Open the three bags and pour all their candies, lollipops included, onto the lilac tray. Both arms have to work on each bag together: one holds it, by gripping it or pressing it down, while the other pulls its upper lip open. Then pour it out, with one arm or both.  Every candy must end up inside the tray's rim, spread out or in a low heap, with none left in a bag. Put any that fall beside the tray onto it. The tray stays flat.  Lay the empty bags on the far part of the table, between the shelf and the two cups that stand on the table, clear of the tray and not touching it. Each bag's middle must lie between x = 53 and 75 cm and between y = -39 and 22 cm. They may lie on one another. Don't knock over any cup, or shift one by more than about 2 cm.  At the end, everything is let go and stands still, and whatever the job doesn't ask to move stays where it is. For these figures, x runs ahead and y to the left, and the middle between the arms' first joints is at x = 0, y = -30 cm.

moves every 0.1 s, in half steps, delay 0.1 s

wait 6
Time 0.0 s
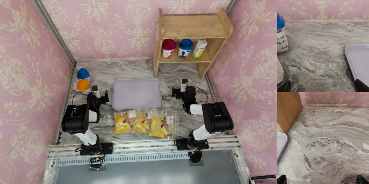C561 R571731390486547587599503514091 L429730381502531595600497499091

R479492481486500499495 L513492483494500500460
R458482464474500499495 L524484465488498499460
R441470449464498498492 L533472450484498499460
R441466445458500498492 L531468445482494499468
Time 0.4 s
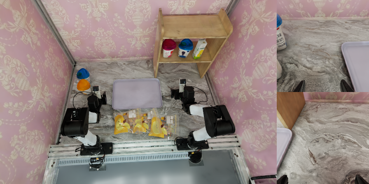C561 R564727386484552584598504517085 L434727378504533594600497497043

R449488433448504495492 L525488439474492499477
R454508422440506493492 L525506435466490498492
R454512416438508491492 L523512433464490498500
R456506414442508491492 L521506435466490498500
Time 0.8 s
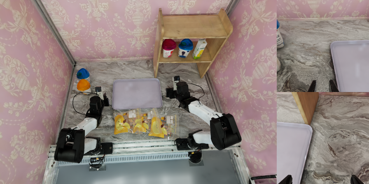C561 R551722377482571569598507518071 L441722368504542590600496497020

R458502416444508491492 L521496439468488498500
R460504414446508489492 L521490441470488498500
R460510416446508489492 L523494439470488500500
R458516414447508487492 L519496437470486500500
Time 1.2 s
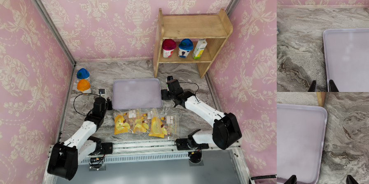C561 R541719367483584551598509518060 L448720359505554584600495497020

R458516414449508487492 L519500435472486501500
R458514414450508489492 L517498435474484501500
R458512414452508490492 L517498435476484501500
R456512416454506492492 L517496437476482501500
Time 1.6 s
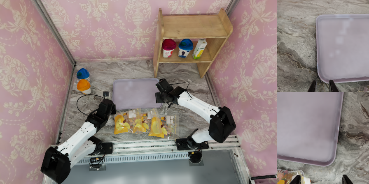C561 R532720358486592535598509516050 L454721350505564577600496498020

R452510415454506492492 L517496439478482501500
R452510415454504492492 L517498441478482501500
R450508415454504492492 L515504441478482501500
R450508413454504492492 L515504441478480503500
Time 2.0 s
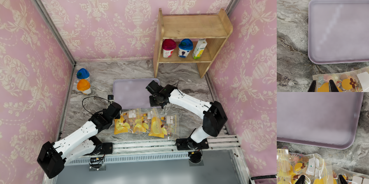C561 R520721347487598516598511514037 L462722340504574568600495500020

R452506411452504490492 L515502443480482501500
R452506411452504490492 L515500445482482501500
R475504433464504490492 L500496462490482501500
R481506439470504490495 L498500466494484502500
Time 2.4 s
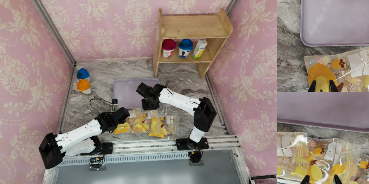C561 R510722338488599500598512513026 L467723331502580560600495503020

R485506443475504489500 L496502470496486502500
R475506447478502491500 L500500470498488504500
R484506455482502491500 L497496480500488504500
R492506462486502491500 L495494486502488502500
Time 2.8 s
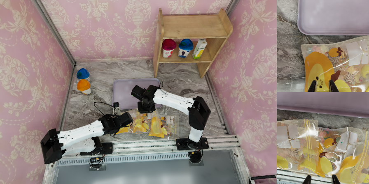C561 R505723333488599493599512512025 L469726326501582557600496505020

R496506468488504491500 L493494490504490502500
R494506470490502492500 L493494490504492502500
R493506472492502492500 L492496492504494504500
R495506476492502492500 L490498493504492506500
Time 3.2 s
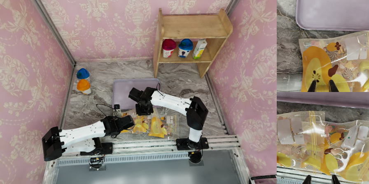C561 R503724330489599491599512511025 L470726324501582557600494506020

R493504478494502494500 L488500493504494506500
R493506480494502494500 L488500493504494506500
R493506480494500494500 L486500493506494506500
R497504484494500494500 L484500495506494506500
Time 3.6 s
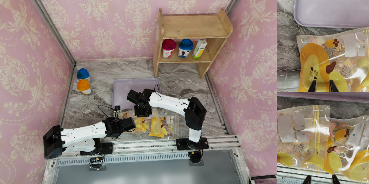C561 R501725328490599491599511510025 L472727322502582557600493507020

R501502486494500494500 L482498499506494508500
R503498488496500494500 L478498503504494508500
R505498490496500494500 L478498503504496508500
R505500490496500494500 L480498503504496508500
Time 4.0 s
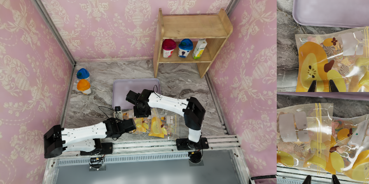C561 R500725328489599491599511510025 L472727322502582557599493507020

R507500490494500494500 L480498501504496508500
R508500490494500494500 L482498501504496508500
R508500490496500494500 L486498501502498506500
R508500492 L492500502
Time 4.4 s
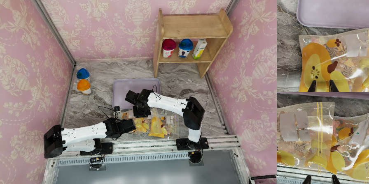C561 R500725327491599490599510510025 L470727323498581558599496509020

R506500494
R504500498
hold
hold
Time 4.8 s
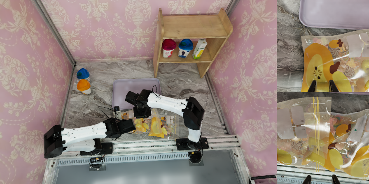C561 R501725326493599489599508510025 L469727323498581559600496509020

hold
R492518506 L498518508
R486530507500504502500 L495532514
R482540509 L495540518
R482538507 L505532514
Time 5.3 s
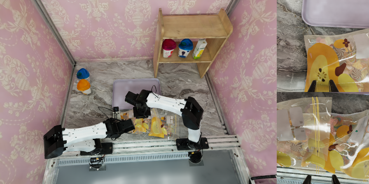C561 R500728327493599489599508509025 L466731323494581558599500510020

R488536503 L516524509502502494500
R492530500 L518520505500502494500
R496528498 L516516505
R496524498 L514514505
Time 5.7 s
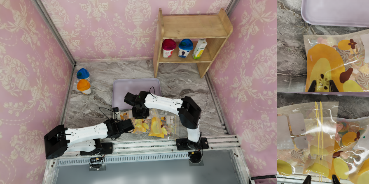C561 R499731328492599489599509508025 L467734324495581559600499510020

R498524498 L512512503
R498524498 L510514503
R498526496 L510516501
R498528496 L508518500
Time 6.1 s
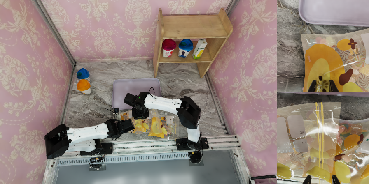C561 R498733328492599489599509508025 L467737324496581559600498510020

R498530494 L508518500
R498524496 L510512503
R500518496 L512506503
R500512498 L510506501
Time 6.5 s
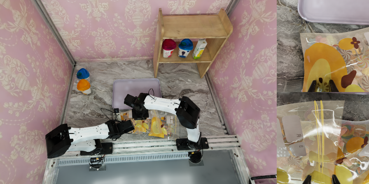C561 R498735327492599489599509508025 L467738325496581559600498510020

R500512498 L508506500
R502512496 L508506500
R502512496 L508506500
R502510496 L506506498
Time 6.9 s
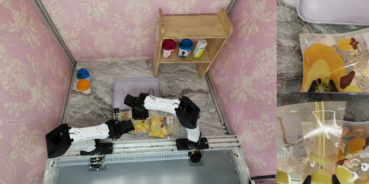C561 R498736327492599489599509508025 L467738325496580560600498509020

L506506498
L504504496
L502504496
L502504496
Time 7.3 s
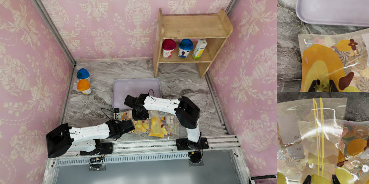C561 R498737327492599489599509508025 L468738325496580560600497509020

L502504494
L502504494
L500504496
R500502500 L500504496
R502506502 L500504496
R502506502 L500504496
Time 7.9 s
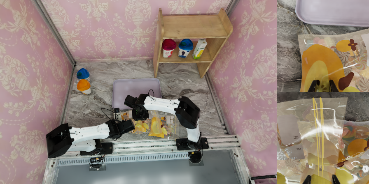C561 R498737327492599489599509508025 L468738325496580560600497510020

R502504502 L500504496
L500504496
L500504496
L500504496
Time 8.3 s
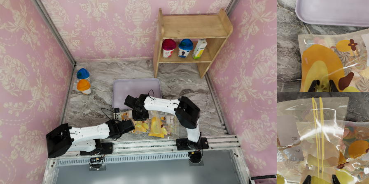C561 R498738327491599489599509508025 L468738325497580560600497510020

L500504496
L500504496
L500504496
R502504502 L500504496
R502508500 L500504496
R500508500 L500504496
R500506500 L500504496
L500504496
L500504496
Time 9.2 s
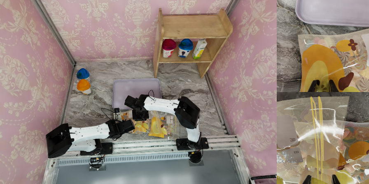C561 R498738327491599489599510508025 L468738325497580560600497510020

L500504496
L500504496
L500504496
L500504496
R500504500 L500504496
R500508500 L500504496
R500508500 L500504496
R500508500 L500504496
R500508500 L500504496
R500508500 L500504496
R502506500 L500504496
R502506500 L500504496
R502506500 L500504496
R500506500 L500504496
R500506500500500498495 L500504496498500500491
R500506500500500498495 L500504496498500500491
R502508500500500498495 L498506496498500500491
R502508500500500498506 L496504496
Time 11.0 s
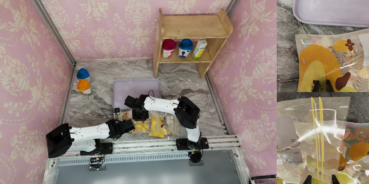C561 R498738327491599489599510508023 L469738325498580560599495509006

R500508500 L492506496498500504492
R500508500 L492506494498500504495
R500508500 L494506494
R500508500 L494506494
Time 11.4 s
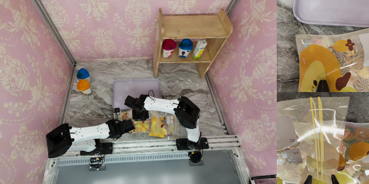C561 R498738327491599489599509508023 L469738325498580560600496509002

R500502500 L494506494
R500496500 L494506494
R496484500500500496500 L494506496
R492472500500500494500 L492506496
R484454499500500492506 L494506494
R474438499502500492500 L494506494
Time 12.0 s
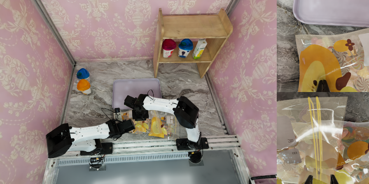C561 R499738327498599488600503508019 L469738325498580560600496509002

R460422498504500494506 L494506494
R446412495504500496500 L494506494
R446418491504500496506 L494506494
R475438485499500486500 L494506494
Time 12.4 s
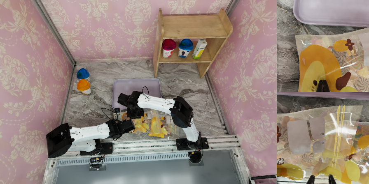C561 R487727328496599490599505509015 L469738326498580560600497509002

R501462484499502482506 L494506494
R511468489499502482500 L494506494
R516472491501502486506 L494506494
R514474493501500490500 L496506494
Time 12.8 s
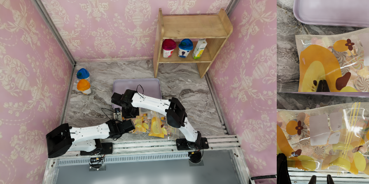C561 R486726327501599489600500508011 L469738326498580560600497509002

R516478493502500494506 L496506494
R514478495 L496506494
R510478497502500496506 L494506496
R510478497 L494506496
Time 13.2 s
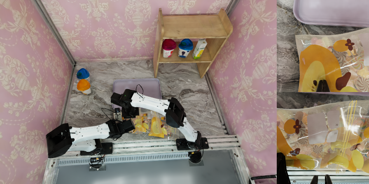C561 R486725326503599488600498508007 L469738326498580560600497509002

R506478496502500498514 L494506496
R500480498502500500511 L496506494
R500484498502500500505 L494506494
R496486500 L494506494
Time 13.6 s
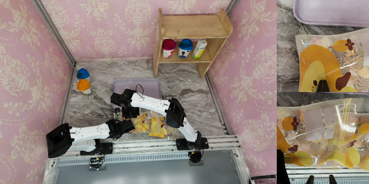C561 R487723326504599489600496508017 L469738326498580560600497509002

R498470502500500506500 L494506496
R496454502499500514500 L496506494
R524456503499500510500 L496506494
R554460505500500506500 L494506494
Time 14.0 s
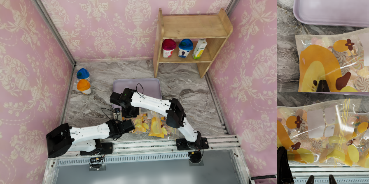C561 R487721326503599490600497508017 L469738326498580560600497509002

R576464504500500502500 L494506496
R581470512 L494506496
R579482514502498506507 L496498494
R575490512501496510507 L496490494
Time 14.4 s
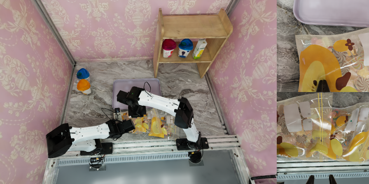C561 R503717325507599488600494507021 L469738326498580560600497509002

R572496510503494516500 L496474498
R568498509503494520500 L496458500
R566500509503492524500 L498438508
R560502509503492524500 L501422520
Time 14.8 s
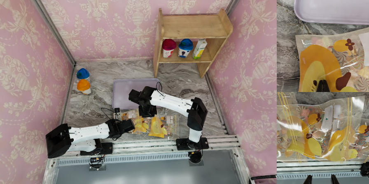C561 R516718325505599488600496507023 L468737324497583556600498508002

R534500508503492522500 L505426526508498496499
R526502505503492522500 L510424539512500495499
R524504505501492520500 L510426545514500493499
R532508504501494518500 L509424551516498493499
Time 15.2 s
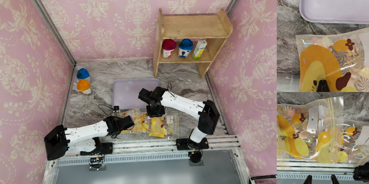C561 R524719325500599488600501509023 L466732325494586551600501509002

R520500505501496516500 L514430545518500491499
R506508504501496516500 L516436541520500491499
R498514504501496514500 L514440539518500491499
R500520504501496512500 L514440539520500491499
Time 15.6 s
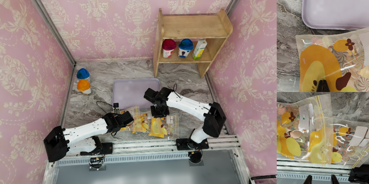C561 R528721325498599488599503510023 L466730327494586551600502509002

R500516506501496512500 L516438541520498491499
R498510508503498514500 L518440541520498491499
R498510508503498514500 L516440541521498489499
R498510506503498514500 L516442541520498491499
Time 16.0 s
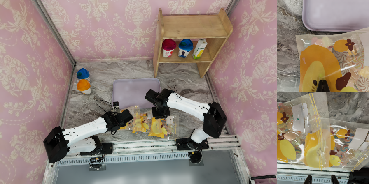C561 R530724326497599487599504510023 L466728329495586551600502508002

R496508506503498512500 L516444539520498491499
R494504506503498512500 L516444537520498491499
R490500505503498512500 L516446535520496491499
R492498506501498512500 L514450533520496491499
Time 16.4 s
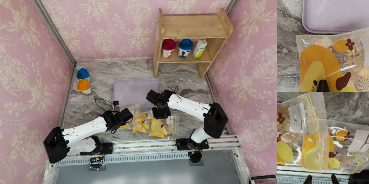C561 R531725326497599488599505510023 L466727329495586551600502508002

R492496504501498510500 L514450533520496491499
R494496504501498510500 L516450533520496491499
R492496504501498510500 L512456531520496491499
R494496502502500508500 L505466524516496495499
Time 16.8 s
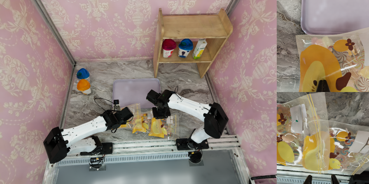C561 R530725326495599488599507511023 L468724331497584554600498508002

R494498502 L499480516512496499499
L499488510508498498499
L500494506
hold
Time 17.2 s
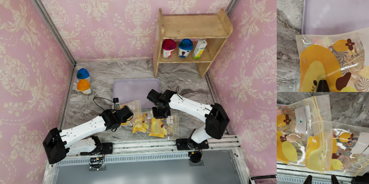C561 R529725326492599489599509511023 L468721333497581558600497509002

hold
hold
L500504498
L500504498
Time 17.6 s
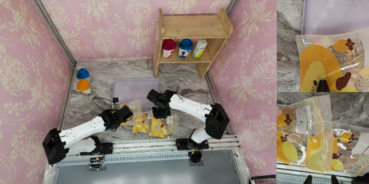C561 R529725326492599489599509511023 L468721334498581559600496509002

L500504498
L500504498
L500504498
L500504498
L500504498
L498504498
L498504498
L500504498
L500504498
L500504498
L499528482498502504499
L500552466
L500572454500502506499
L500574452502500504499
R478496501500500500496 L501562474504496500499
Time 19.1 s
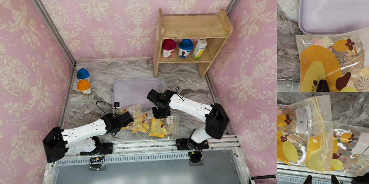C561 R529725326492599489599509511023 L468732325497583556600501504002

R452492502 L501552490506492498499
R430490506 L502536504508492496499
R415488508 L502524506508494496499
R416494506 L498516504
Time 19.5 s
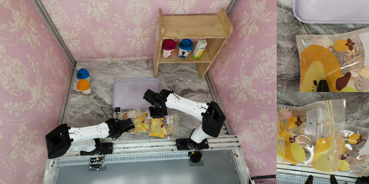C561 R521724327492599489599510512020 L468738326498581559600498506002

R420498504 L494512498
R446502501 L494510496
R452506502 L494510494
R454508502 L494510496
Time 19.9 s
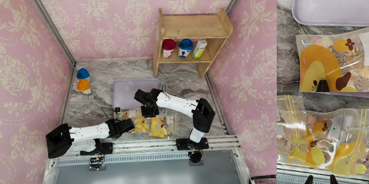C561 R512724327492599489599510511020 L469738326498580560600498506002

R446510503 L494510496
R458508502 L494510496
R466508500 L494510496
R468506502 L494508496
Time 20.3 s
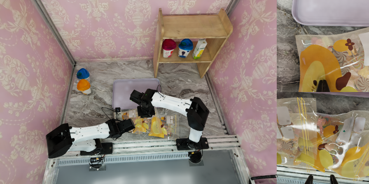C561 R507726328492599488599509510020 L469738326498580560600498506002

R464506502 L494508496
R464506502 L494508496
R466506502 L494508494
R468506502 L494508494
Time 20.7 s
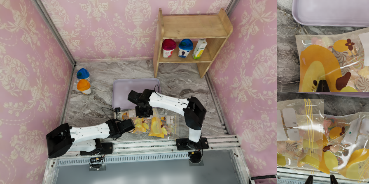C561 R503726328492599488599509510020 L469738326498580560600498507002

R468508502 L494508494
R472506503 L494508494
R476506503 L494508494
R480502503 L494508494
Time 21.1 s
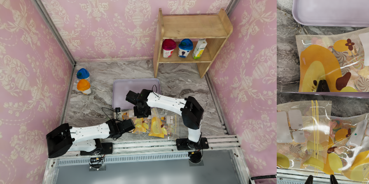C561 R501727328493599488599509510020 L469738326498580560600498507002

R482502501 L494508494
R482502501 L494508494
R484502501 L494508494
R488504501 L494508494
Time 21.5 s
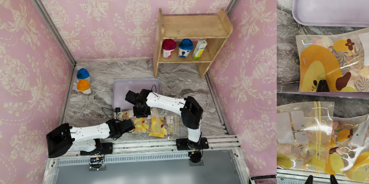C561 R500727328492599488599509510020 L469738326497580560600498507002

R492502502 L494508494
R496500502 L494508496
R496500502 L494508494
L494508494
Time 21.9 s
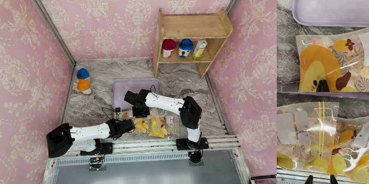C561 R499727328492599488599509510020 L469738326497580560600498507002

L494508494
L494508494
L494508494
R500518500500502500500 L494508494
R500532498500504500500 L494508494
R500536498 L494508494
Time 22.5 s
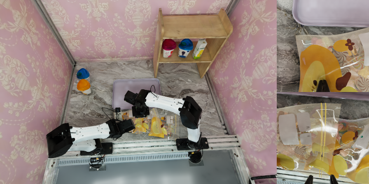C561 R498729329490599489599511510020 L469738326497580560600498507002

R502540494 L494508494
R500536494 L494508494
R502530494 L494508494
R504526494 L494508494
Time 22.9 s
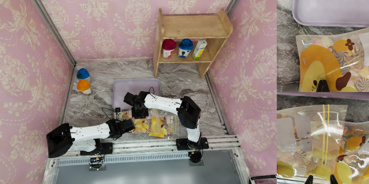C561 R497733328490599489599511509020 L469738326497580560600498507002

R506524496 L494508494
R508524494 L494508494
R510526493 L494508494
R510526493 L494508494
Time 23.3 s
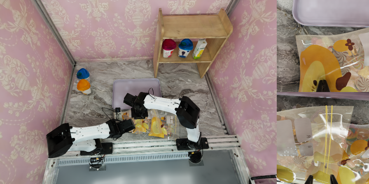C561 R497734328490599490599511509020 L469738326497580561600498507002

R510526493 L494508494
R510528495 L494508494
R510524495 L494508494
R510518495 L494508494
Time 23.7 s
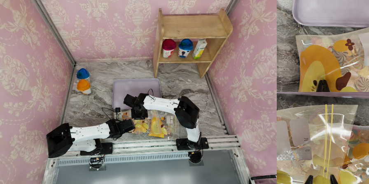C561 R496737328490599490599511509020 L469738326497580561600498507002

R510514495 L494508494
R512514493 L494508494
R512514493496500496500 L494508494494500504499
R514514493496500494500 L494508494494500504499
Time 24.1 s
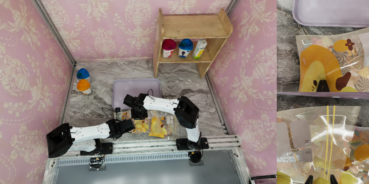C561 R496737328489599490599512509020 L469738326497580561600498507002

R514512493496500494500 L494508494
R514512493496500494500 L494508494
R516508493496500494500 L494508494
R518502493496500494500 L494508494
R518504493496500494495 L494508494
R518506493496500494495 L494508494
R518506493496500496492 L494508494
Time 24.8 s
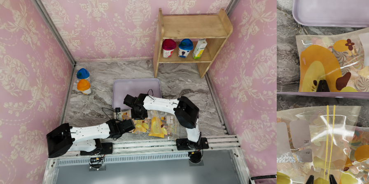C561 R496737328490599490599511509015 L469738326497579561600498507002

R516506493496500496493 L494508494494500502499
R516506495496500496494 L494508494
R514504495496502496495 L494508494
R512504495496502496495 L494508492494500502499
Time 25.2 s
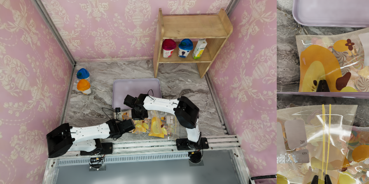C561 R497738328491599490599510509003 L469738326497579561600498507002

R508504494 L494508494494500504499
R508504494 L494508494
R508504494 L494508494
R508504494 L494508494
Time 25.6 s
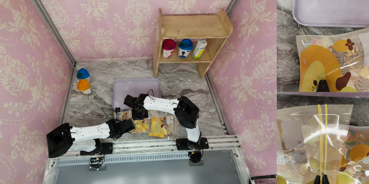C561 R497738328491599490599510507002 L469738326497579561600498507002

R508504494498498498506 L494508494494500502499
R508504494 L494508492494500502499
R508504494 L494508492494500502499
R508504494 L494508492494500502499
R508504494 L494508494494500502499
R506498496 L494508494494500504499
R502492498 L494508492494500502499
R500480498498496496500 L494508494
R496468496498496494500 L494508494494500502499
R488450495499496490500 L494508494494500502499
R480432495499498490500 L494508492494500504499
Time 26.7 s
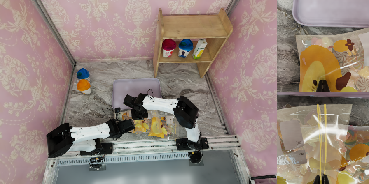C561 R497737328495599490600506507002 L469738326497579561600498507002

R466418492500498492500 L494508492494502504499
R456408490500498496500 L496510492494502504499
R445406487500498502500 L496510492494504504499
R437412487500498506500 L496510492494504504499
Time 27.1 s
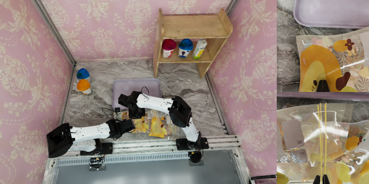C561 R496731329509599491599492508003 L468738326497579561600498508002

R443428485497498510500 L497510490494504504499
R443434485497500516506 L497510490492504504499
R447442485497500522500 L499510490492504504499
R449446487499500526500 L499510490492504504499
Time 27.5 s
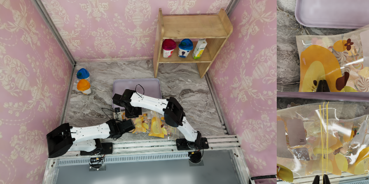C561 R493728329516598491598484508004 L468738327496579561600498509002

R453452488499500528500 L499510490492504504499
R453454488499500528500 L499510490492504504499
R453454488499500528500 L499510490492504504499
R453454488499500528500 L499510490492504504499
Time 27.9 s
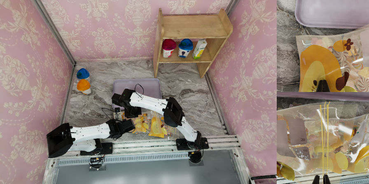C561 R493727329516598491598485508004 L468738327496579561600498509002

R455456488499500526500 L499510490492504504499
R463462488497500524500 L501510490492504502499
R471470488497500520506 L501510490492504502499
R477478489497498516500 L501510490492504502499
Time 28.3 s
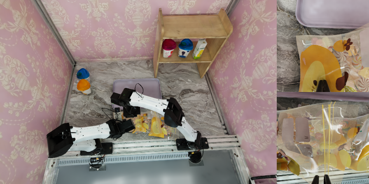C561 R490724328512599491599489508006 L468738327496579562600499509002

R480480491497498514500 L501510490492504502499
R486486491497498510500 L501510490492504502499
R492492492498498506500 L501510490492504502499
R496496494 L501510490492504502499
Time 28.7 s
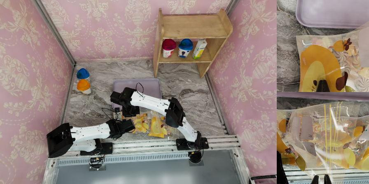C561 R487722328505599491600495508006 L468738327496579562600499509002

R500500494 L501510490492504502499
R504502494 L501510490492504502499
R506504494 L501510490492504502499
R506504494 L503510490492504502499
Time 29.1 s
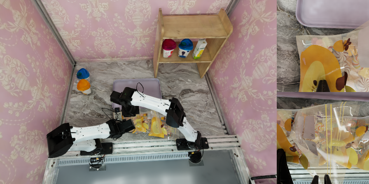C561 R487721328503600491600497508006 L468738327496579562600499509002

R506504494 L503510490492504502499
R508504494 L503510490492504502499
R508504494 L501510490492504502499
R506504494498500496514 L503510490492504502499
R504502494498500496510 L501510490492504502499
R510506497498500492506 L503508490492504502499
R535526522505502476500 L501510490492504502499
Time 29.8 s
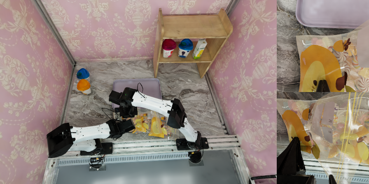C561 R480716322492599487599509511017 L468738327496579562600499509002

R546518536507506478500 L501508490492504502499
R550502539507506484500 L503508490492504502499
R582506544509506476500 L501508490492504502499
R610512550512506471500 L503508490492504502499
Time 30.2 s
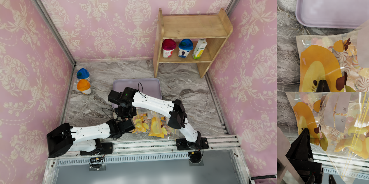C561 R481710320486598484598516511017 L468738327496579562600499509002

R633530555514506463500 L501508490492504502499
R641544557514506459500 L501508490492504502499
R639552555514504461500 L501502490492504502499
R635554553514504467500 L501492490492504502499
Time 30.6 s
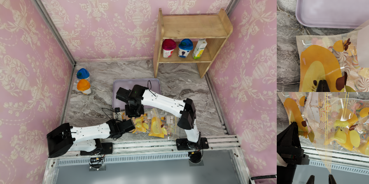C561 R493708321488598483599514510017 L468738327496579562600499509002

R636558549513502473500 L502476492492504502499
R632560547515502477500 L502460494492504502499
R630560545515500479500 L504440506494504500499
R626560540513500481500 L501424516
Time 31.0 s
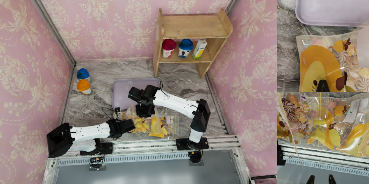C561 R507710322486598484598516510017 L467736325495582558600501509002

R600556539511502479500 L503432520
R594558537509502476500 L507432528506506498499
R590560535509500474500 L506438530506506498499
R601564531507502472500 L504436534506504498499
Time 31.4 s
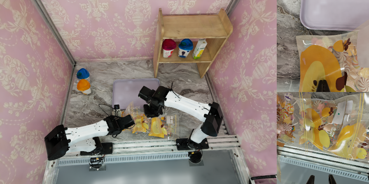C561 R515712323481597485597521512017 L467731327494583556600501509002

R591556531508504470500 L510442531508506496499
R577560530508504470500 L513448527508506496499
R569566528506504468500 L511454523508506496499
R571572526504504466500 L511454525508504494498
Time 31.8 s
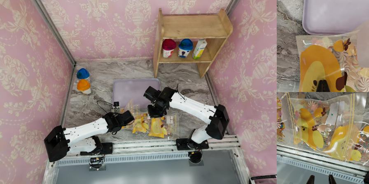C561 R519715323478597486596523512017 L466728330493583555600502509002

R571570528504506466500 L511454525508504494498
R571564526506506468500 L513454525510504495498
R571564526506506468500 L513454525510504495498
R571562524506506466500 L513454525510504495499
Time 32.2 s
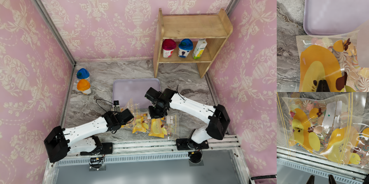C561 R521717323478596486596524513017 L466727331493583555600502508002

R569560526506506466500 L513454525510504495499
R567556523506506466500 L513456523510504495499
R567552523504506466500 L515460521510504495499
R567550523504506464500 L513462519508504494499
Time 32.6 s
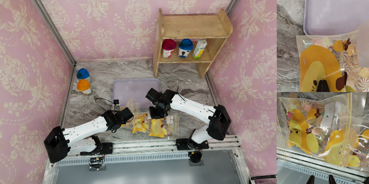C561 R521719324477596486596525513017 L466726332493583555600503508002

R567550523504508464500 L513462517508502492499
R567550521504508464500 L513462519510502493498
R567550521504508464500 L515462517510502493499
R561544519504506466500 L513464517510502495499
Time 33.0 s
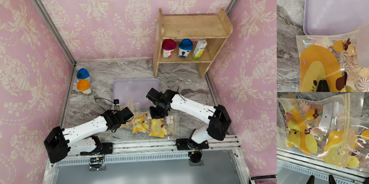C561 R523721324479597486597522511017 L467724333495583555600501507002

R547534516506502470500 L507474512508500496499
R535522514507500476500 L500486508506500498499
R523512511507500484500 L496494504
R516504509507500490500 L494498502
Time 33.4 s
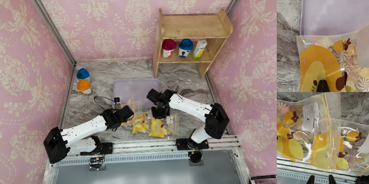C561 R528725326490599487599511511017 L468721334498582558600498507002

R510502507504500494500 L496500502
R504502504 L496502502
hold
hold
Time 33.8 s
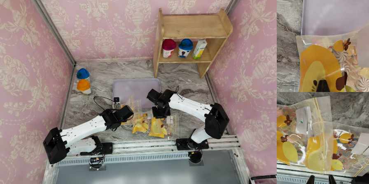C561 R529725327492599489599509511017 L468721334497581559600499507002

hold
hold
L498504498
L498504498
L498504498
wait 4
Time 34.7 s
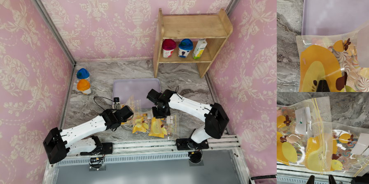C561 R529725327493599489599509511017 L468721334496581558600499507002

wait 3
L505496528500512504499
L509490557502524506499
L514488581502534508499
L529486590502544508499
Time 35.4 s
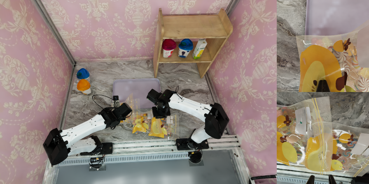C561 R529725327493599489599509511017 L464721340494580559600504504002

L545480592502550506499
L555470599504554502499
L559466601506554500499
L559466603508554502499
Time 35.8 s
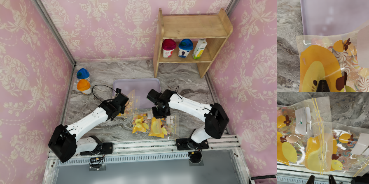C561 R529725327493599489599509511017 L465721355499581558598513484002

L561470601510554505499
L563470601512554507499
L565468601516552509499
L567466604518550509499
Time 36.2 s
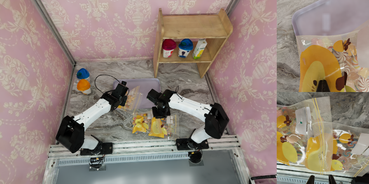C561 R529725327492599489599509511017 L469720366503581558592521467002

L569464604521548511499
L569464604523546511499
L569464604525546513499
L567464606527544513499
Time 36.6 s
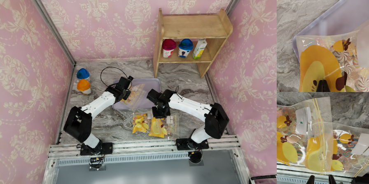C561 R529725327492599489599509511017 L474719378506578562580533451002

L567462608527542513499
L567460610529542514499
L567458610529542516499
L565458609531542516499
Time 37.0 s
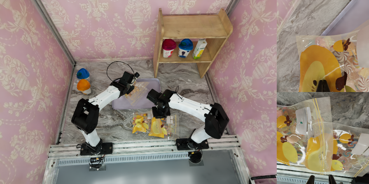C561 R529725327492599489599509511017 L481718393508573567563548440002

L565456607533542518499
L563456605533542518499
L562454587537540518499
L558450571539538516499
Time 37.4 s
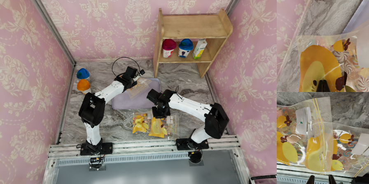C561 R529725327492599489599509511017 L486718404510569572547560436002

L554448549541534514499
L554446537543530512499
L551450525545526512499
L552456511545524512499
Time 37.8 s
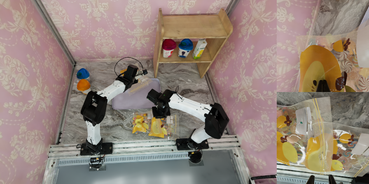C561 R529725327492599489599509511017 L488715408512559579532574440002

L550450503545520512499
L548434502548516508499
L546418500552512507499
L544414494552512505499
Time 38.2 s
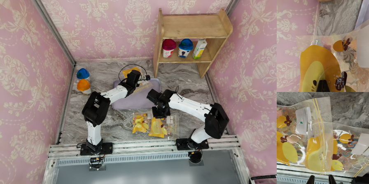C561 R529725327492599489599509511017 L492717405511549587516585450002

L541414486552510505499
L541416484552510505499
L539418482550508505499
L537430480546508506499
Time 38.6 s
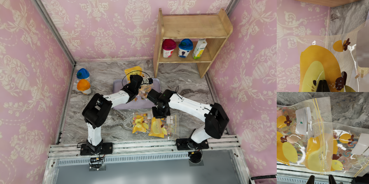C561 R529725327492599489599509511017 L495711403510533594509594466002

L533444480538508506499
L525458485528508503499
L523468487522508503499
L523474487520510503499
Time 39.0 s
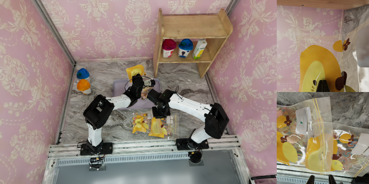C561 R529725327492599489599509511017 L497705401508518598504598481002

L525482483518510505499
L531486482518512505499
L531488482516510505499
L529494485514510505499
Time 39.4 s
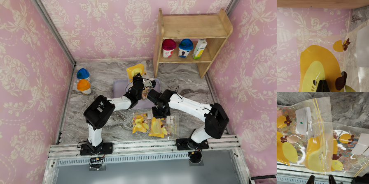C561 R529725327492599489599509511017 L499701398508510599501599490002

L524502491508510504499
L520510495504510502499
L520518497500512502499
L522520497500512502499
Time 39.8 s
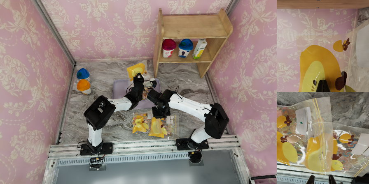C561 R529725327492599489599509511017 L499700398507507599500600493002

L522522497498512502499
L522520499498510502499
L520520499498510502499
L516514497498508502499
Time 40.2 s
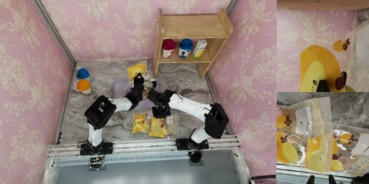C561 R529725327492599489599509511017 L501702398510507599499600493002

L508506498
hold
hold
hold
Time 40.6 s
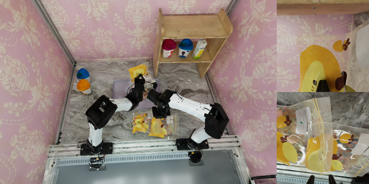C561 R529725327492599489599509511017 L502702398512508599499600492002

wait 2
L485496513495492486498
L473494527489486471499
L464490538484482459499
L454482548482476453499
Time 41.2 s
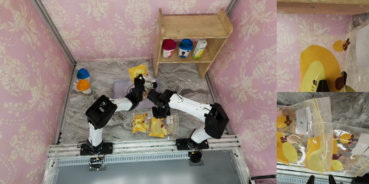C561 R529725327492599489599509511017 L500703400510511599510599488002

L450480547481474449499
L452484544479474449499
L450484542479474449499
L448482539479474449499
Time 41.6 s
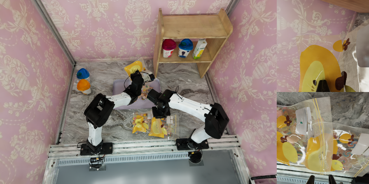C561 R529725327492599489599509511017 L494702408502520598534592481002

L450484540479474449499
L452488538479474449499
L460494538479476447499
L464504540479476449499
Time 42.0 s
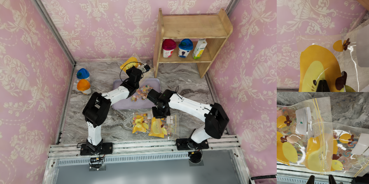C561 R529725327492599489599509511017 L488698413496526596555581480002

L470520541474476451499
L474534541472478451499
L478540541472478451499
L480542539472476451499
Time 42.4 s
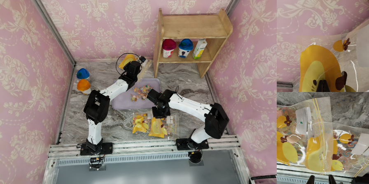C561 R529725327492599489599509511017 L485699421493536593575564480002

L486542541474476451499
L490544542474476451498
L494550540474476451499
L496554540472476451499
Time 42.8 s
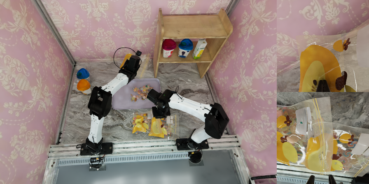C561 R529725327492599489599509511017 L485704429494547588589542484002

L498556540472474453499
L498556540472474453499
L496560538472474453499
L496564536472476453499
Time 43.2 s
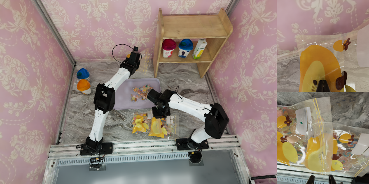C561 R529725327492599489599509511017 L487711438498556583598518491002

L494570530476480463499
L495574522479484473499
L496560508483488485498
L496550504486492491499
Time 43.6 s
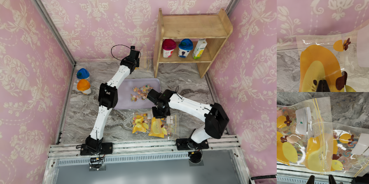C561 R529725327492599489599509511017 L488722444501563577600501498002

L496534506492494496499
L494526506496496498499
L492524508
L492522508
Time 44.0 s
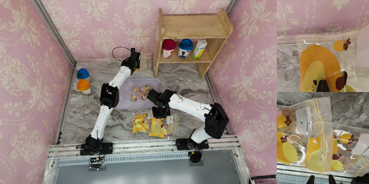C561 R529725327492599489599509511017 L489726444502565576600499498002

L490522507
L490522505
L490518505
L488520503
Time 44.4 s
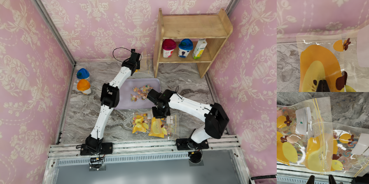C561 R529725327492599489599509511017 L489728445502565576600499498002

L488522501
L486518501
L488512501
L488510501
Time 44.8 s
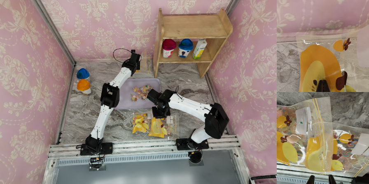C561 R529725327492599489599509511017 L489730445502565576600499498002

L488510501
L486510501496494500498
L486510499496494500499
L488510499
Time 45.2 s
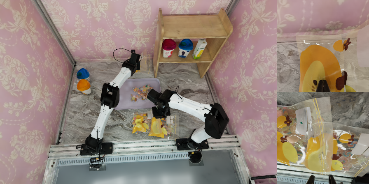C561 R529725327492599489599509511017 L489730445502565576600498499002

L488504499
L492500500
L496496500
L498494502
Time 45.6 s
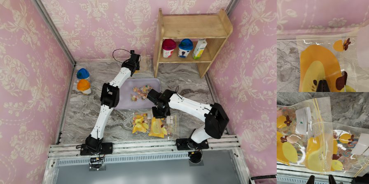C561 R529725327492599489599509511017 L488731445501566575600498500002

L498496502
hold
hold
hold
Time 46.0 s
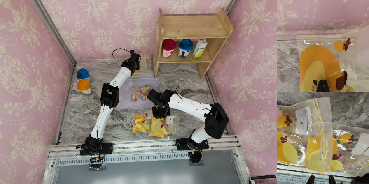C561 R529725327492599489599509511017 L488731445501566576600498500002

hold
hold
hold
L500502498500502502518
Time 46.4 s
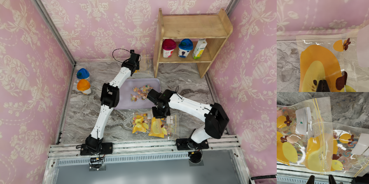C561 R529725327492599489599509511017 L488730445500565576600499501002

L500500500500502502518
L500500500500502502514
L500498498
L501476490
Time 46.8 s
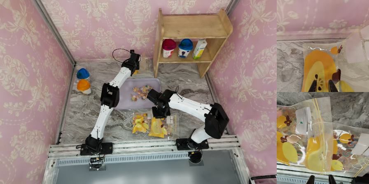C561 R529725327492599489599509511017 L488730445500565576600499501019

L501454480
L502446454
L506430430
L510410420508500496500
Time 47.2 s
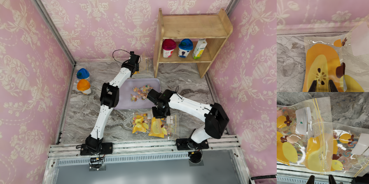C561 R529725327492599489599509511017 L484734437497572570600503501019

L522390427518502491500
L524398429521500489500
L516418427517500489500
L510434426510498491500
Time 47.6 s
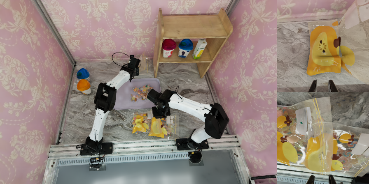C561 R529725327492599489599509511017 L486727425499570571600502500019

L506444424508498490500
L502448422507498488500
L500452418505498488500
L498454420505500488500
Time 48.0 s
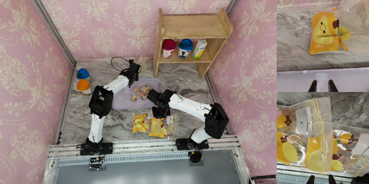C561 R529725327492599489599509511017 L485726410499572569600501500019

L500458420503500488500
L498462418501500488500
L500466416501500488500
L498470414499500488500
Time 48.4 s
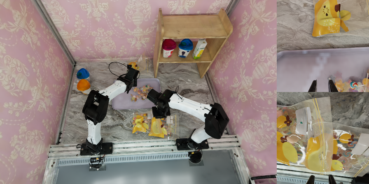C561 R529725327492599489599509511017 L483725398500574567600500500019

L498474412499500488500
L498476412497500488500
L499480408495500488500
L497482408495500488500
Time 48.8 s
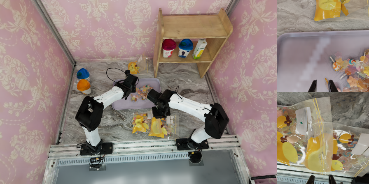C561 R529725327492599489599509511017 L481724385502576565600497501019

L495486404493502488500
L497490402491502490500
L499494402491502490500
L507498400490502492500
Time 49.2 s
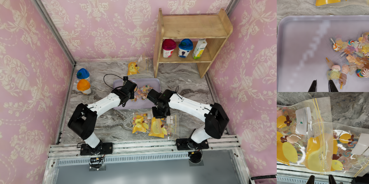C561 R529725327492599489599509511017 L480723372505577563600494500019

L507502398490500492500
L511502400492498494500
L511504404492496494500
L513504409494496496500
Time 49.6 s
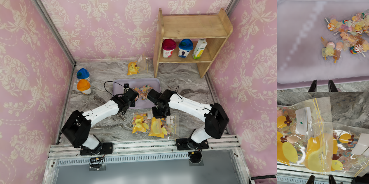C561 R529725327492599489599509511017 L484725355509580559600491497019

L515506411496494496500
L518508413498494498500
L520508417498492498500
L522508423500490500500
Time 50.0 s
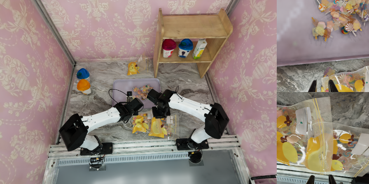C561 R529725327492599489599509511017 L490727344511581558599490496019

L524510425500488500500
L509508450500488502500
L506510456500488502500
L506502464502490502500
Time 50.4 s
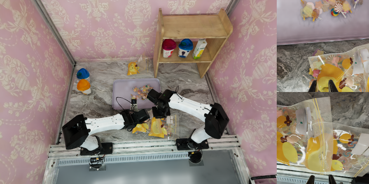C561 R529725327492599489599509511017 L495729334510581557599489498019

L514500461502492502500
L512496471
L507494478502494500500
L503494480504494500500
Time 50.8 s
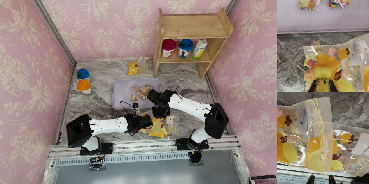C561 R529725327492599489599509511017 L498731329510581557599489498019

L503494480
L505494480
L503494484
L503492484
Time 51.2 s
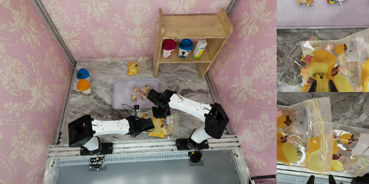C561 R529725327492599489599509511017 L500731326509581558599489499019

L503494484
L501494484
L497492490
L494490494
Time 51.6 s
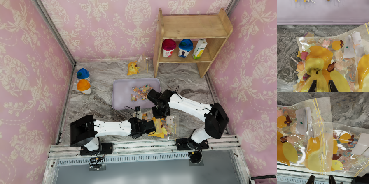C561 R529725327492599489599509511017 L502732324510581558599488500019

L492490498
L494490498
L492490498
L492490498
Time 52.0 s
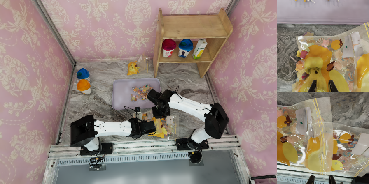C561 R529725327492599489599509511017 L502731324509581558599488500019

L494492500
L494494500
L496494500
L498496500
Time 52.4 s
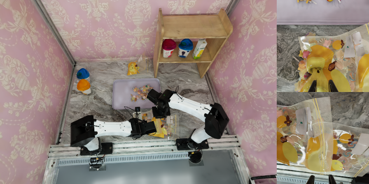C561 R529725327492599489599509511017 L501731324508580559600490501019

L502496500
L502496500
L502496500
L502496500
L502496500
L502496500
hold
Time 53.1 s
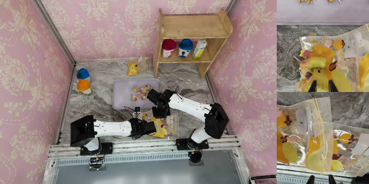C561 R529725327492599489599509511017 L501731323508580559599490501019

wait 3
R498512502 L500510504
R496524506 L500520506498502500500
R494538508 L497528510498504502500
R496548508498502500500 L495538510498506502500
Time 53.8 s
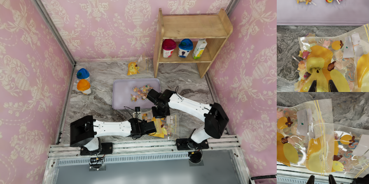C561 R528727327492599489599509511017 L502730324510580560599488500019

R498538506 L490538507498504506500
R498532504 L492540502496504506500
R496528502 L494542500496504506500
R500528498 L492546498496504506500
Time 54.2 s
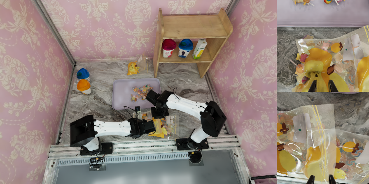C561 R528731328492599489599509511017 L502732325511579560599486499019

R500528496 L488548497496502508500
R500524496 L488544497496502508500
R500522494 L490542497496502508500
R500524494 L488542497496502508500
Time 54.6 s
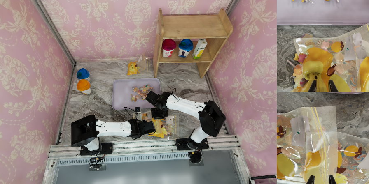C561 R528733328492599489599510511017 L502735325512579560599486499019

R500524494 L488544497496502508500
R502526494 L488544497496502508500
R502528494 L488546497496502508500
R502522494 L488540497496502508500
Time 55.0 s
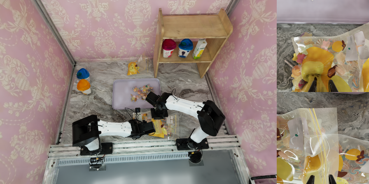C561 R528736328492599489599510510017 L502737325512579560599486499019

R502516494 L486536497495502510500
R502514494 L486530497496502508500
R502514494 L486530497493502510500
R502516494 L486530497493502510500
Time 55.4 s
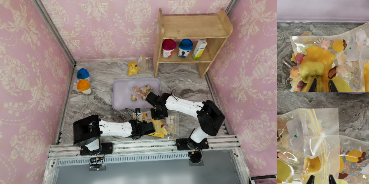C561 R527736328491599489599510510017 L502738325512579560599486498019

R502514494 L484528497493502510500
R502514494 L486526495496502508500
R502510494 L490516495496502504500
R502510494 L498508496
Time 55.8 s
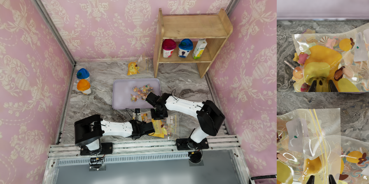C561 R527736328491599489599510510017 L501741325510580560599490498019

R504510494 L498508496
R504510494 L498508496
R504508494498500498495 L498508496496500502492
R504506494498500498495 L498508496496500502492
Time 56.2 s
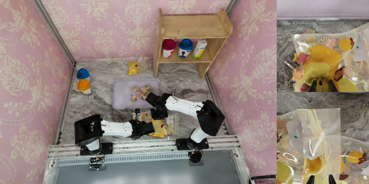C561 R528736328491599489599510510015 L501741325510580560599489498016

R502508494498500498494 L496510496496500502491
R502508494498500498495 L494510496498500502495
R502508494498500498495 L494510496498500504491
R502508494498498498495 L496510496498500504495
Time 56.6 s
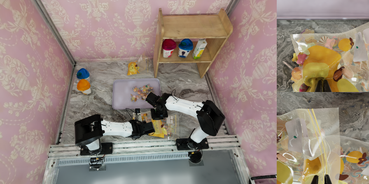C561 R527737328491599489599510509003 L501741325510580559599489498002

R504508494 L496508496
R504508494 L496508496
R504502496 L496508496
R504496496 L496508496
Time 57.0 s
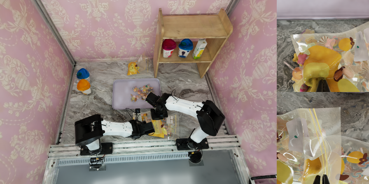C561 R527737328491599489599510510002 L501741325510580559599490497002

R500484496499500490506 L496508496
R494474496499500486500 L496508496
R486458495501502480500 L496506496
R478444493501504480500 L498506496
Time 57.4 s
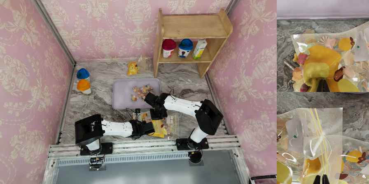C561 R527736328500599489599501512002 L501741325510580559599490497002

R464430492503504480500 L498506496
R452422492503504484500 L498506496
R444426491503506488500 L498506496
R440436491502506492500 L498506496
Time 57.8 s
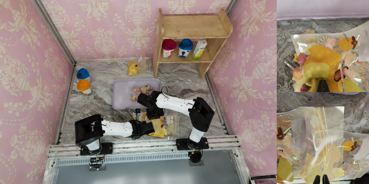C561 R524730328516598491598485512003 L501741325509580560600491496002

R444446491502504500500 L498506496
R444452491502504508500 L500506496
R450458489501504516500 L500506496
R454462492501504518500 L500506496
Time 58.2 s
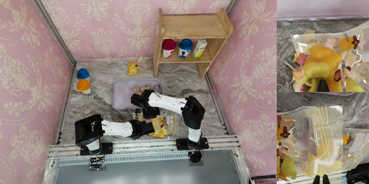C561 R522728328525596491596476511003 L500741325509580560600492496002

R456464492501504520500 L502506496
R456464492501502522500 L502506496
R456466492501502522500 L502506496
R458466492501502522500 L502506496
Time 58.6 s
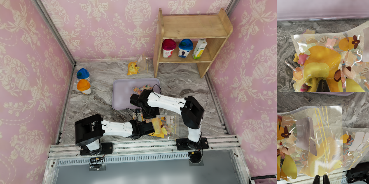C561 R522727328525596492596476511004 L500741325509580560600492496002

R458466492499502520514 L502506496
R462470492499502518513 L502506496496496496499
R476480491497502514508 L502506496496496496499
R514502497 L502506496496496496499
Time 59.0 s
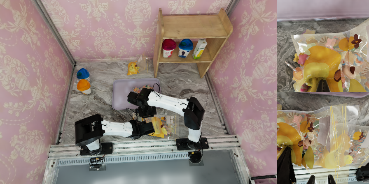C561 R512721326510599491599491510016 L500741325509580560600492496002

R532492504501500486500 L502506496496496496499
R538472510503498484500 L502506496496496496499
R567472513503498482500 L502506496498496496499
R603484513503498478500 L502506496496496496499
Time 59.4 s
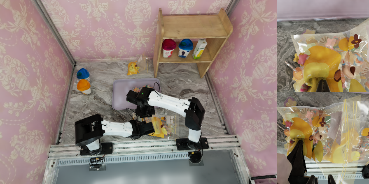C561 R509716326505599490600496509016 L500741325509580560600492496002

R636500511501498476500 L502506496496496496499
R648506514501498476500 L502506496496496496499
R642520505501500486500 L502506496498496496499
R634530497502500496500 L502506496
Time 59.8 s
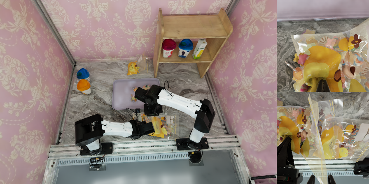C561 R523714326504599490600497506016 L500741325509580560600492496002

R625542488502504506500 L502498496496496496499
R611544486503506514500 L502490496496496496499
R601548485503506520500 L502474498496496496499
R597552483503506520500 L504458500498496496499
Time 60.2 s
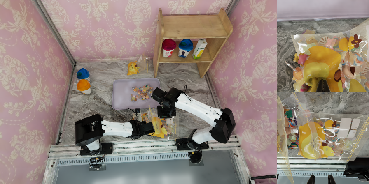C561 R539717323490599491600510498016 L500741325509580560600492496002

R597554481501506522500 L506438508498496494499
R595554477501506522500 L505418516498498494499
R569546479499500510500 L507422518502498492499
R563546477498496508500 L510416531508500490499
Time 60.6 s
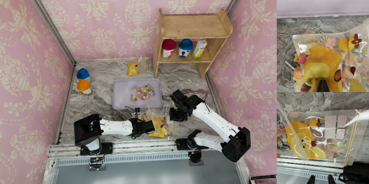C561 R551720321470595496595529489016 L498738325505585553600495499002

R557546475496494508500 L518414537513500489499
R569552473494500506500 L522412543515500487499
R554544471494494502500 L526416539517500485499
R540548470492488496500 L524422535517502485499
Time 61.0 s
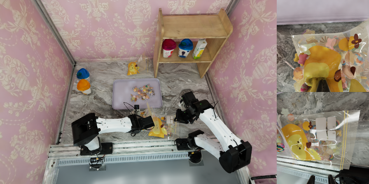C561 R557723321462592500591538486016 L497735328504585552600496499002

R534554470488488491500 L522426533517502487499
R536556470489490489500 L522426533517500485499
R535552476491494490500 L526426533519500485499
R533550480493496490500 L526426533519500483499
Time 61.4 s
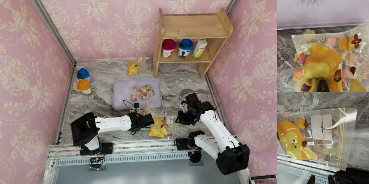C561 R559726320461592497591539488016 L497734329503586551600497498002

R531550480493496490500 L526426533519500483499
R531550478493496490500 L524426533519498483499
R531548478491496490500 L526426533519498483499
R527542477491496490500 L527426529519498483499
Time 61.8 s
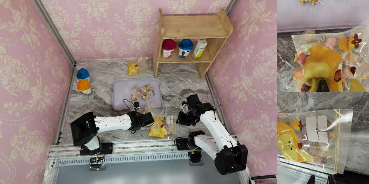C561 R560729320460592498591539488016 L497733330503586551600498498002

R525536477491496490500 L527430527519500483499
R523534475491496490500 L525432525519500483499
R523534475489496489500 L525434525519498483499
R523534475489496489500 L525434525519498483499
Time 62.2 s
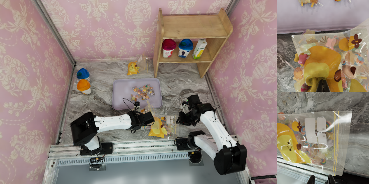C561 R560729320459591498591540489016 L497732330504586552600497498002

R523534475489498489500 L523438525517498485499
R521528477489498489500 L513456521514498491499
R517518485493498490500 L503480514510498497499
R512510491496498492500 L498498508506498500499
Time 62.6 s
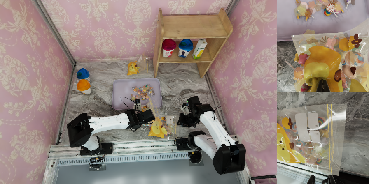C561 R562732318462592494592537489016 L501724333510582557599490498002

R508506492 L498504504
R504502494 L500504502
R500500496 L500506500
L498506500
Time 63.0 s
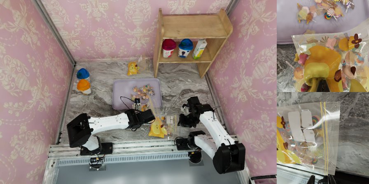C561 R563733317465593493593535489016 L501724334510581558599490498002

L498506500
L496508498
L496506498
L496506498
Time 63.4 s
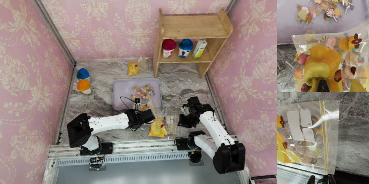C561 R563733317465593493593534489016 L500724334510581558599489498002

hold
hold
hold
hold
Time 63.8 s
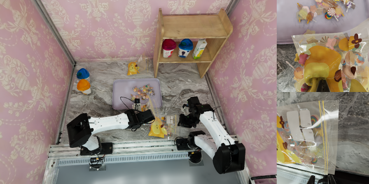C561 R563733317465593493593534488016 L500724334509581558599490498002

hold
L487498523500506504499
L472494547502514506499
L461490566502520508499
L462484568502526508499
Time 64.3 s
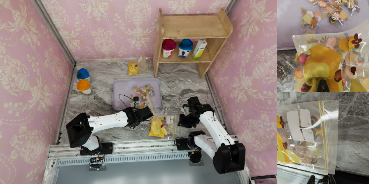C561 R563733317465593493593534488016 L494725341506581559600494498002

L477482565502532506499
L483482565502536504499
L485486563502538504499
L485484565502538504499
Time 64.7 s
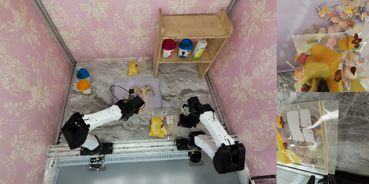C561 R563733317465593493593534488016 L485724354506581558599502487002

L491480568504538506499
L494476572506540506499
L500472578507540510499
L504468586509542512499
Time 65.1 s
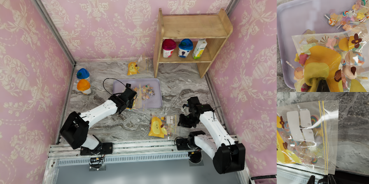C561 R563733317465593493593534488016 L477723362506582557597509477002

L507468592513542515499
L507468592515542519499
L507468594517542523499
L507466596519542525499
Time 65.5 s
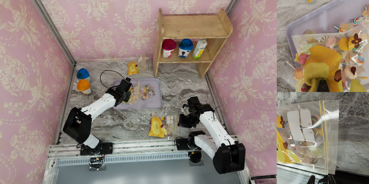C561 R563733317464593493593535488016 L472722374503581559590523463002

L505464600521540527499
L501462604523538527499
L499460606525538529499
L497458608526538531499
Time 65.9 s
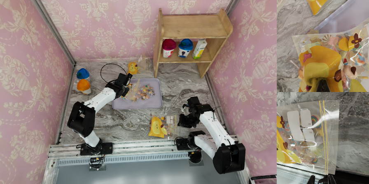C561 R563733317464593493593535488016 L468721386500578562578540451002

L503456596528534533499
L510452587530532534499
L521450567532528532499
L527448555533526528499
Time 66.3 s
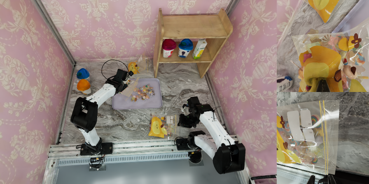C561 R563733317464593493593535488016 L465719395494573568560557444002

L534446544535520528499
L540450534537518526499
L543456522535516526499
L539462514533512526499
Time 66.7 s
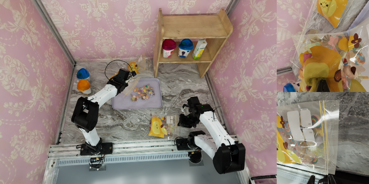C561 R563733317464593493593535488016 L467715398488562577542574447002

L535456512535508524499
L536448510537506522499
L538444508539504520499
L538442504539504520499
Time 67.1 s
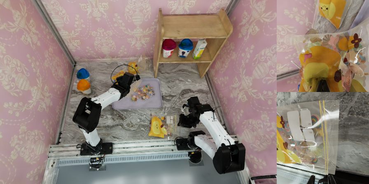C561 R563733317464593493593535488016 L470714396482551584526585454002

L542442500537504520499
L544440498539504520499
L546440492539504522499
L543452484535504526499
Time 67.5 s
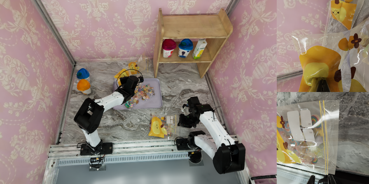C561 R563733317464593493593535488016 L475706395477533592513594469002

L543462480531504530499
L543468480528504531499
L535482488521504521499
L524498497511504513499
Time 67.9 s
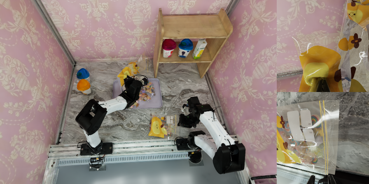C561 R563733317464593493593535488016 L479699392474516595500599483002

L518510503504504506499
L516516505500506504499
L518524503498508502499
L520528503496508502499
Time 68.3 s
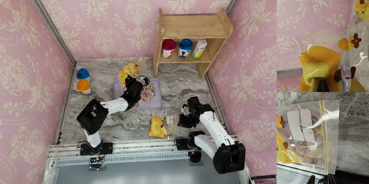C561 R563733317464593493593535488016 L479698392472513595499599486002

L518528503496508502499
L516520503496508502499
L512508501498506500499
L510500501
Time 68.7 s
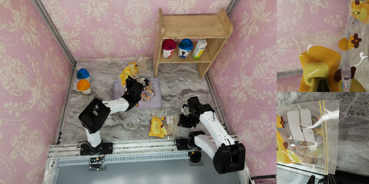C561 R563733317464593493593535488016 L480701393473514595497599484002

L506500500
hold
hold
hold
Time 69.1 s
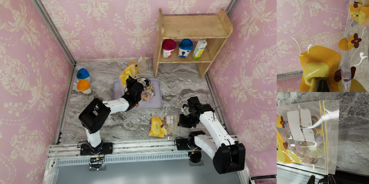C561 R563733317464593493593535488016 L481701393475515596497599484002

hold
L491500514495496484499
L483500527492492470499
L478498539488488457499
L469496549486484451499
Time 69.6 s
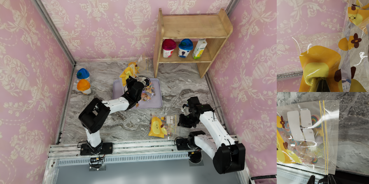C561 R563733317464593493593535488016 L480701396475521594511598482002

L468504546485482449499
L468516542481484449499
L470526539478484451499
L468526536478484451499
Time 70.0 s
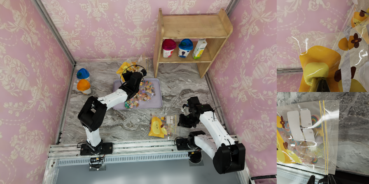C561 R563733317464593493593535488016 L477699403474531591534592479002

L470524537478484451499
L470522537479484449499
L470524539479484449499
L470526537479484449499
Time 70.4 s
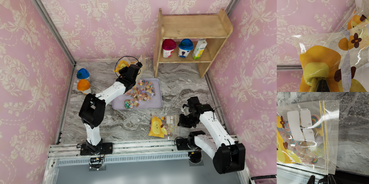C561 R563733317464593493593535488016 L472701411477546586560576475002

L470532537479484449499
L470536537479486449499
L472540539479486447499
L472540539481484447499
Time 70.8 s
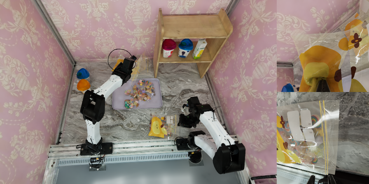C561 R563733317464593493593535488016 L467706419483558580579557475002

L474544541481484447499
L476544541481484447499
L474548543481486447499
L472550545481486447499
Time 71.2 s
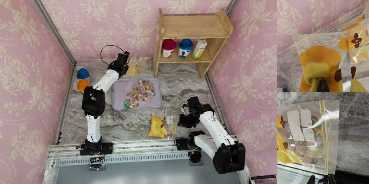C561 R563733317464593493593535488016 L463712427492567574592533480002

L472554545481486447499
L476556545483486447499
L478556543483486447499
L478554543483486447499
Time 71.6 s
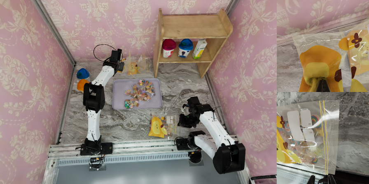C561 R563733317464593493593535488016 L458720434502572569598511485002

L482552541484488453499
L484548535486490459499
L493538522487494471499
L499534516491498482499
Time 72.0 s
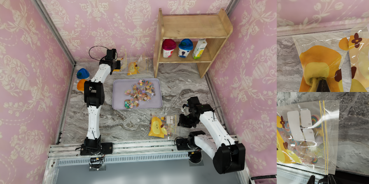C561 R563733317464593493593535488016 L455729441513574565599490492002

L501528512495498490499
L499524512496500494499
L495522512
L493516514
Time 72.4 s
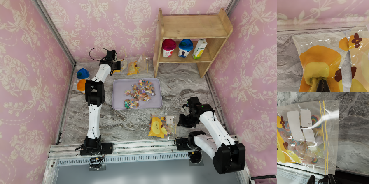C561 R563733317464593493593535488016 L456734442516576563599486492002

L491512512
L492510510
L492508510
L490508507
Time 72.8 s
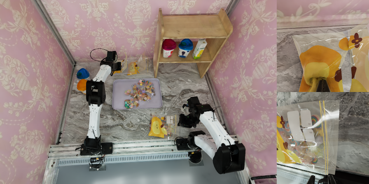C561 R563733317464593493593535488016 L456735443516575564599486492002

L490514505
L490518501
L488520499
L488520497
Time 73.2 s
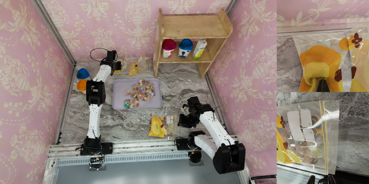C561 R563733317464593493593535488016 L456735444516574565599486491002

L488518497
L488518497
L488518497
L490516497
L494512498
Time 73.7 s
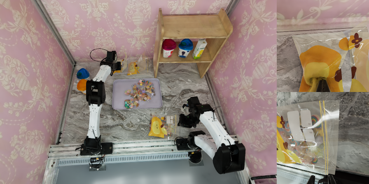C561 R563733317464593493593535488016 L455737444516575564599486492002

L498504498
hold
hold
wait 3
L500498498500500500519
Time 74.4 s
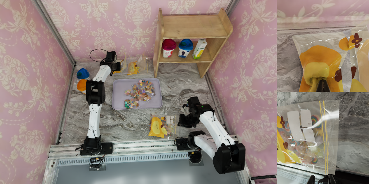C561 R563733317464593493593535488016 L455737444516575564599485492002

L502498498500500500519
L502498498500500500514
L502496498
L501472488
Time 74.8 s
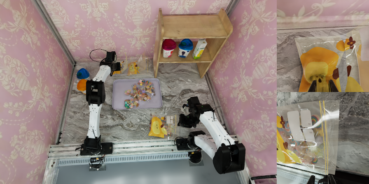C561 R563733317464593493593535488016 L455738444516575564599485492019

L501448478
L504434452
L505416434
L510412424510500499500
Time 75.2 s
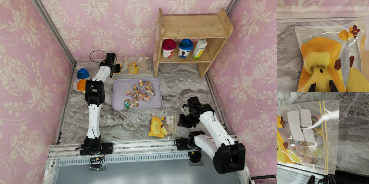C561 R563733317464593493593535488016 L454738433515580558599485494019

L513408435516500499500
L525418439518500499500
L531428440518500501500
L539438442516500501500
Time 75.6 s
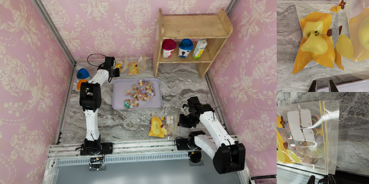C561 R563733317464593493593535488016 L456733421517580558598484493019

L545442444516498503500
L551444451516498503500
L555448451514498505500
L554452453514496505500
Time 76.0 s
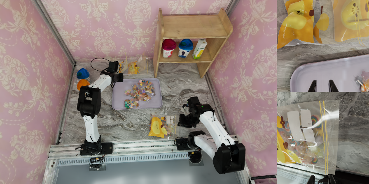C561 R563733317464593493593535488016 L465731409518580557598485490019

L552454453512496505500
L551456451512494505500
L549458450512494505500
L549458448512494505500
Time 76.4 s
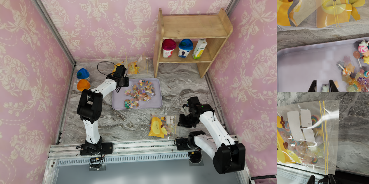C561 R563733317464593493593535488016 L477730397517581557598488488019

L549460448510494505500
L549460448510492505500
L547464444508492504500
L543468440508492504500
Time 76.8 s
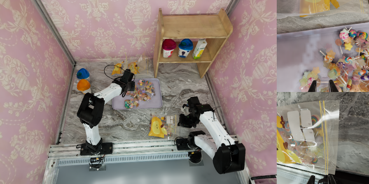C561 R563733317464593493593535488016 L488728388517580557598489486019

L541472438506492506500
L541470440506492506500
L543470440506492506500
L541472440506492506500
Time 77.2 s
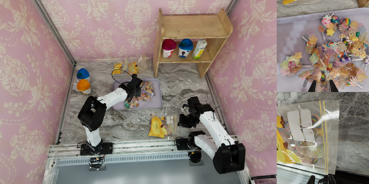C561 R563733317464593493593535488016 L496728378516581556598491485019

L539470440506492506500
L539468440506492504500
L541466442508490504500
L543464444508490502500
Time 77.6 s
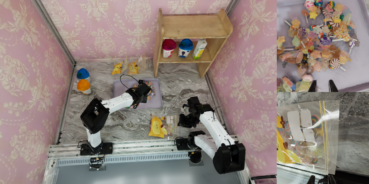C561 R563733317464593493593535488016 L505729366514583554598494484019

L545462446510490503500
L543466446510490503500
L539474444508490504500
L535484442506490504500
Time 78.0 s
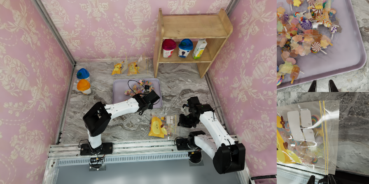C561 R563733317464593493593535488016 L515727355515582555598494483019

L533492440506490506500
L527500437506490506500
L525502435508492506500
L523500435508490504500
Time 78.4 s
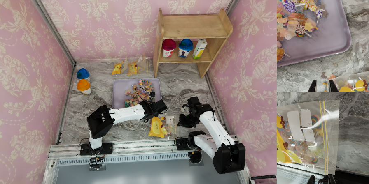C561 R563733317464593493593535488016 L522729340514583554598495483019

L523500435510490505500
L512494463510490503500
L510494466510490503500
L507494472510490503500
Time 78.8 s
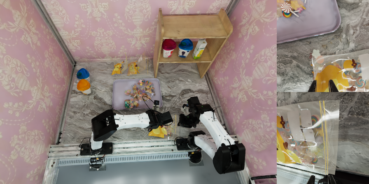C561 R563733317464593493593535488016 L526731331513583554599495484019

L510496470510492505500
L507494476510494505500
L503490484510494505500
L503488490510494503500
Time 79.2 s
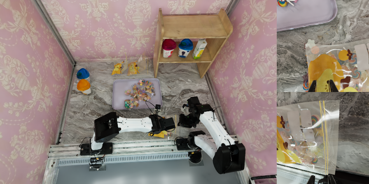C561 R563733317464593493593535488016 L528732325513583554599495484019

L503488490510494503500
L503490490510496505500
L505490490510498505500
L502488494510496505500
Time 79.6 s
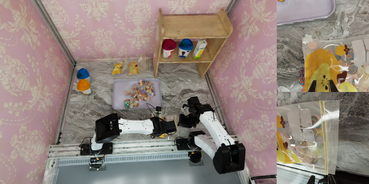C561 R563733317464593493593535488016 L530733322513583554599494486019

L502488496510496505500
L502488494510496505500
L500488498510498505500
L496486504512498505500
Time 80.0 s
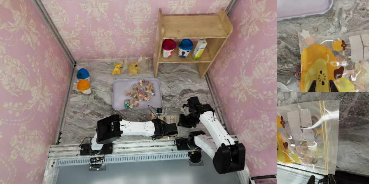C561 R563733317464593493593535488016 L531733320513583554599494486019

L495486510512498505500
L493486512512498505500
L495486510510498505500
L495486510510498505500
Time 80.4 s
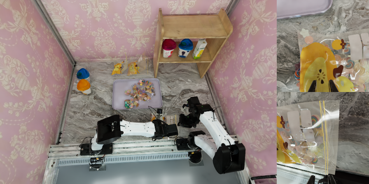C561 R563733317464593493593535488016 L530733320512583555599494486019

L496488508508498504500
L498492506506500502500
L498496504
hold
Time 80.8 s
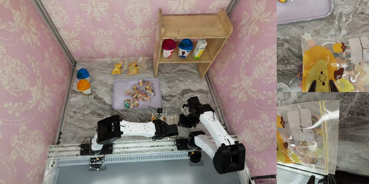C561 R563733317464593493593535488016 L530731321511581558599496487019

hold
hold
hold
R498512502 L502510502
R496524506 L502520504
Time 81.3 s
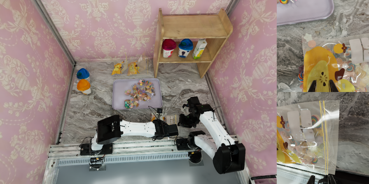C561 R563733317464593494593535489016 L530731321511581558599496487019

R494536508 L504528506
R492546504 L502534508
R492542502 L498538506
R492538502 L496538504
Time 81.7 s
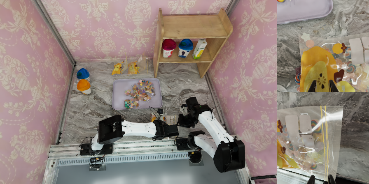C561 R562738318465593493593535490016 L531734321511581558599497486019

R494528502 L496532504
R494526500 L496528504
R496522498 L494524504
R496522494 L494524504
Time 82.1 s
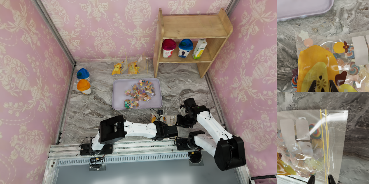C561 R561741319464593495593535491016 L531738321511581558599496486019

R498524492 L494526504
R498524492 L494526504
R496526492494502500500 L492528504
R496526492 L492528504
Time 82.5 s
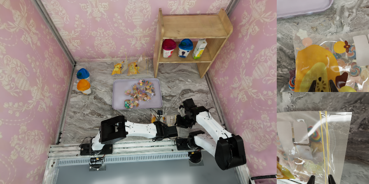C561 R560742319464593495593535490016 L531739321511581558599496486019

R498522492 L492524504
R498516492 L492518504
R501516490 L492514504
R501516490 L492512504
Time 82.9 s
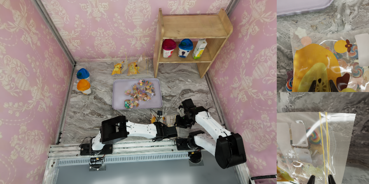C561 R560743319464593494593536491016 L531741321511581558599496486019

R503516490 L490512503
R503516490 L490512503
R503514488 L492510504
R505514488494502498500 L492510502
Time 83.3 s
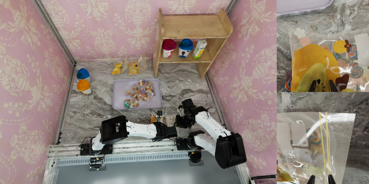C561 R559743319463593495593536490016 L531741322512580559599496486019

R505514488494502498500 L492510502
R505514488 L492510500
R505514488 L492510500
R505512488496502498495 L492508500496500502491
R505510488496502498495 L492506500496500502491
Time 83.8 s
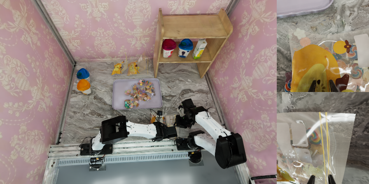C561 R559743319463593495593536490014 L531741322511580559599497485016

R505510488496502498494 L494506498496500502491
R507512488494502496500 L498506496494500500495
R507512488494502496495 L498506494494500500491
R505510488494502498495 L500508492494500500495
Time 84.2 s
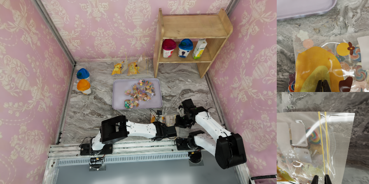C561 R559744319464593495593536490004 L530741323510579560599499485002

R503510490 L502508492494500498500
R503508490 L502508492492498498500
R505504490496500496500 L502508492492498498500
R505498490494500494500 L502506492494498496499
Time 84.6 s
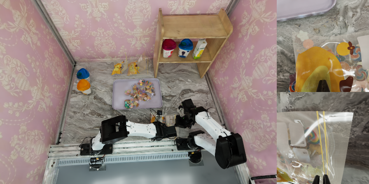C561 R559744319464593495593536490004 L530741323510579560599499485002

R505486490495502486506 L502506492494498496499
R503474490493502478500 L500506492494498496499
R496456492492504466500 L502506492494498496499
R492440492488506459500 L500506492494498498499
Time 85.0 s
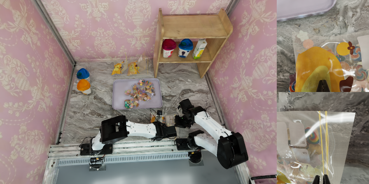C561 R560743319474597495597525493003 L530741323510579560599499484002

R480424495488510455500 L500508492494498498499
R472412497488512457500 L500508494492498498499
R462412502492512462500 L502510494492498498499
R482440499494516456506 L502506496
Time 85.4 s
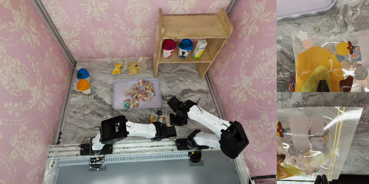C561 R551732320495599491600504495000 L530741322510580560599499485002

R508468490492516456500 L502506496
R500500500500500500500 L500500500500500500499
R500500500500500500500
hold
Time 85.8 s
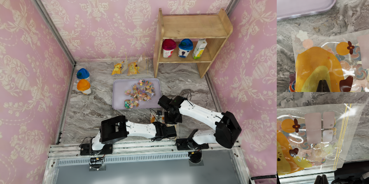C561 R550731319502599488600497492000 L530741322510580560599499485002

R496492504
R498492506
R507476510503506486500 L502504496496500498499
R515462513503510472500 L502506492494498498499
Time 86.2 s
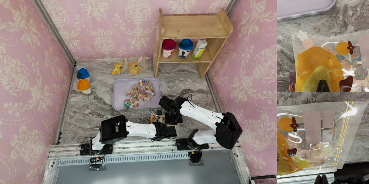C561 R550730319504599487600495493000 L530741322510580560599499485002

R517464511503508474500 L502506492494498498499
R522474505503506478500 L502506494494498498499
R526486499501504482500 L502506494494498498499
R522488499501504486500 L502506494494498498499
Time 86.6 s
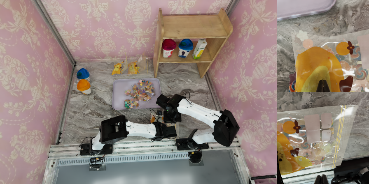C561 R550728320510599488599489490000 L530741322510580560599499485002

R516488501503502490500 L502506494494498498499
R514488503502502492500 L502506494494498498499
R510488503502500494516 L502506494494498498499
R504490502502500496516 L502506494494498498499
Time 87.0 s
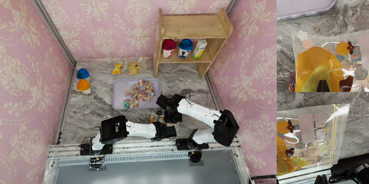C561 R551727320513598488598486489005 L530741322510580560599499485002

R500492502500500496511 L502506494494498498499
R498492502 L502506494494498498499
R498476500 L502506494494498498499
R498458498 L502506494494498498499
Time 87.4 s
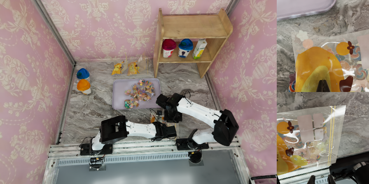C561 R551724320514598489598485489015 L530741322510580560599499485002

R519454515502500502515 L502506494494498498499
R545460528502498500515 L502506494494498498499
R568472540512492503508 L502506494494498498499
R574474546522484507500 L502506494494498498499
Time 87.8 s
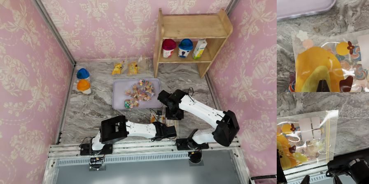C561 R555719324514599490598485486029 L530741322510580560599499485002

R572478548533476512500 L502498494494498498499
R572486550536472510500 L502490494494498498499
R567492555540470510500 L502474496494498498499
R563492563542468510500 L504458498494498498499
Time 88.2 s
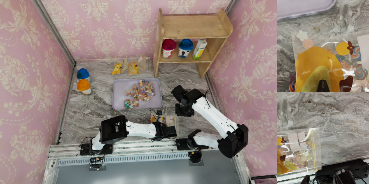C561 R568715330508599507599493489029 L530741322510580560599499485002

R559492567543466512500 L504438506494498496499
R549490565542466510500 L503426510
R529492558536468510500 L505420514
R504496542526470507500 L507412522502500494499
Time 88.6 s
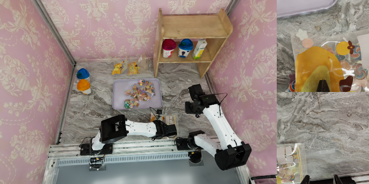C561 R580713337504597523600497495029 L529740323508583555599500486002

R490498534518476507500 L511406529505500490499
R485500525512482507500 L512404533507500488499
R487500521510490507500 L514402533509498486499
R487502519510492507500 L518402531511498483499
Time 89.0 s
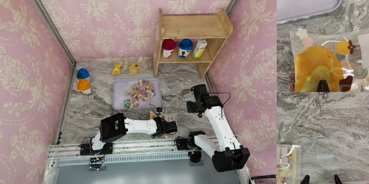C561 R580713338501596527600498503029 L527738325504585553599505485002

R489502519510494507500 L523400529511500481499
R491502516508496504500 L527404527513502481499
R493500512506498504500 L529404527513502481499
R498498508 L531406530515502481499
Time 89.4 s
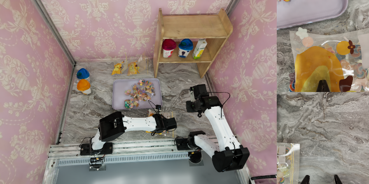C561 R578714340498596530600500505029 L526736327503586552599505487002

L529410527515502481499
L529414522515502481499
L527416517515502481499
L529416516515502481499
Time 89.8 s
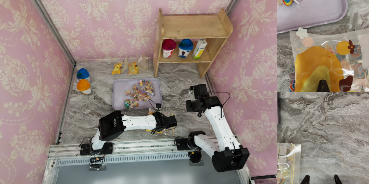C561 R578713341497595531600501506029 L526735328502586551599505487002

L529416518515502479499
L529416518515502479499
L527424515515502481499
L519444515513500487499
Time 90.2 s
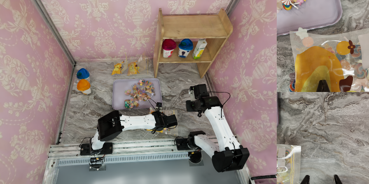C561 R578713341497595531600501506029 L529728329509584553599499486002

L509474510510500495499
L500500506506500500499
L498510502
L498510500
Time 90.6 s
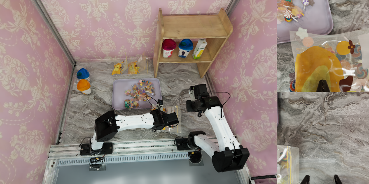C561 R578713341497595531600501505029 L530723331511582557599496485002

L498510500
L496512498
L496512498
L498508498
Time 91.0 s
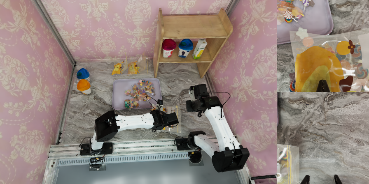C561 R578713341497595531600501505029 L530724331511582557599497486002

hold
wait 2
L501526482
L502548466498502500499
R491512486490502507495 L502570452
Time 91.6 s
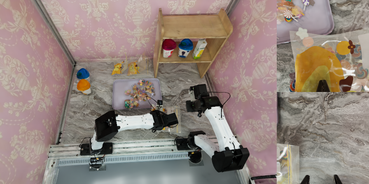C561 R578713341497595530600501505029 L530726329511581557599497485002

R481526471479504517495 L505580446496504500499
R472538459471506527492 L508576464
R466546452464506532494 L509574482
R460544450462506534500 L507564490
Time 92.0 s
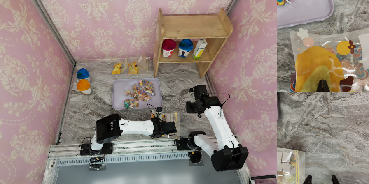C561 R576718337490597521600509502021 L530734324514581557599495484002

R458542450462506536500 L503562488
R457540448462506538500 L497554488496502508499
R457540446462506538500 L493548486495504510499
R457540448470504533500 L489544485495504512499
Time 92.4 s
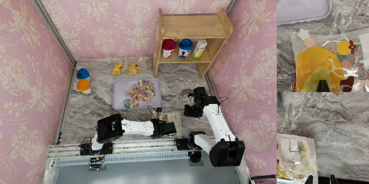C561 R572726328474597502596526493020 L532736324517580558598490485002

R458536454477502525500 L487544485495504514499
R462530462485500519500 L485542485495504516499
R471514480493502514500 L485542485495504516499
R475512487497500510500 L485540485495506516499
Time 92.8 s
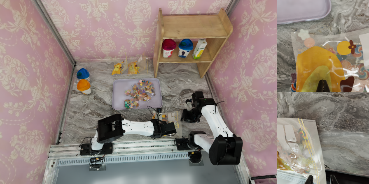C561 R568731322467594493594532489020 L532738324516580558599491486002

R479510489502500508500 L487532485495506514498
R481512487500500506500 L487522485495506512498
R481512487 L487520485495506512498
R482510491 L487520485493506512498
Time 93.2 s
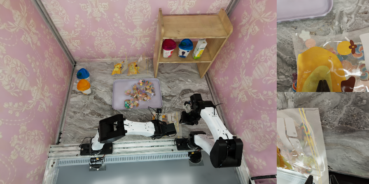C561 R566732320467594493594533489020 L532739324515580558599491486002

R482510491 L487520485493506512498
R484510491 L489520487493506510498
R484508493 L491518488493506510498
R488504495 L491520488493506510498
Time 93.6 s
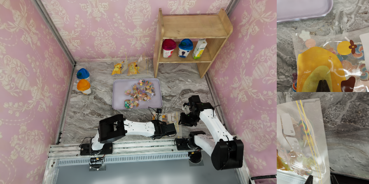C561 R565734319467594493594533489020 L532739324515580559599492486002

R488500497 L491520488493506510498
R490498499 L491520488493506510498
R490498497 L491518488493506510498
R490498497 L491520488493506510498
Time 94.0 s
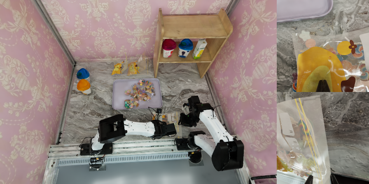C561 R565735319467594494594533488020 L532739324515579559599492486002

R490498497 L491520488493506510498
R492498498 L491520488493506510498
R496500500 L491520488493506510498
L491520488493506510498
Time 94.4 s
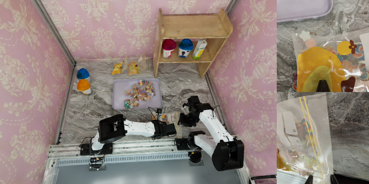C561 R564734319465593494593534489020 L532739324515579559599492486002

L491520488493506510498
L491520488492506510498
L491520488492506510498
R500490502500498500500 L491510490492504508498
R500480504500496500500 L490502492492502508498
R501478516500488500500 L490498493492494508498
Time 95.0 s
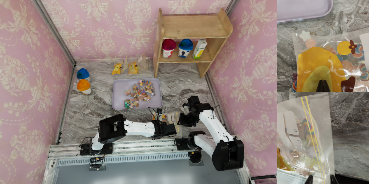C561 R564734319465593493593535489020 L532739324515579559599492486002

R501476528500482500500 L490496495492488508498
R501482524500484500500 L490496497492488508498
R501490522502484502500 L492498500494486506498
R501496520502484502500 L492500502494486504498
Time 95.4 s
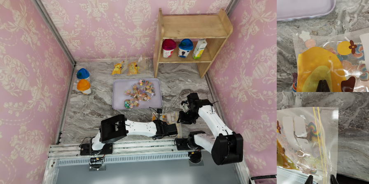C561 R564733321465593489594535495020 L531741324509581558599497489002

R501496526504484502500 L498490504496484498498
R501498528504486502500 L502486506494484494499
R501500524506490500500 L500492508494484494499
R501504520506494500500 L500498508494486494499
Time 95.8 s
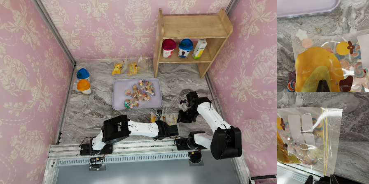C561 R564734323465593486594535501020 L531741323506581559600499492002

R499502516506498500500 L498498508494488494499
R501502512 L498500508494488494499
R502504506 L498504508494488494499
R502504504 L498504506494488494499
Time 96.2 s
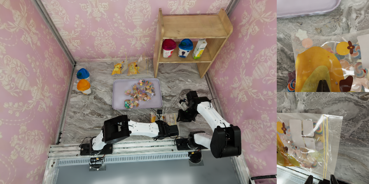C561 R564734325465593488593535502020 L531741323506581559600499492002

R502504502 L498504506494488494499
L498504508494488494499
L498504508494488494499
L498504508494488494499
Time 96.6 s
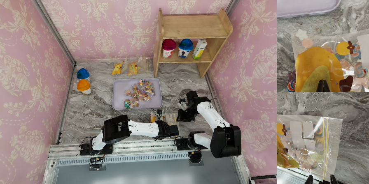C561 R563735325465593489593535502020 L531741323506581559600499492002

L500504504494490494499
L500504504494490494499
L500504504494492494499
L500504504494492494499
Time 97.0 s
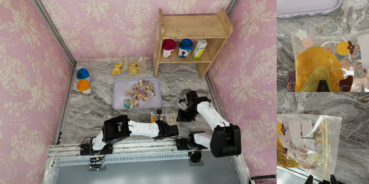C561 R564735325465593488593535502020 L531741324505581559600498494002

L500504502496494496499
L500504502496496496499
L500504502496496498499
L500504500496496498499
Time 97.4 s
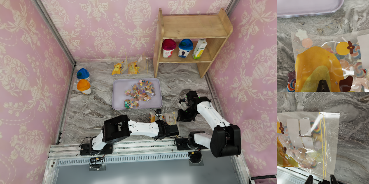C561 R564735325465593488593535502020 L530741324505581559600497496002

L498504500
hold
hold
hold
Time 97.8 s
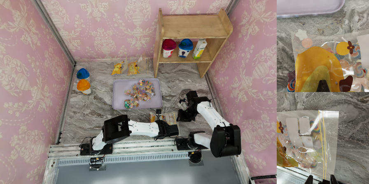C561 R564735325465593488593535502020 L530741324505581559600497496002

hold
hold
R496516492500502500500
R493528486500506500500
R491530486500506500500
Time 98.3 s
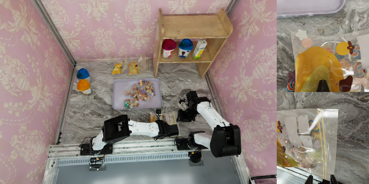C561 R564737323465593486594535501020 L530741324505581559600496497002

R488522497504506500500
R486516509508504500500
R487514511508504500500
R490512509506504500500
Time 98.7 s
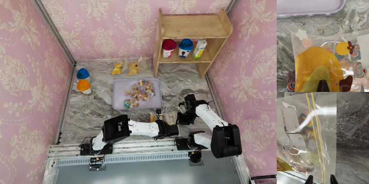C561 R563741322466593486594535499020 L530741324505581559600496497002

R491510512506502500500
R492510510
R492512506
R492514504
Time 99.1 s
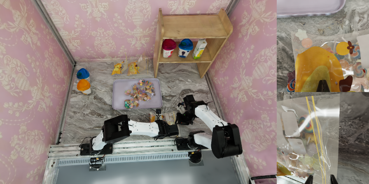C561 R562743322466593488594535500020 L530741324505581559600496497002

R490516503
R490516505
R492512506
R492510506
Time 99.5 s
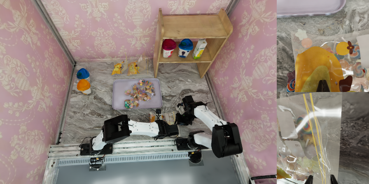C561 R561744322466593488594534499020 L530741324505581559600496497002

R492510504
R494510504
R494510502
R494510502
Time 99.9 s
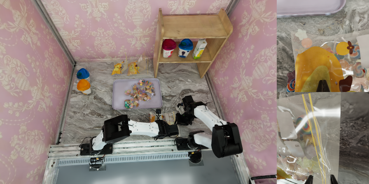C561 R562744322466593488594534499019 L530741324505581559600496497002

R492510502
R492510502
R494508502502500502495
R494508502502500502495
R492508502502500502492
R490508503502500504493
R494510504504500502494
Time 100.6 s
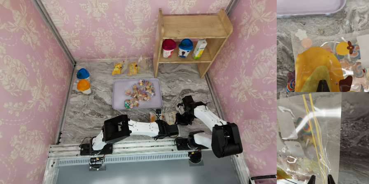C561 R561744322465593488594535499011 L530741324505581559600496497002

R498510504502500500495
R500508504502500498495
R502508504502500496495
R502508502
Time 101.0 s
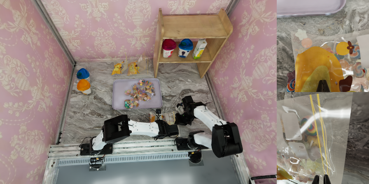C561 R560744322464592488593537500004 L530741324505581559600496497002

R502508502
R502508502500502498506
R502506502
R502508500
R504508500
R504508502
R504508502
R502504502500504494500
R502500502500504492500
R502492502501504486500
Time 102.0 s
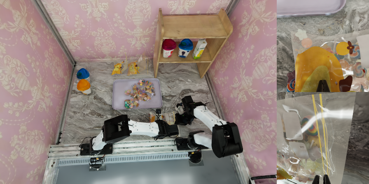C561 R560744322466593488594535502004 L530741324505581559600496497002

R500486504501504482500
R500476504501506476500
R498466504499506472500
R494456506500508470500
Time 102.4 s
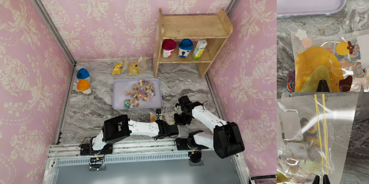C561 R560744322477597489597524504003 L530741324505581559600496498002

R492450504500510470500
R492458504499510482500 L500504498
R492468502498510492500 L500504498
R492478502498510502500 L500504498
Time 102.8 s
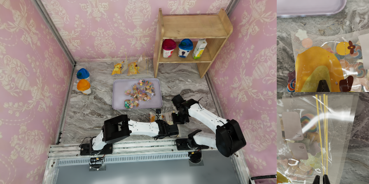C561 R560740322490599490599510504004 L530741324504581559600496498002

R492482504498508502500 L500504498
R494482504498508502500 L500504498
R494482504500508502500
R494484504500508504500 L500504498
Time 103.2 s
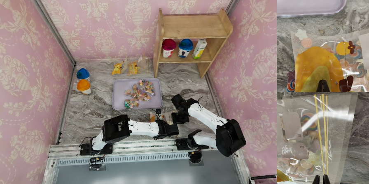C561 R560739322491599489600509502004 L530741324505581559600496498002

R494486504500506504500 L500504498
R494488504 L498504496
R492492504 L498504496
R492496504 L498504496
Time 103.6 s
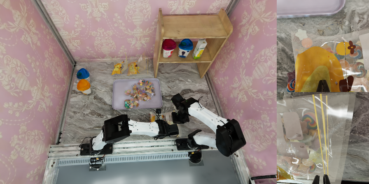C561 R560738322491599488600509501004 L531741325505581559600496497002

R494496504 L498504496
R494496504 L498504496
R490490503502500496500 L498504496
R486484503503500488500 L498504496
R484474505503500476500 L498504496
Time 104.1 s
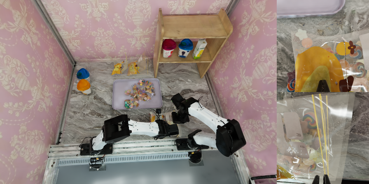C561 R559736322493599489600507500005 L531741325505581559600496497002

R480470505502500470500 L498504496
R478470507502500468500 L498504496
R478472507502502468500 L500504496
R480476507504502470500 L500504496
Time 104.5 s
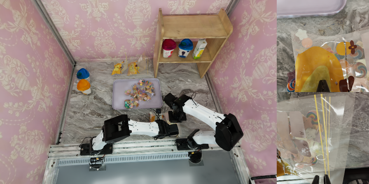C561 R556730322512599488599488501005 L530741325504581559600497497002

R480480507503502472500 L500502496
R482484507503500478500 L500502496
R484488507503500480500 L500502498
R490494507503498488500 L500502496
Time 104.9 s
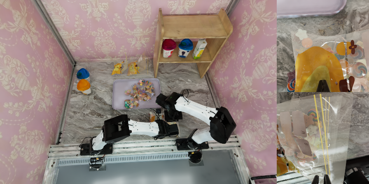C561 R553728322522597488597478499006 L530741325504581559600497497002

R494498508504498492506 L500504496
R498502508504496496500 L500502496
R498504508504496496500 L500502496
R500504508502496496500 L500502498
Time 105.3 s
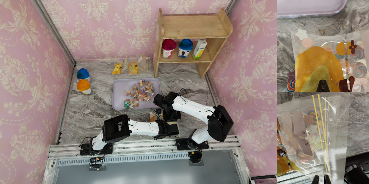C561 R553727322524596488597476498006 L530741325504581559600497497002

R500504508502494496500 L502502496
R500504508502494496500 L500502496
R500504508502494498500 L500502496
R500506506 L500504496
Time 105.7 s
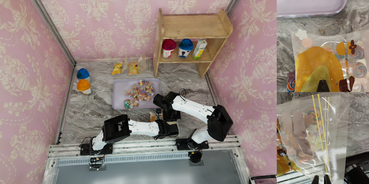C561 R552727322525596488597475498006 L530741325504581559600497497002

R500506506 L500504496
R500506506 L502502496
R500506506 L502502496
R500504506 L502502496
R500504504 L502502496
R500504504 L502502496
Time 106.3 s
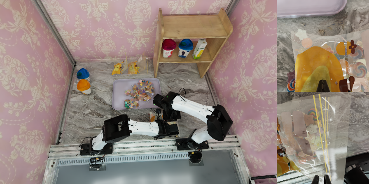C561 R552727322525596488597475500006 L530741325504581559600497497002

R500504504 L502502496
R500504502 L502502496
L502502496
L502502496
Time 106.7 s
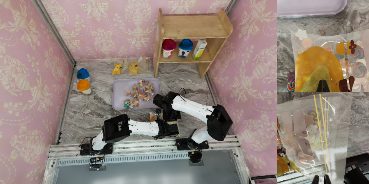C561 R553727323525596489597475501006 L530741325504581559600497498002

L502502496
L502502494
L502502494
L502502494
L502502494
L502502494
L502502494
L502502494
R498498500500502500514 L502502494
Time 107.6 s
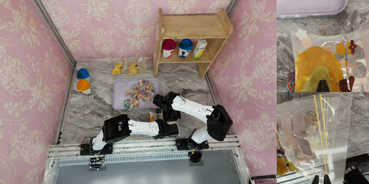C561 R553727323526596489597474501005 L530741325504581559600497498002

R496496500500502500514 L502502494
R496494498500502500510 L502502494
R502490492 L502502494
R502470492 L502502494
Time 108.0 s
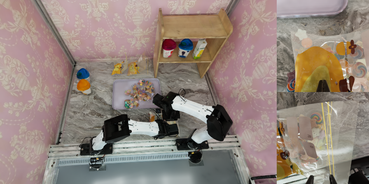C561 R551728324524597491597476500019 L530741325504581559600497498002

R502450492 L502502494
R524442507498500498511 L502502494
R555442517496498494511 L502502494
R589452519502496496506 L502502494
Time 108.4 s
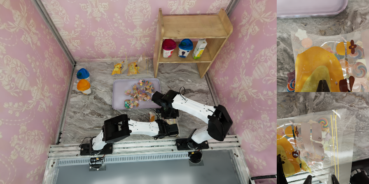C561 R551723329518598495598482497029 L530741325504581559600497498002

R601454525512490501500 L502502494
R599460525522484507500 L502496494
R597470525526480507500 L502486494
R589478531528478509500 L502470496
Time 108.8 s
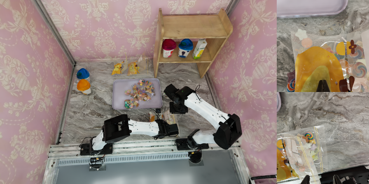C561 R562718336511599508599490494029 L530741325504581559600497498002

R582480534529476512500 L504454498
R574482536529474514500 L506436506
R560486531527474513500 L505422512
R539490520519474511500 L505420514504506498499
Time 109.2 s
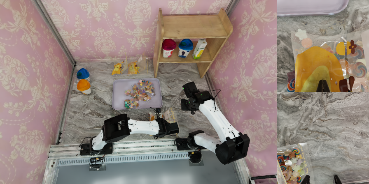C561 R577715343504596526600498495029 L530740325503584554600497500002

R512494509510474507500 L505412524508506496499
R496496498502478504500 L506408532512506497499
R491500488496484504500 L508402536516508495499
R493502484494490502500 L510400539518508493499
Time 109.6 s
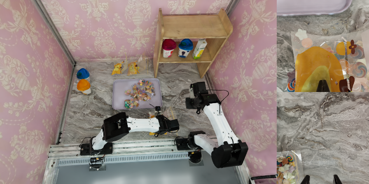C561 R579714346499594533600500502029 L528738326500587550600500501002

R495502482494492502500 L514402535520508491499
R497502480494494502500 L518400535521508489499
R499502482494496502500 L520398535521506487499
R499502482494498502500 L520400537521506485499
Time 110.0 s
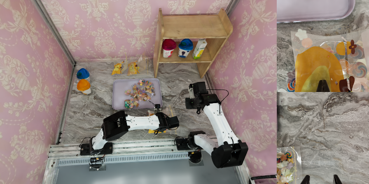C561 R578714346498595532600501506029 L528737328499587549600502500002

R501502486 L518400537521506487499
R500502492 L518404531521508487499
R502502496 L521404527523508485499
L521408523523508485499
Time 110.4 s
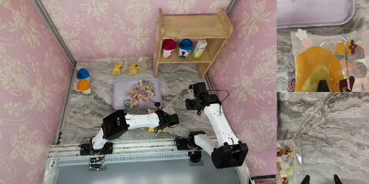C561 R578714344497595530600501506029 L527736330498587549600502500002

L521408521523506485499
L519408521523506485499
L519408521523506485499
L519412521521504485499
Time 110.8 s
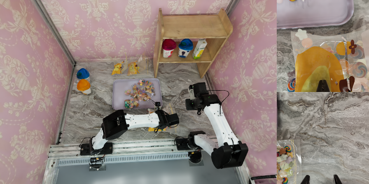C561 R578714344497595530600501506029 L529732331501587550600500498002

L515426521521502489499
L505452520518500493499
L497480514512500501499
L494502506506500504499
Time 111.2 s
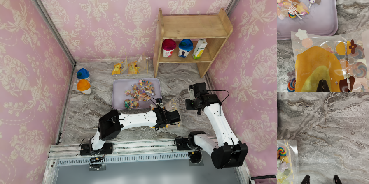C561 R578715344497595530600501506029 L530723333506583556600495497002

L496510502
L498510500
L498512498
L498512498
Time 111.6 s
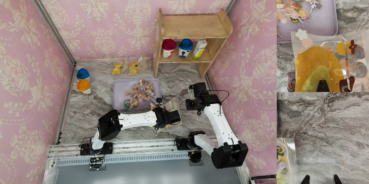C561 R578715344497595530600501506029 L530723334505582557600496497002

L498512498
L498512498
L498510498
L498510498
L500508500
L500508500
L500506500
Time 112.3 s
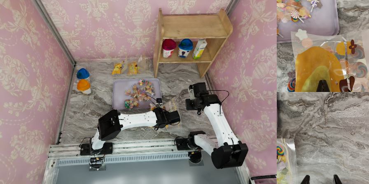C561 R578715344497595530600501506029 L530724333505582557600497497002

L500506500
L502506500
L502506500
hold
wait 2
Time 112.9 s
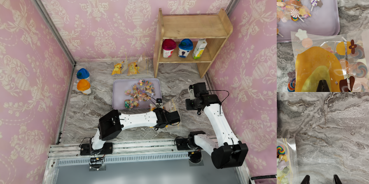C561 R578715344497595530600501506029 L530724333504582557600497497002

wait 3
L475496515
L450494530500502502499
L430488540502504504499
L423468550502504500499
L435452553504506494499
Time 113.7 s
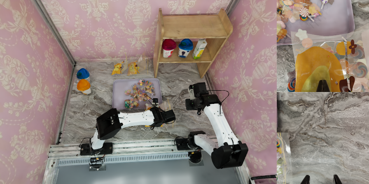C561 R578715344497595530600501506029 L519729338498583556600504497002

L441454549504508492499
L442462547502510494499
L440470545502510498499
L440472545502512498499
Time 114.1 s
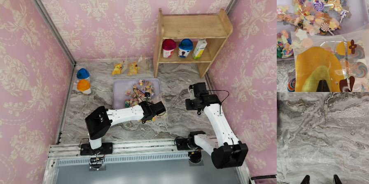C561 R578715344497595530600501506029 L507725346498582557600505496002

L442470545502512496499
L442470545502512496499
L444468547502512496499
L446470547504514496499
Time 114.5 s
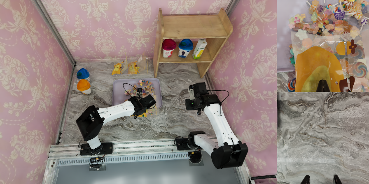C561 R578715344497595530600501506029 L494724354495582557599509495002

L446472547504514494499
L446472547504514494499
L447470549504514494499
L449468551506516496499
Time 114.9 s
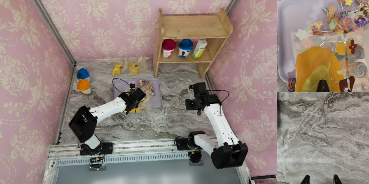C561 R578715344497595530600501506029 L482724361494582556599512493002

L451468552506516496499
L451466552508518498499
L453464554508518500499
L453462556510520505499
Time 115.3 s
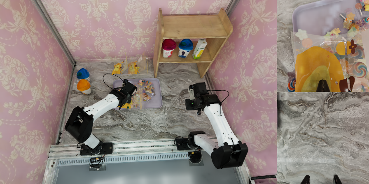C561 R578715344497595530600501506029 L470723368491582556598517490002

L455458558510520507499
L457452564511520511499
L458448570513522513499
L460442578515522515499
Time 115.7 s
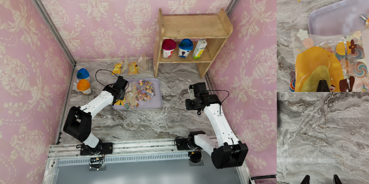C561 R578715344497595530600501506029 L457721375485581556595528484002

L460444580515522517499
L458448582515522521499
L456450582517522523499
L466446576519522529499
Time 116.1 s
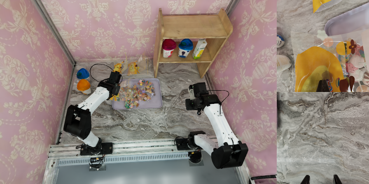C561 R578715344497595530600501506029 L448718383480579558590539479002

L478444569518520533499
L499446552518518535499
L510456537516514535499
L523464521512512537499
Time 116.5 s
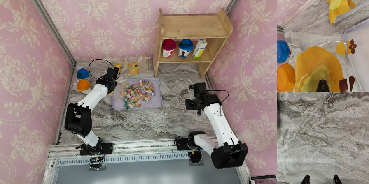C561 R578715344497595530600501506029 L445710390469568567578558477002

L527470513510510537499
L528472509510506537499
L524472507510504537499
L526472505510502535499
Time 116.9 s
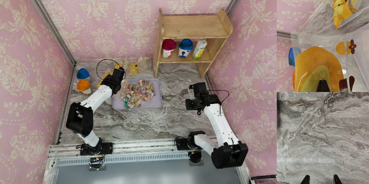C561 R578715344497595530600501506029 L448707391461559571566571477002

L528474503510502535499
L532472502510500535499
L534468502510500537499
L536462500510500539499
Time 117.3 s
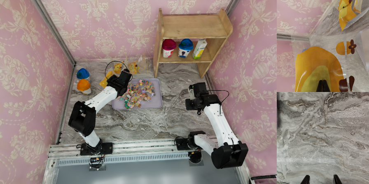C561 R578715344497595530600501506029 L453704390452548574551583479002

L538458498512498541499
L540456496512498543499
L542456494512498545499
L526468497508498532499
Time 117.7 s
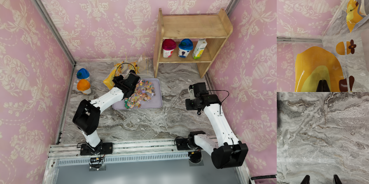C561 R578715344497595530600501506029 L460698389445532577532593484002

L512478501505498518499
L502488506502498508499
L500494506
L502498508
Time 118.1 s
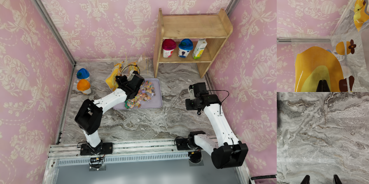C561 R578715344497595530600501506029 L462695388442525577525596487002

L504500508
L502504506
L500506504
L500506502
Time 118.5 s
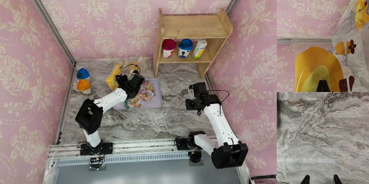C561 R578715344497595530600501506029 L462695389442525577524596487002

L500504502
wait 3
L485502511499498484499
L469502524496496468499
L454502534496494454499
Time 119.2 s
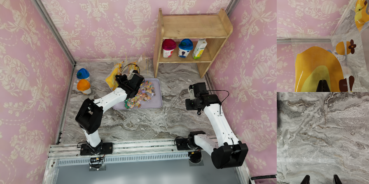C561 R578715344497595530600501506029 L459694392442530576532594487002

L450506534495494448499
L456512530493498446499
L461512528493498444499
L465508528493498440499
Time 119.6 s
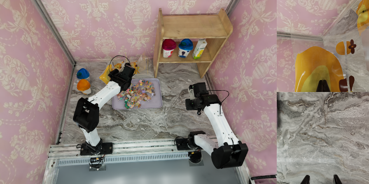C561 R578715344497595530600501506029 L449695398447545571554583488002

L467506528495498440499
L469512528493500440499
L472520531493500440499
L476530535491500439499
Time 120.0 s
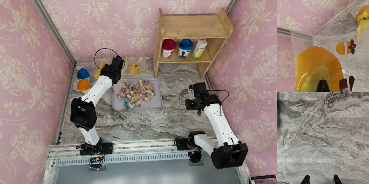C561 R578715344497595530600501506029 L441694403456558569573567490002

L482536541491500439499
L486546545491500439499
L488550547491500439499
L491554550493500440499
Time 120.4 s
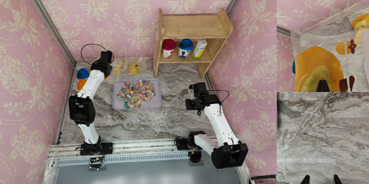C561 R578715344497595530600501506029 L434698411471569566589545492002

L493556554493500440499
L499558554495500442499
L503558556495500444499
L507558554495500448499
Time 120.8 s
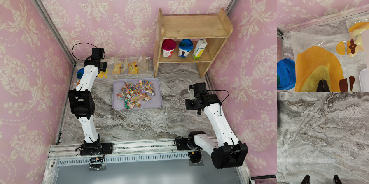C561 R578715344497595530600501506029 L428708421488577562598519496002

L507558554497500448499
L507558554497500450499
L505558554497500450499
L505554556497500450499
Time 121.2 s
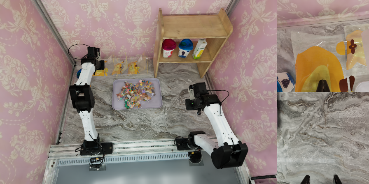C561 R578715344497595530600501506029 L425716430501579561600500498002

L505554554497500450499
L508556546496500454499
L512554537496500460499
L519544523496502470499
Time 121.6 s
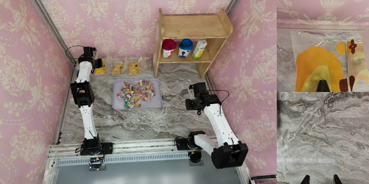C561 R578715344497595530600501506029 L422725439514578561598481502002

L523536517497504478499
L523528513499504484499
L519526513501504488499
L515526513501504490499
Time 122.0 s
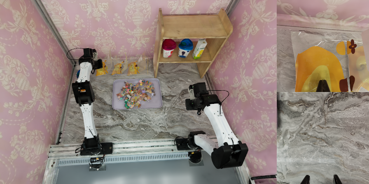C561 R578715344497595530600501506029 L423731441519578559597475503002

L515522513500504492499
L513518513502504494499
L514516509502504494499
L514514505502504494499
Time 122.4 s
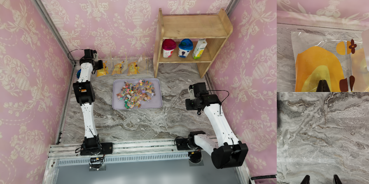C561 R578715344497595530600501506029 L423733442519578559597474503002

L514516505502504494499
L516522503500504494499
L516524499500504494499
L516526497498504492499
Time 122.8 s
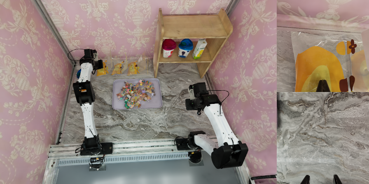C561 R578715344497595530600501506029 L422733443519577561597475502002

L516524495496504492499
L516514499498504494499
L514512499500504494499
L514512499500504494499
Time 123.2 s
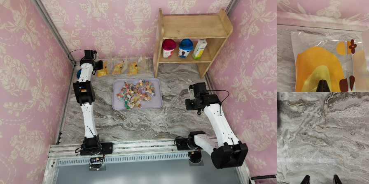C561 R578715344497595530600501506029 L423735443520577560596474502002

L514512499498504494499
L512508499
L508504498
L506500500
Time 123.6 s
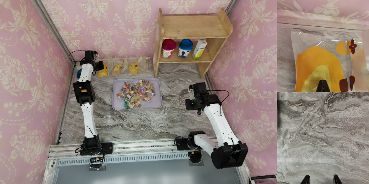C561 R578715344497595530600501506029 L424736443522577559596471501002

L502496500
hold
hold
L500496500500500500519
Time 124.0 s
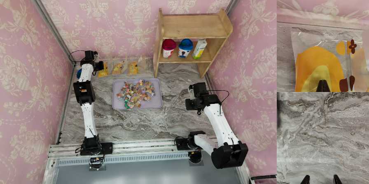C561 R578715344497595530600501506029 L424736443523577559596471501002

L500496500500500500519
L500496500500500500514
L500496500
L501476490
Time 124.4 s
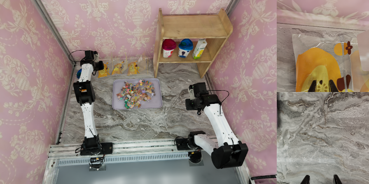C561 R578715344497595530600501506029 L424736443523577560596471501019

L501456482
L504444460500500500540
L509428442502500500540
L512412429506500502522
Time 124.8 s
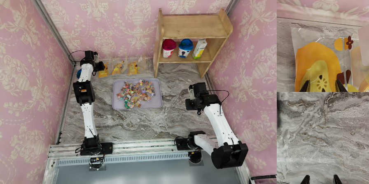C561 R578715344497595530600501506029 L425737437523581554595470503059

L511396436514500503500
L511402440518500503500
L509416438516500503500
L509430438512500503500
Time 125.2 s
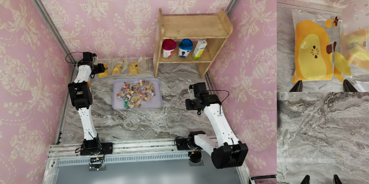C561 R578715344497595530600501506029 L427726425523580556596470502059

L509438446510500503500
L508442456512500503500
L505452472510500503500
L505458474510500503500
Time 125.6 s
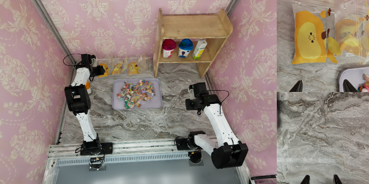C561 R578715344497595530600501506029 L428721417523579557596471502059

L503460476508500502500
L505464472508500502500
L505460476508500502500
L505462476508500502500
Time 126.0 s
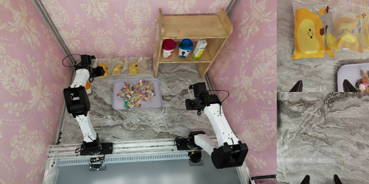C561 R578715344497595530600501506029 L428720415523579557596471502059

L503464478508500502500
L503466476508498502500
L503466478508498502500
L503468484508498502500
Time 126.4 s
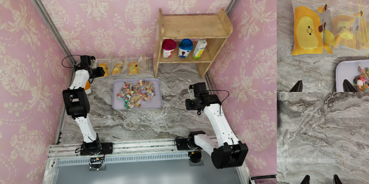C561 R578715344497595530600501506029 L429718412523579557595470502059

L501470490508500502500
L500474492508500502500
L500476492506500502500
L500476492506500502500
L498474492508500502500
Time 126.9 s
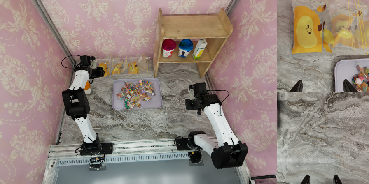C561 R578715344497595530600501506029 L429717411523579557595470502059

L498476494506500502500
L498482498
L498492502
hold
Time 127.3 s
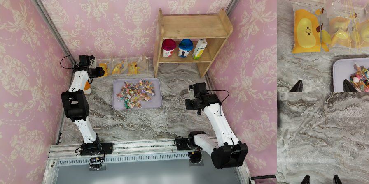C561 R578715344497595530600501506029 L429714410523577559596471501059

hold
hold
hold
hold
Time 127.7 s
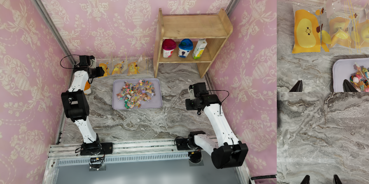C561 R578715344497595530600501506029 L429714410523577559596471501059

hold
hold
hold
hold
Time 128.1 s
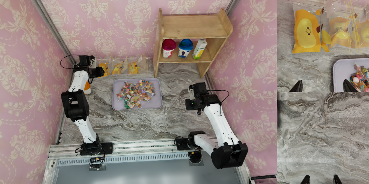C561 R578715344497595530600501506029 L429714410523577559596471501059

hold
hold
hold
hold
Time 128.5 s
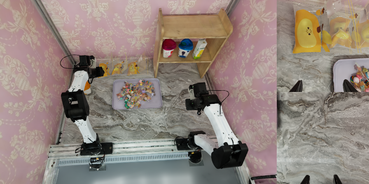C561 R578715344497595530600501506029 L429714410523577559596471501059

done
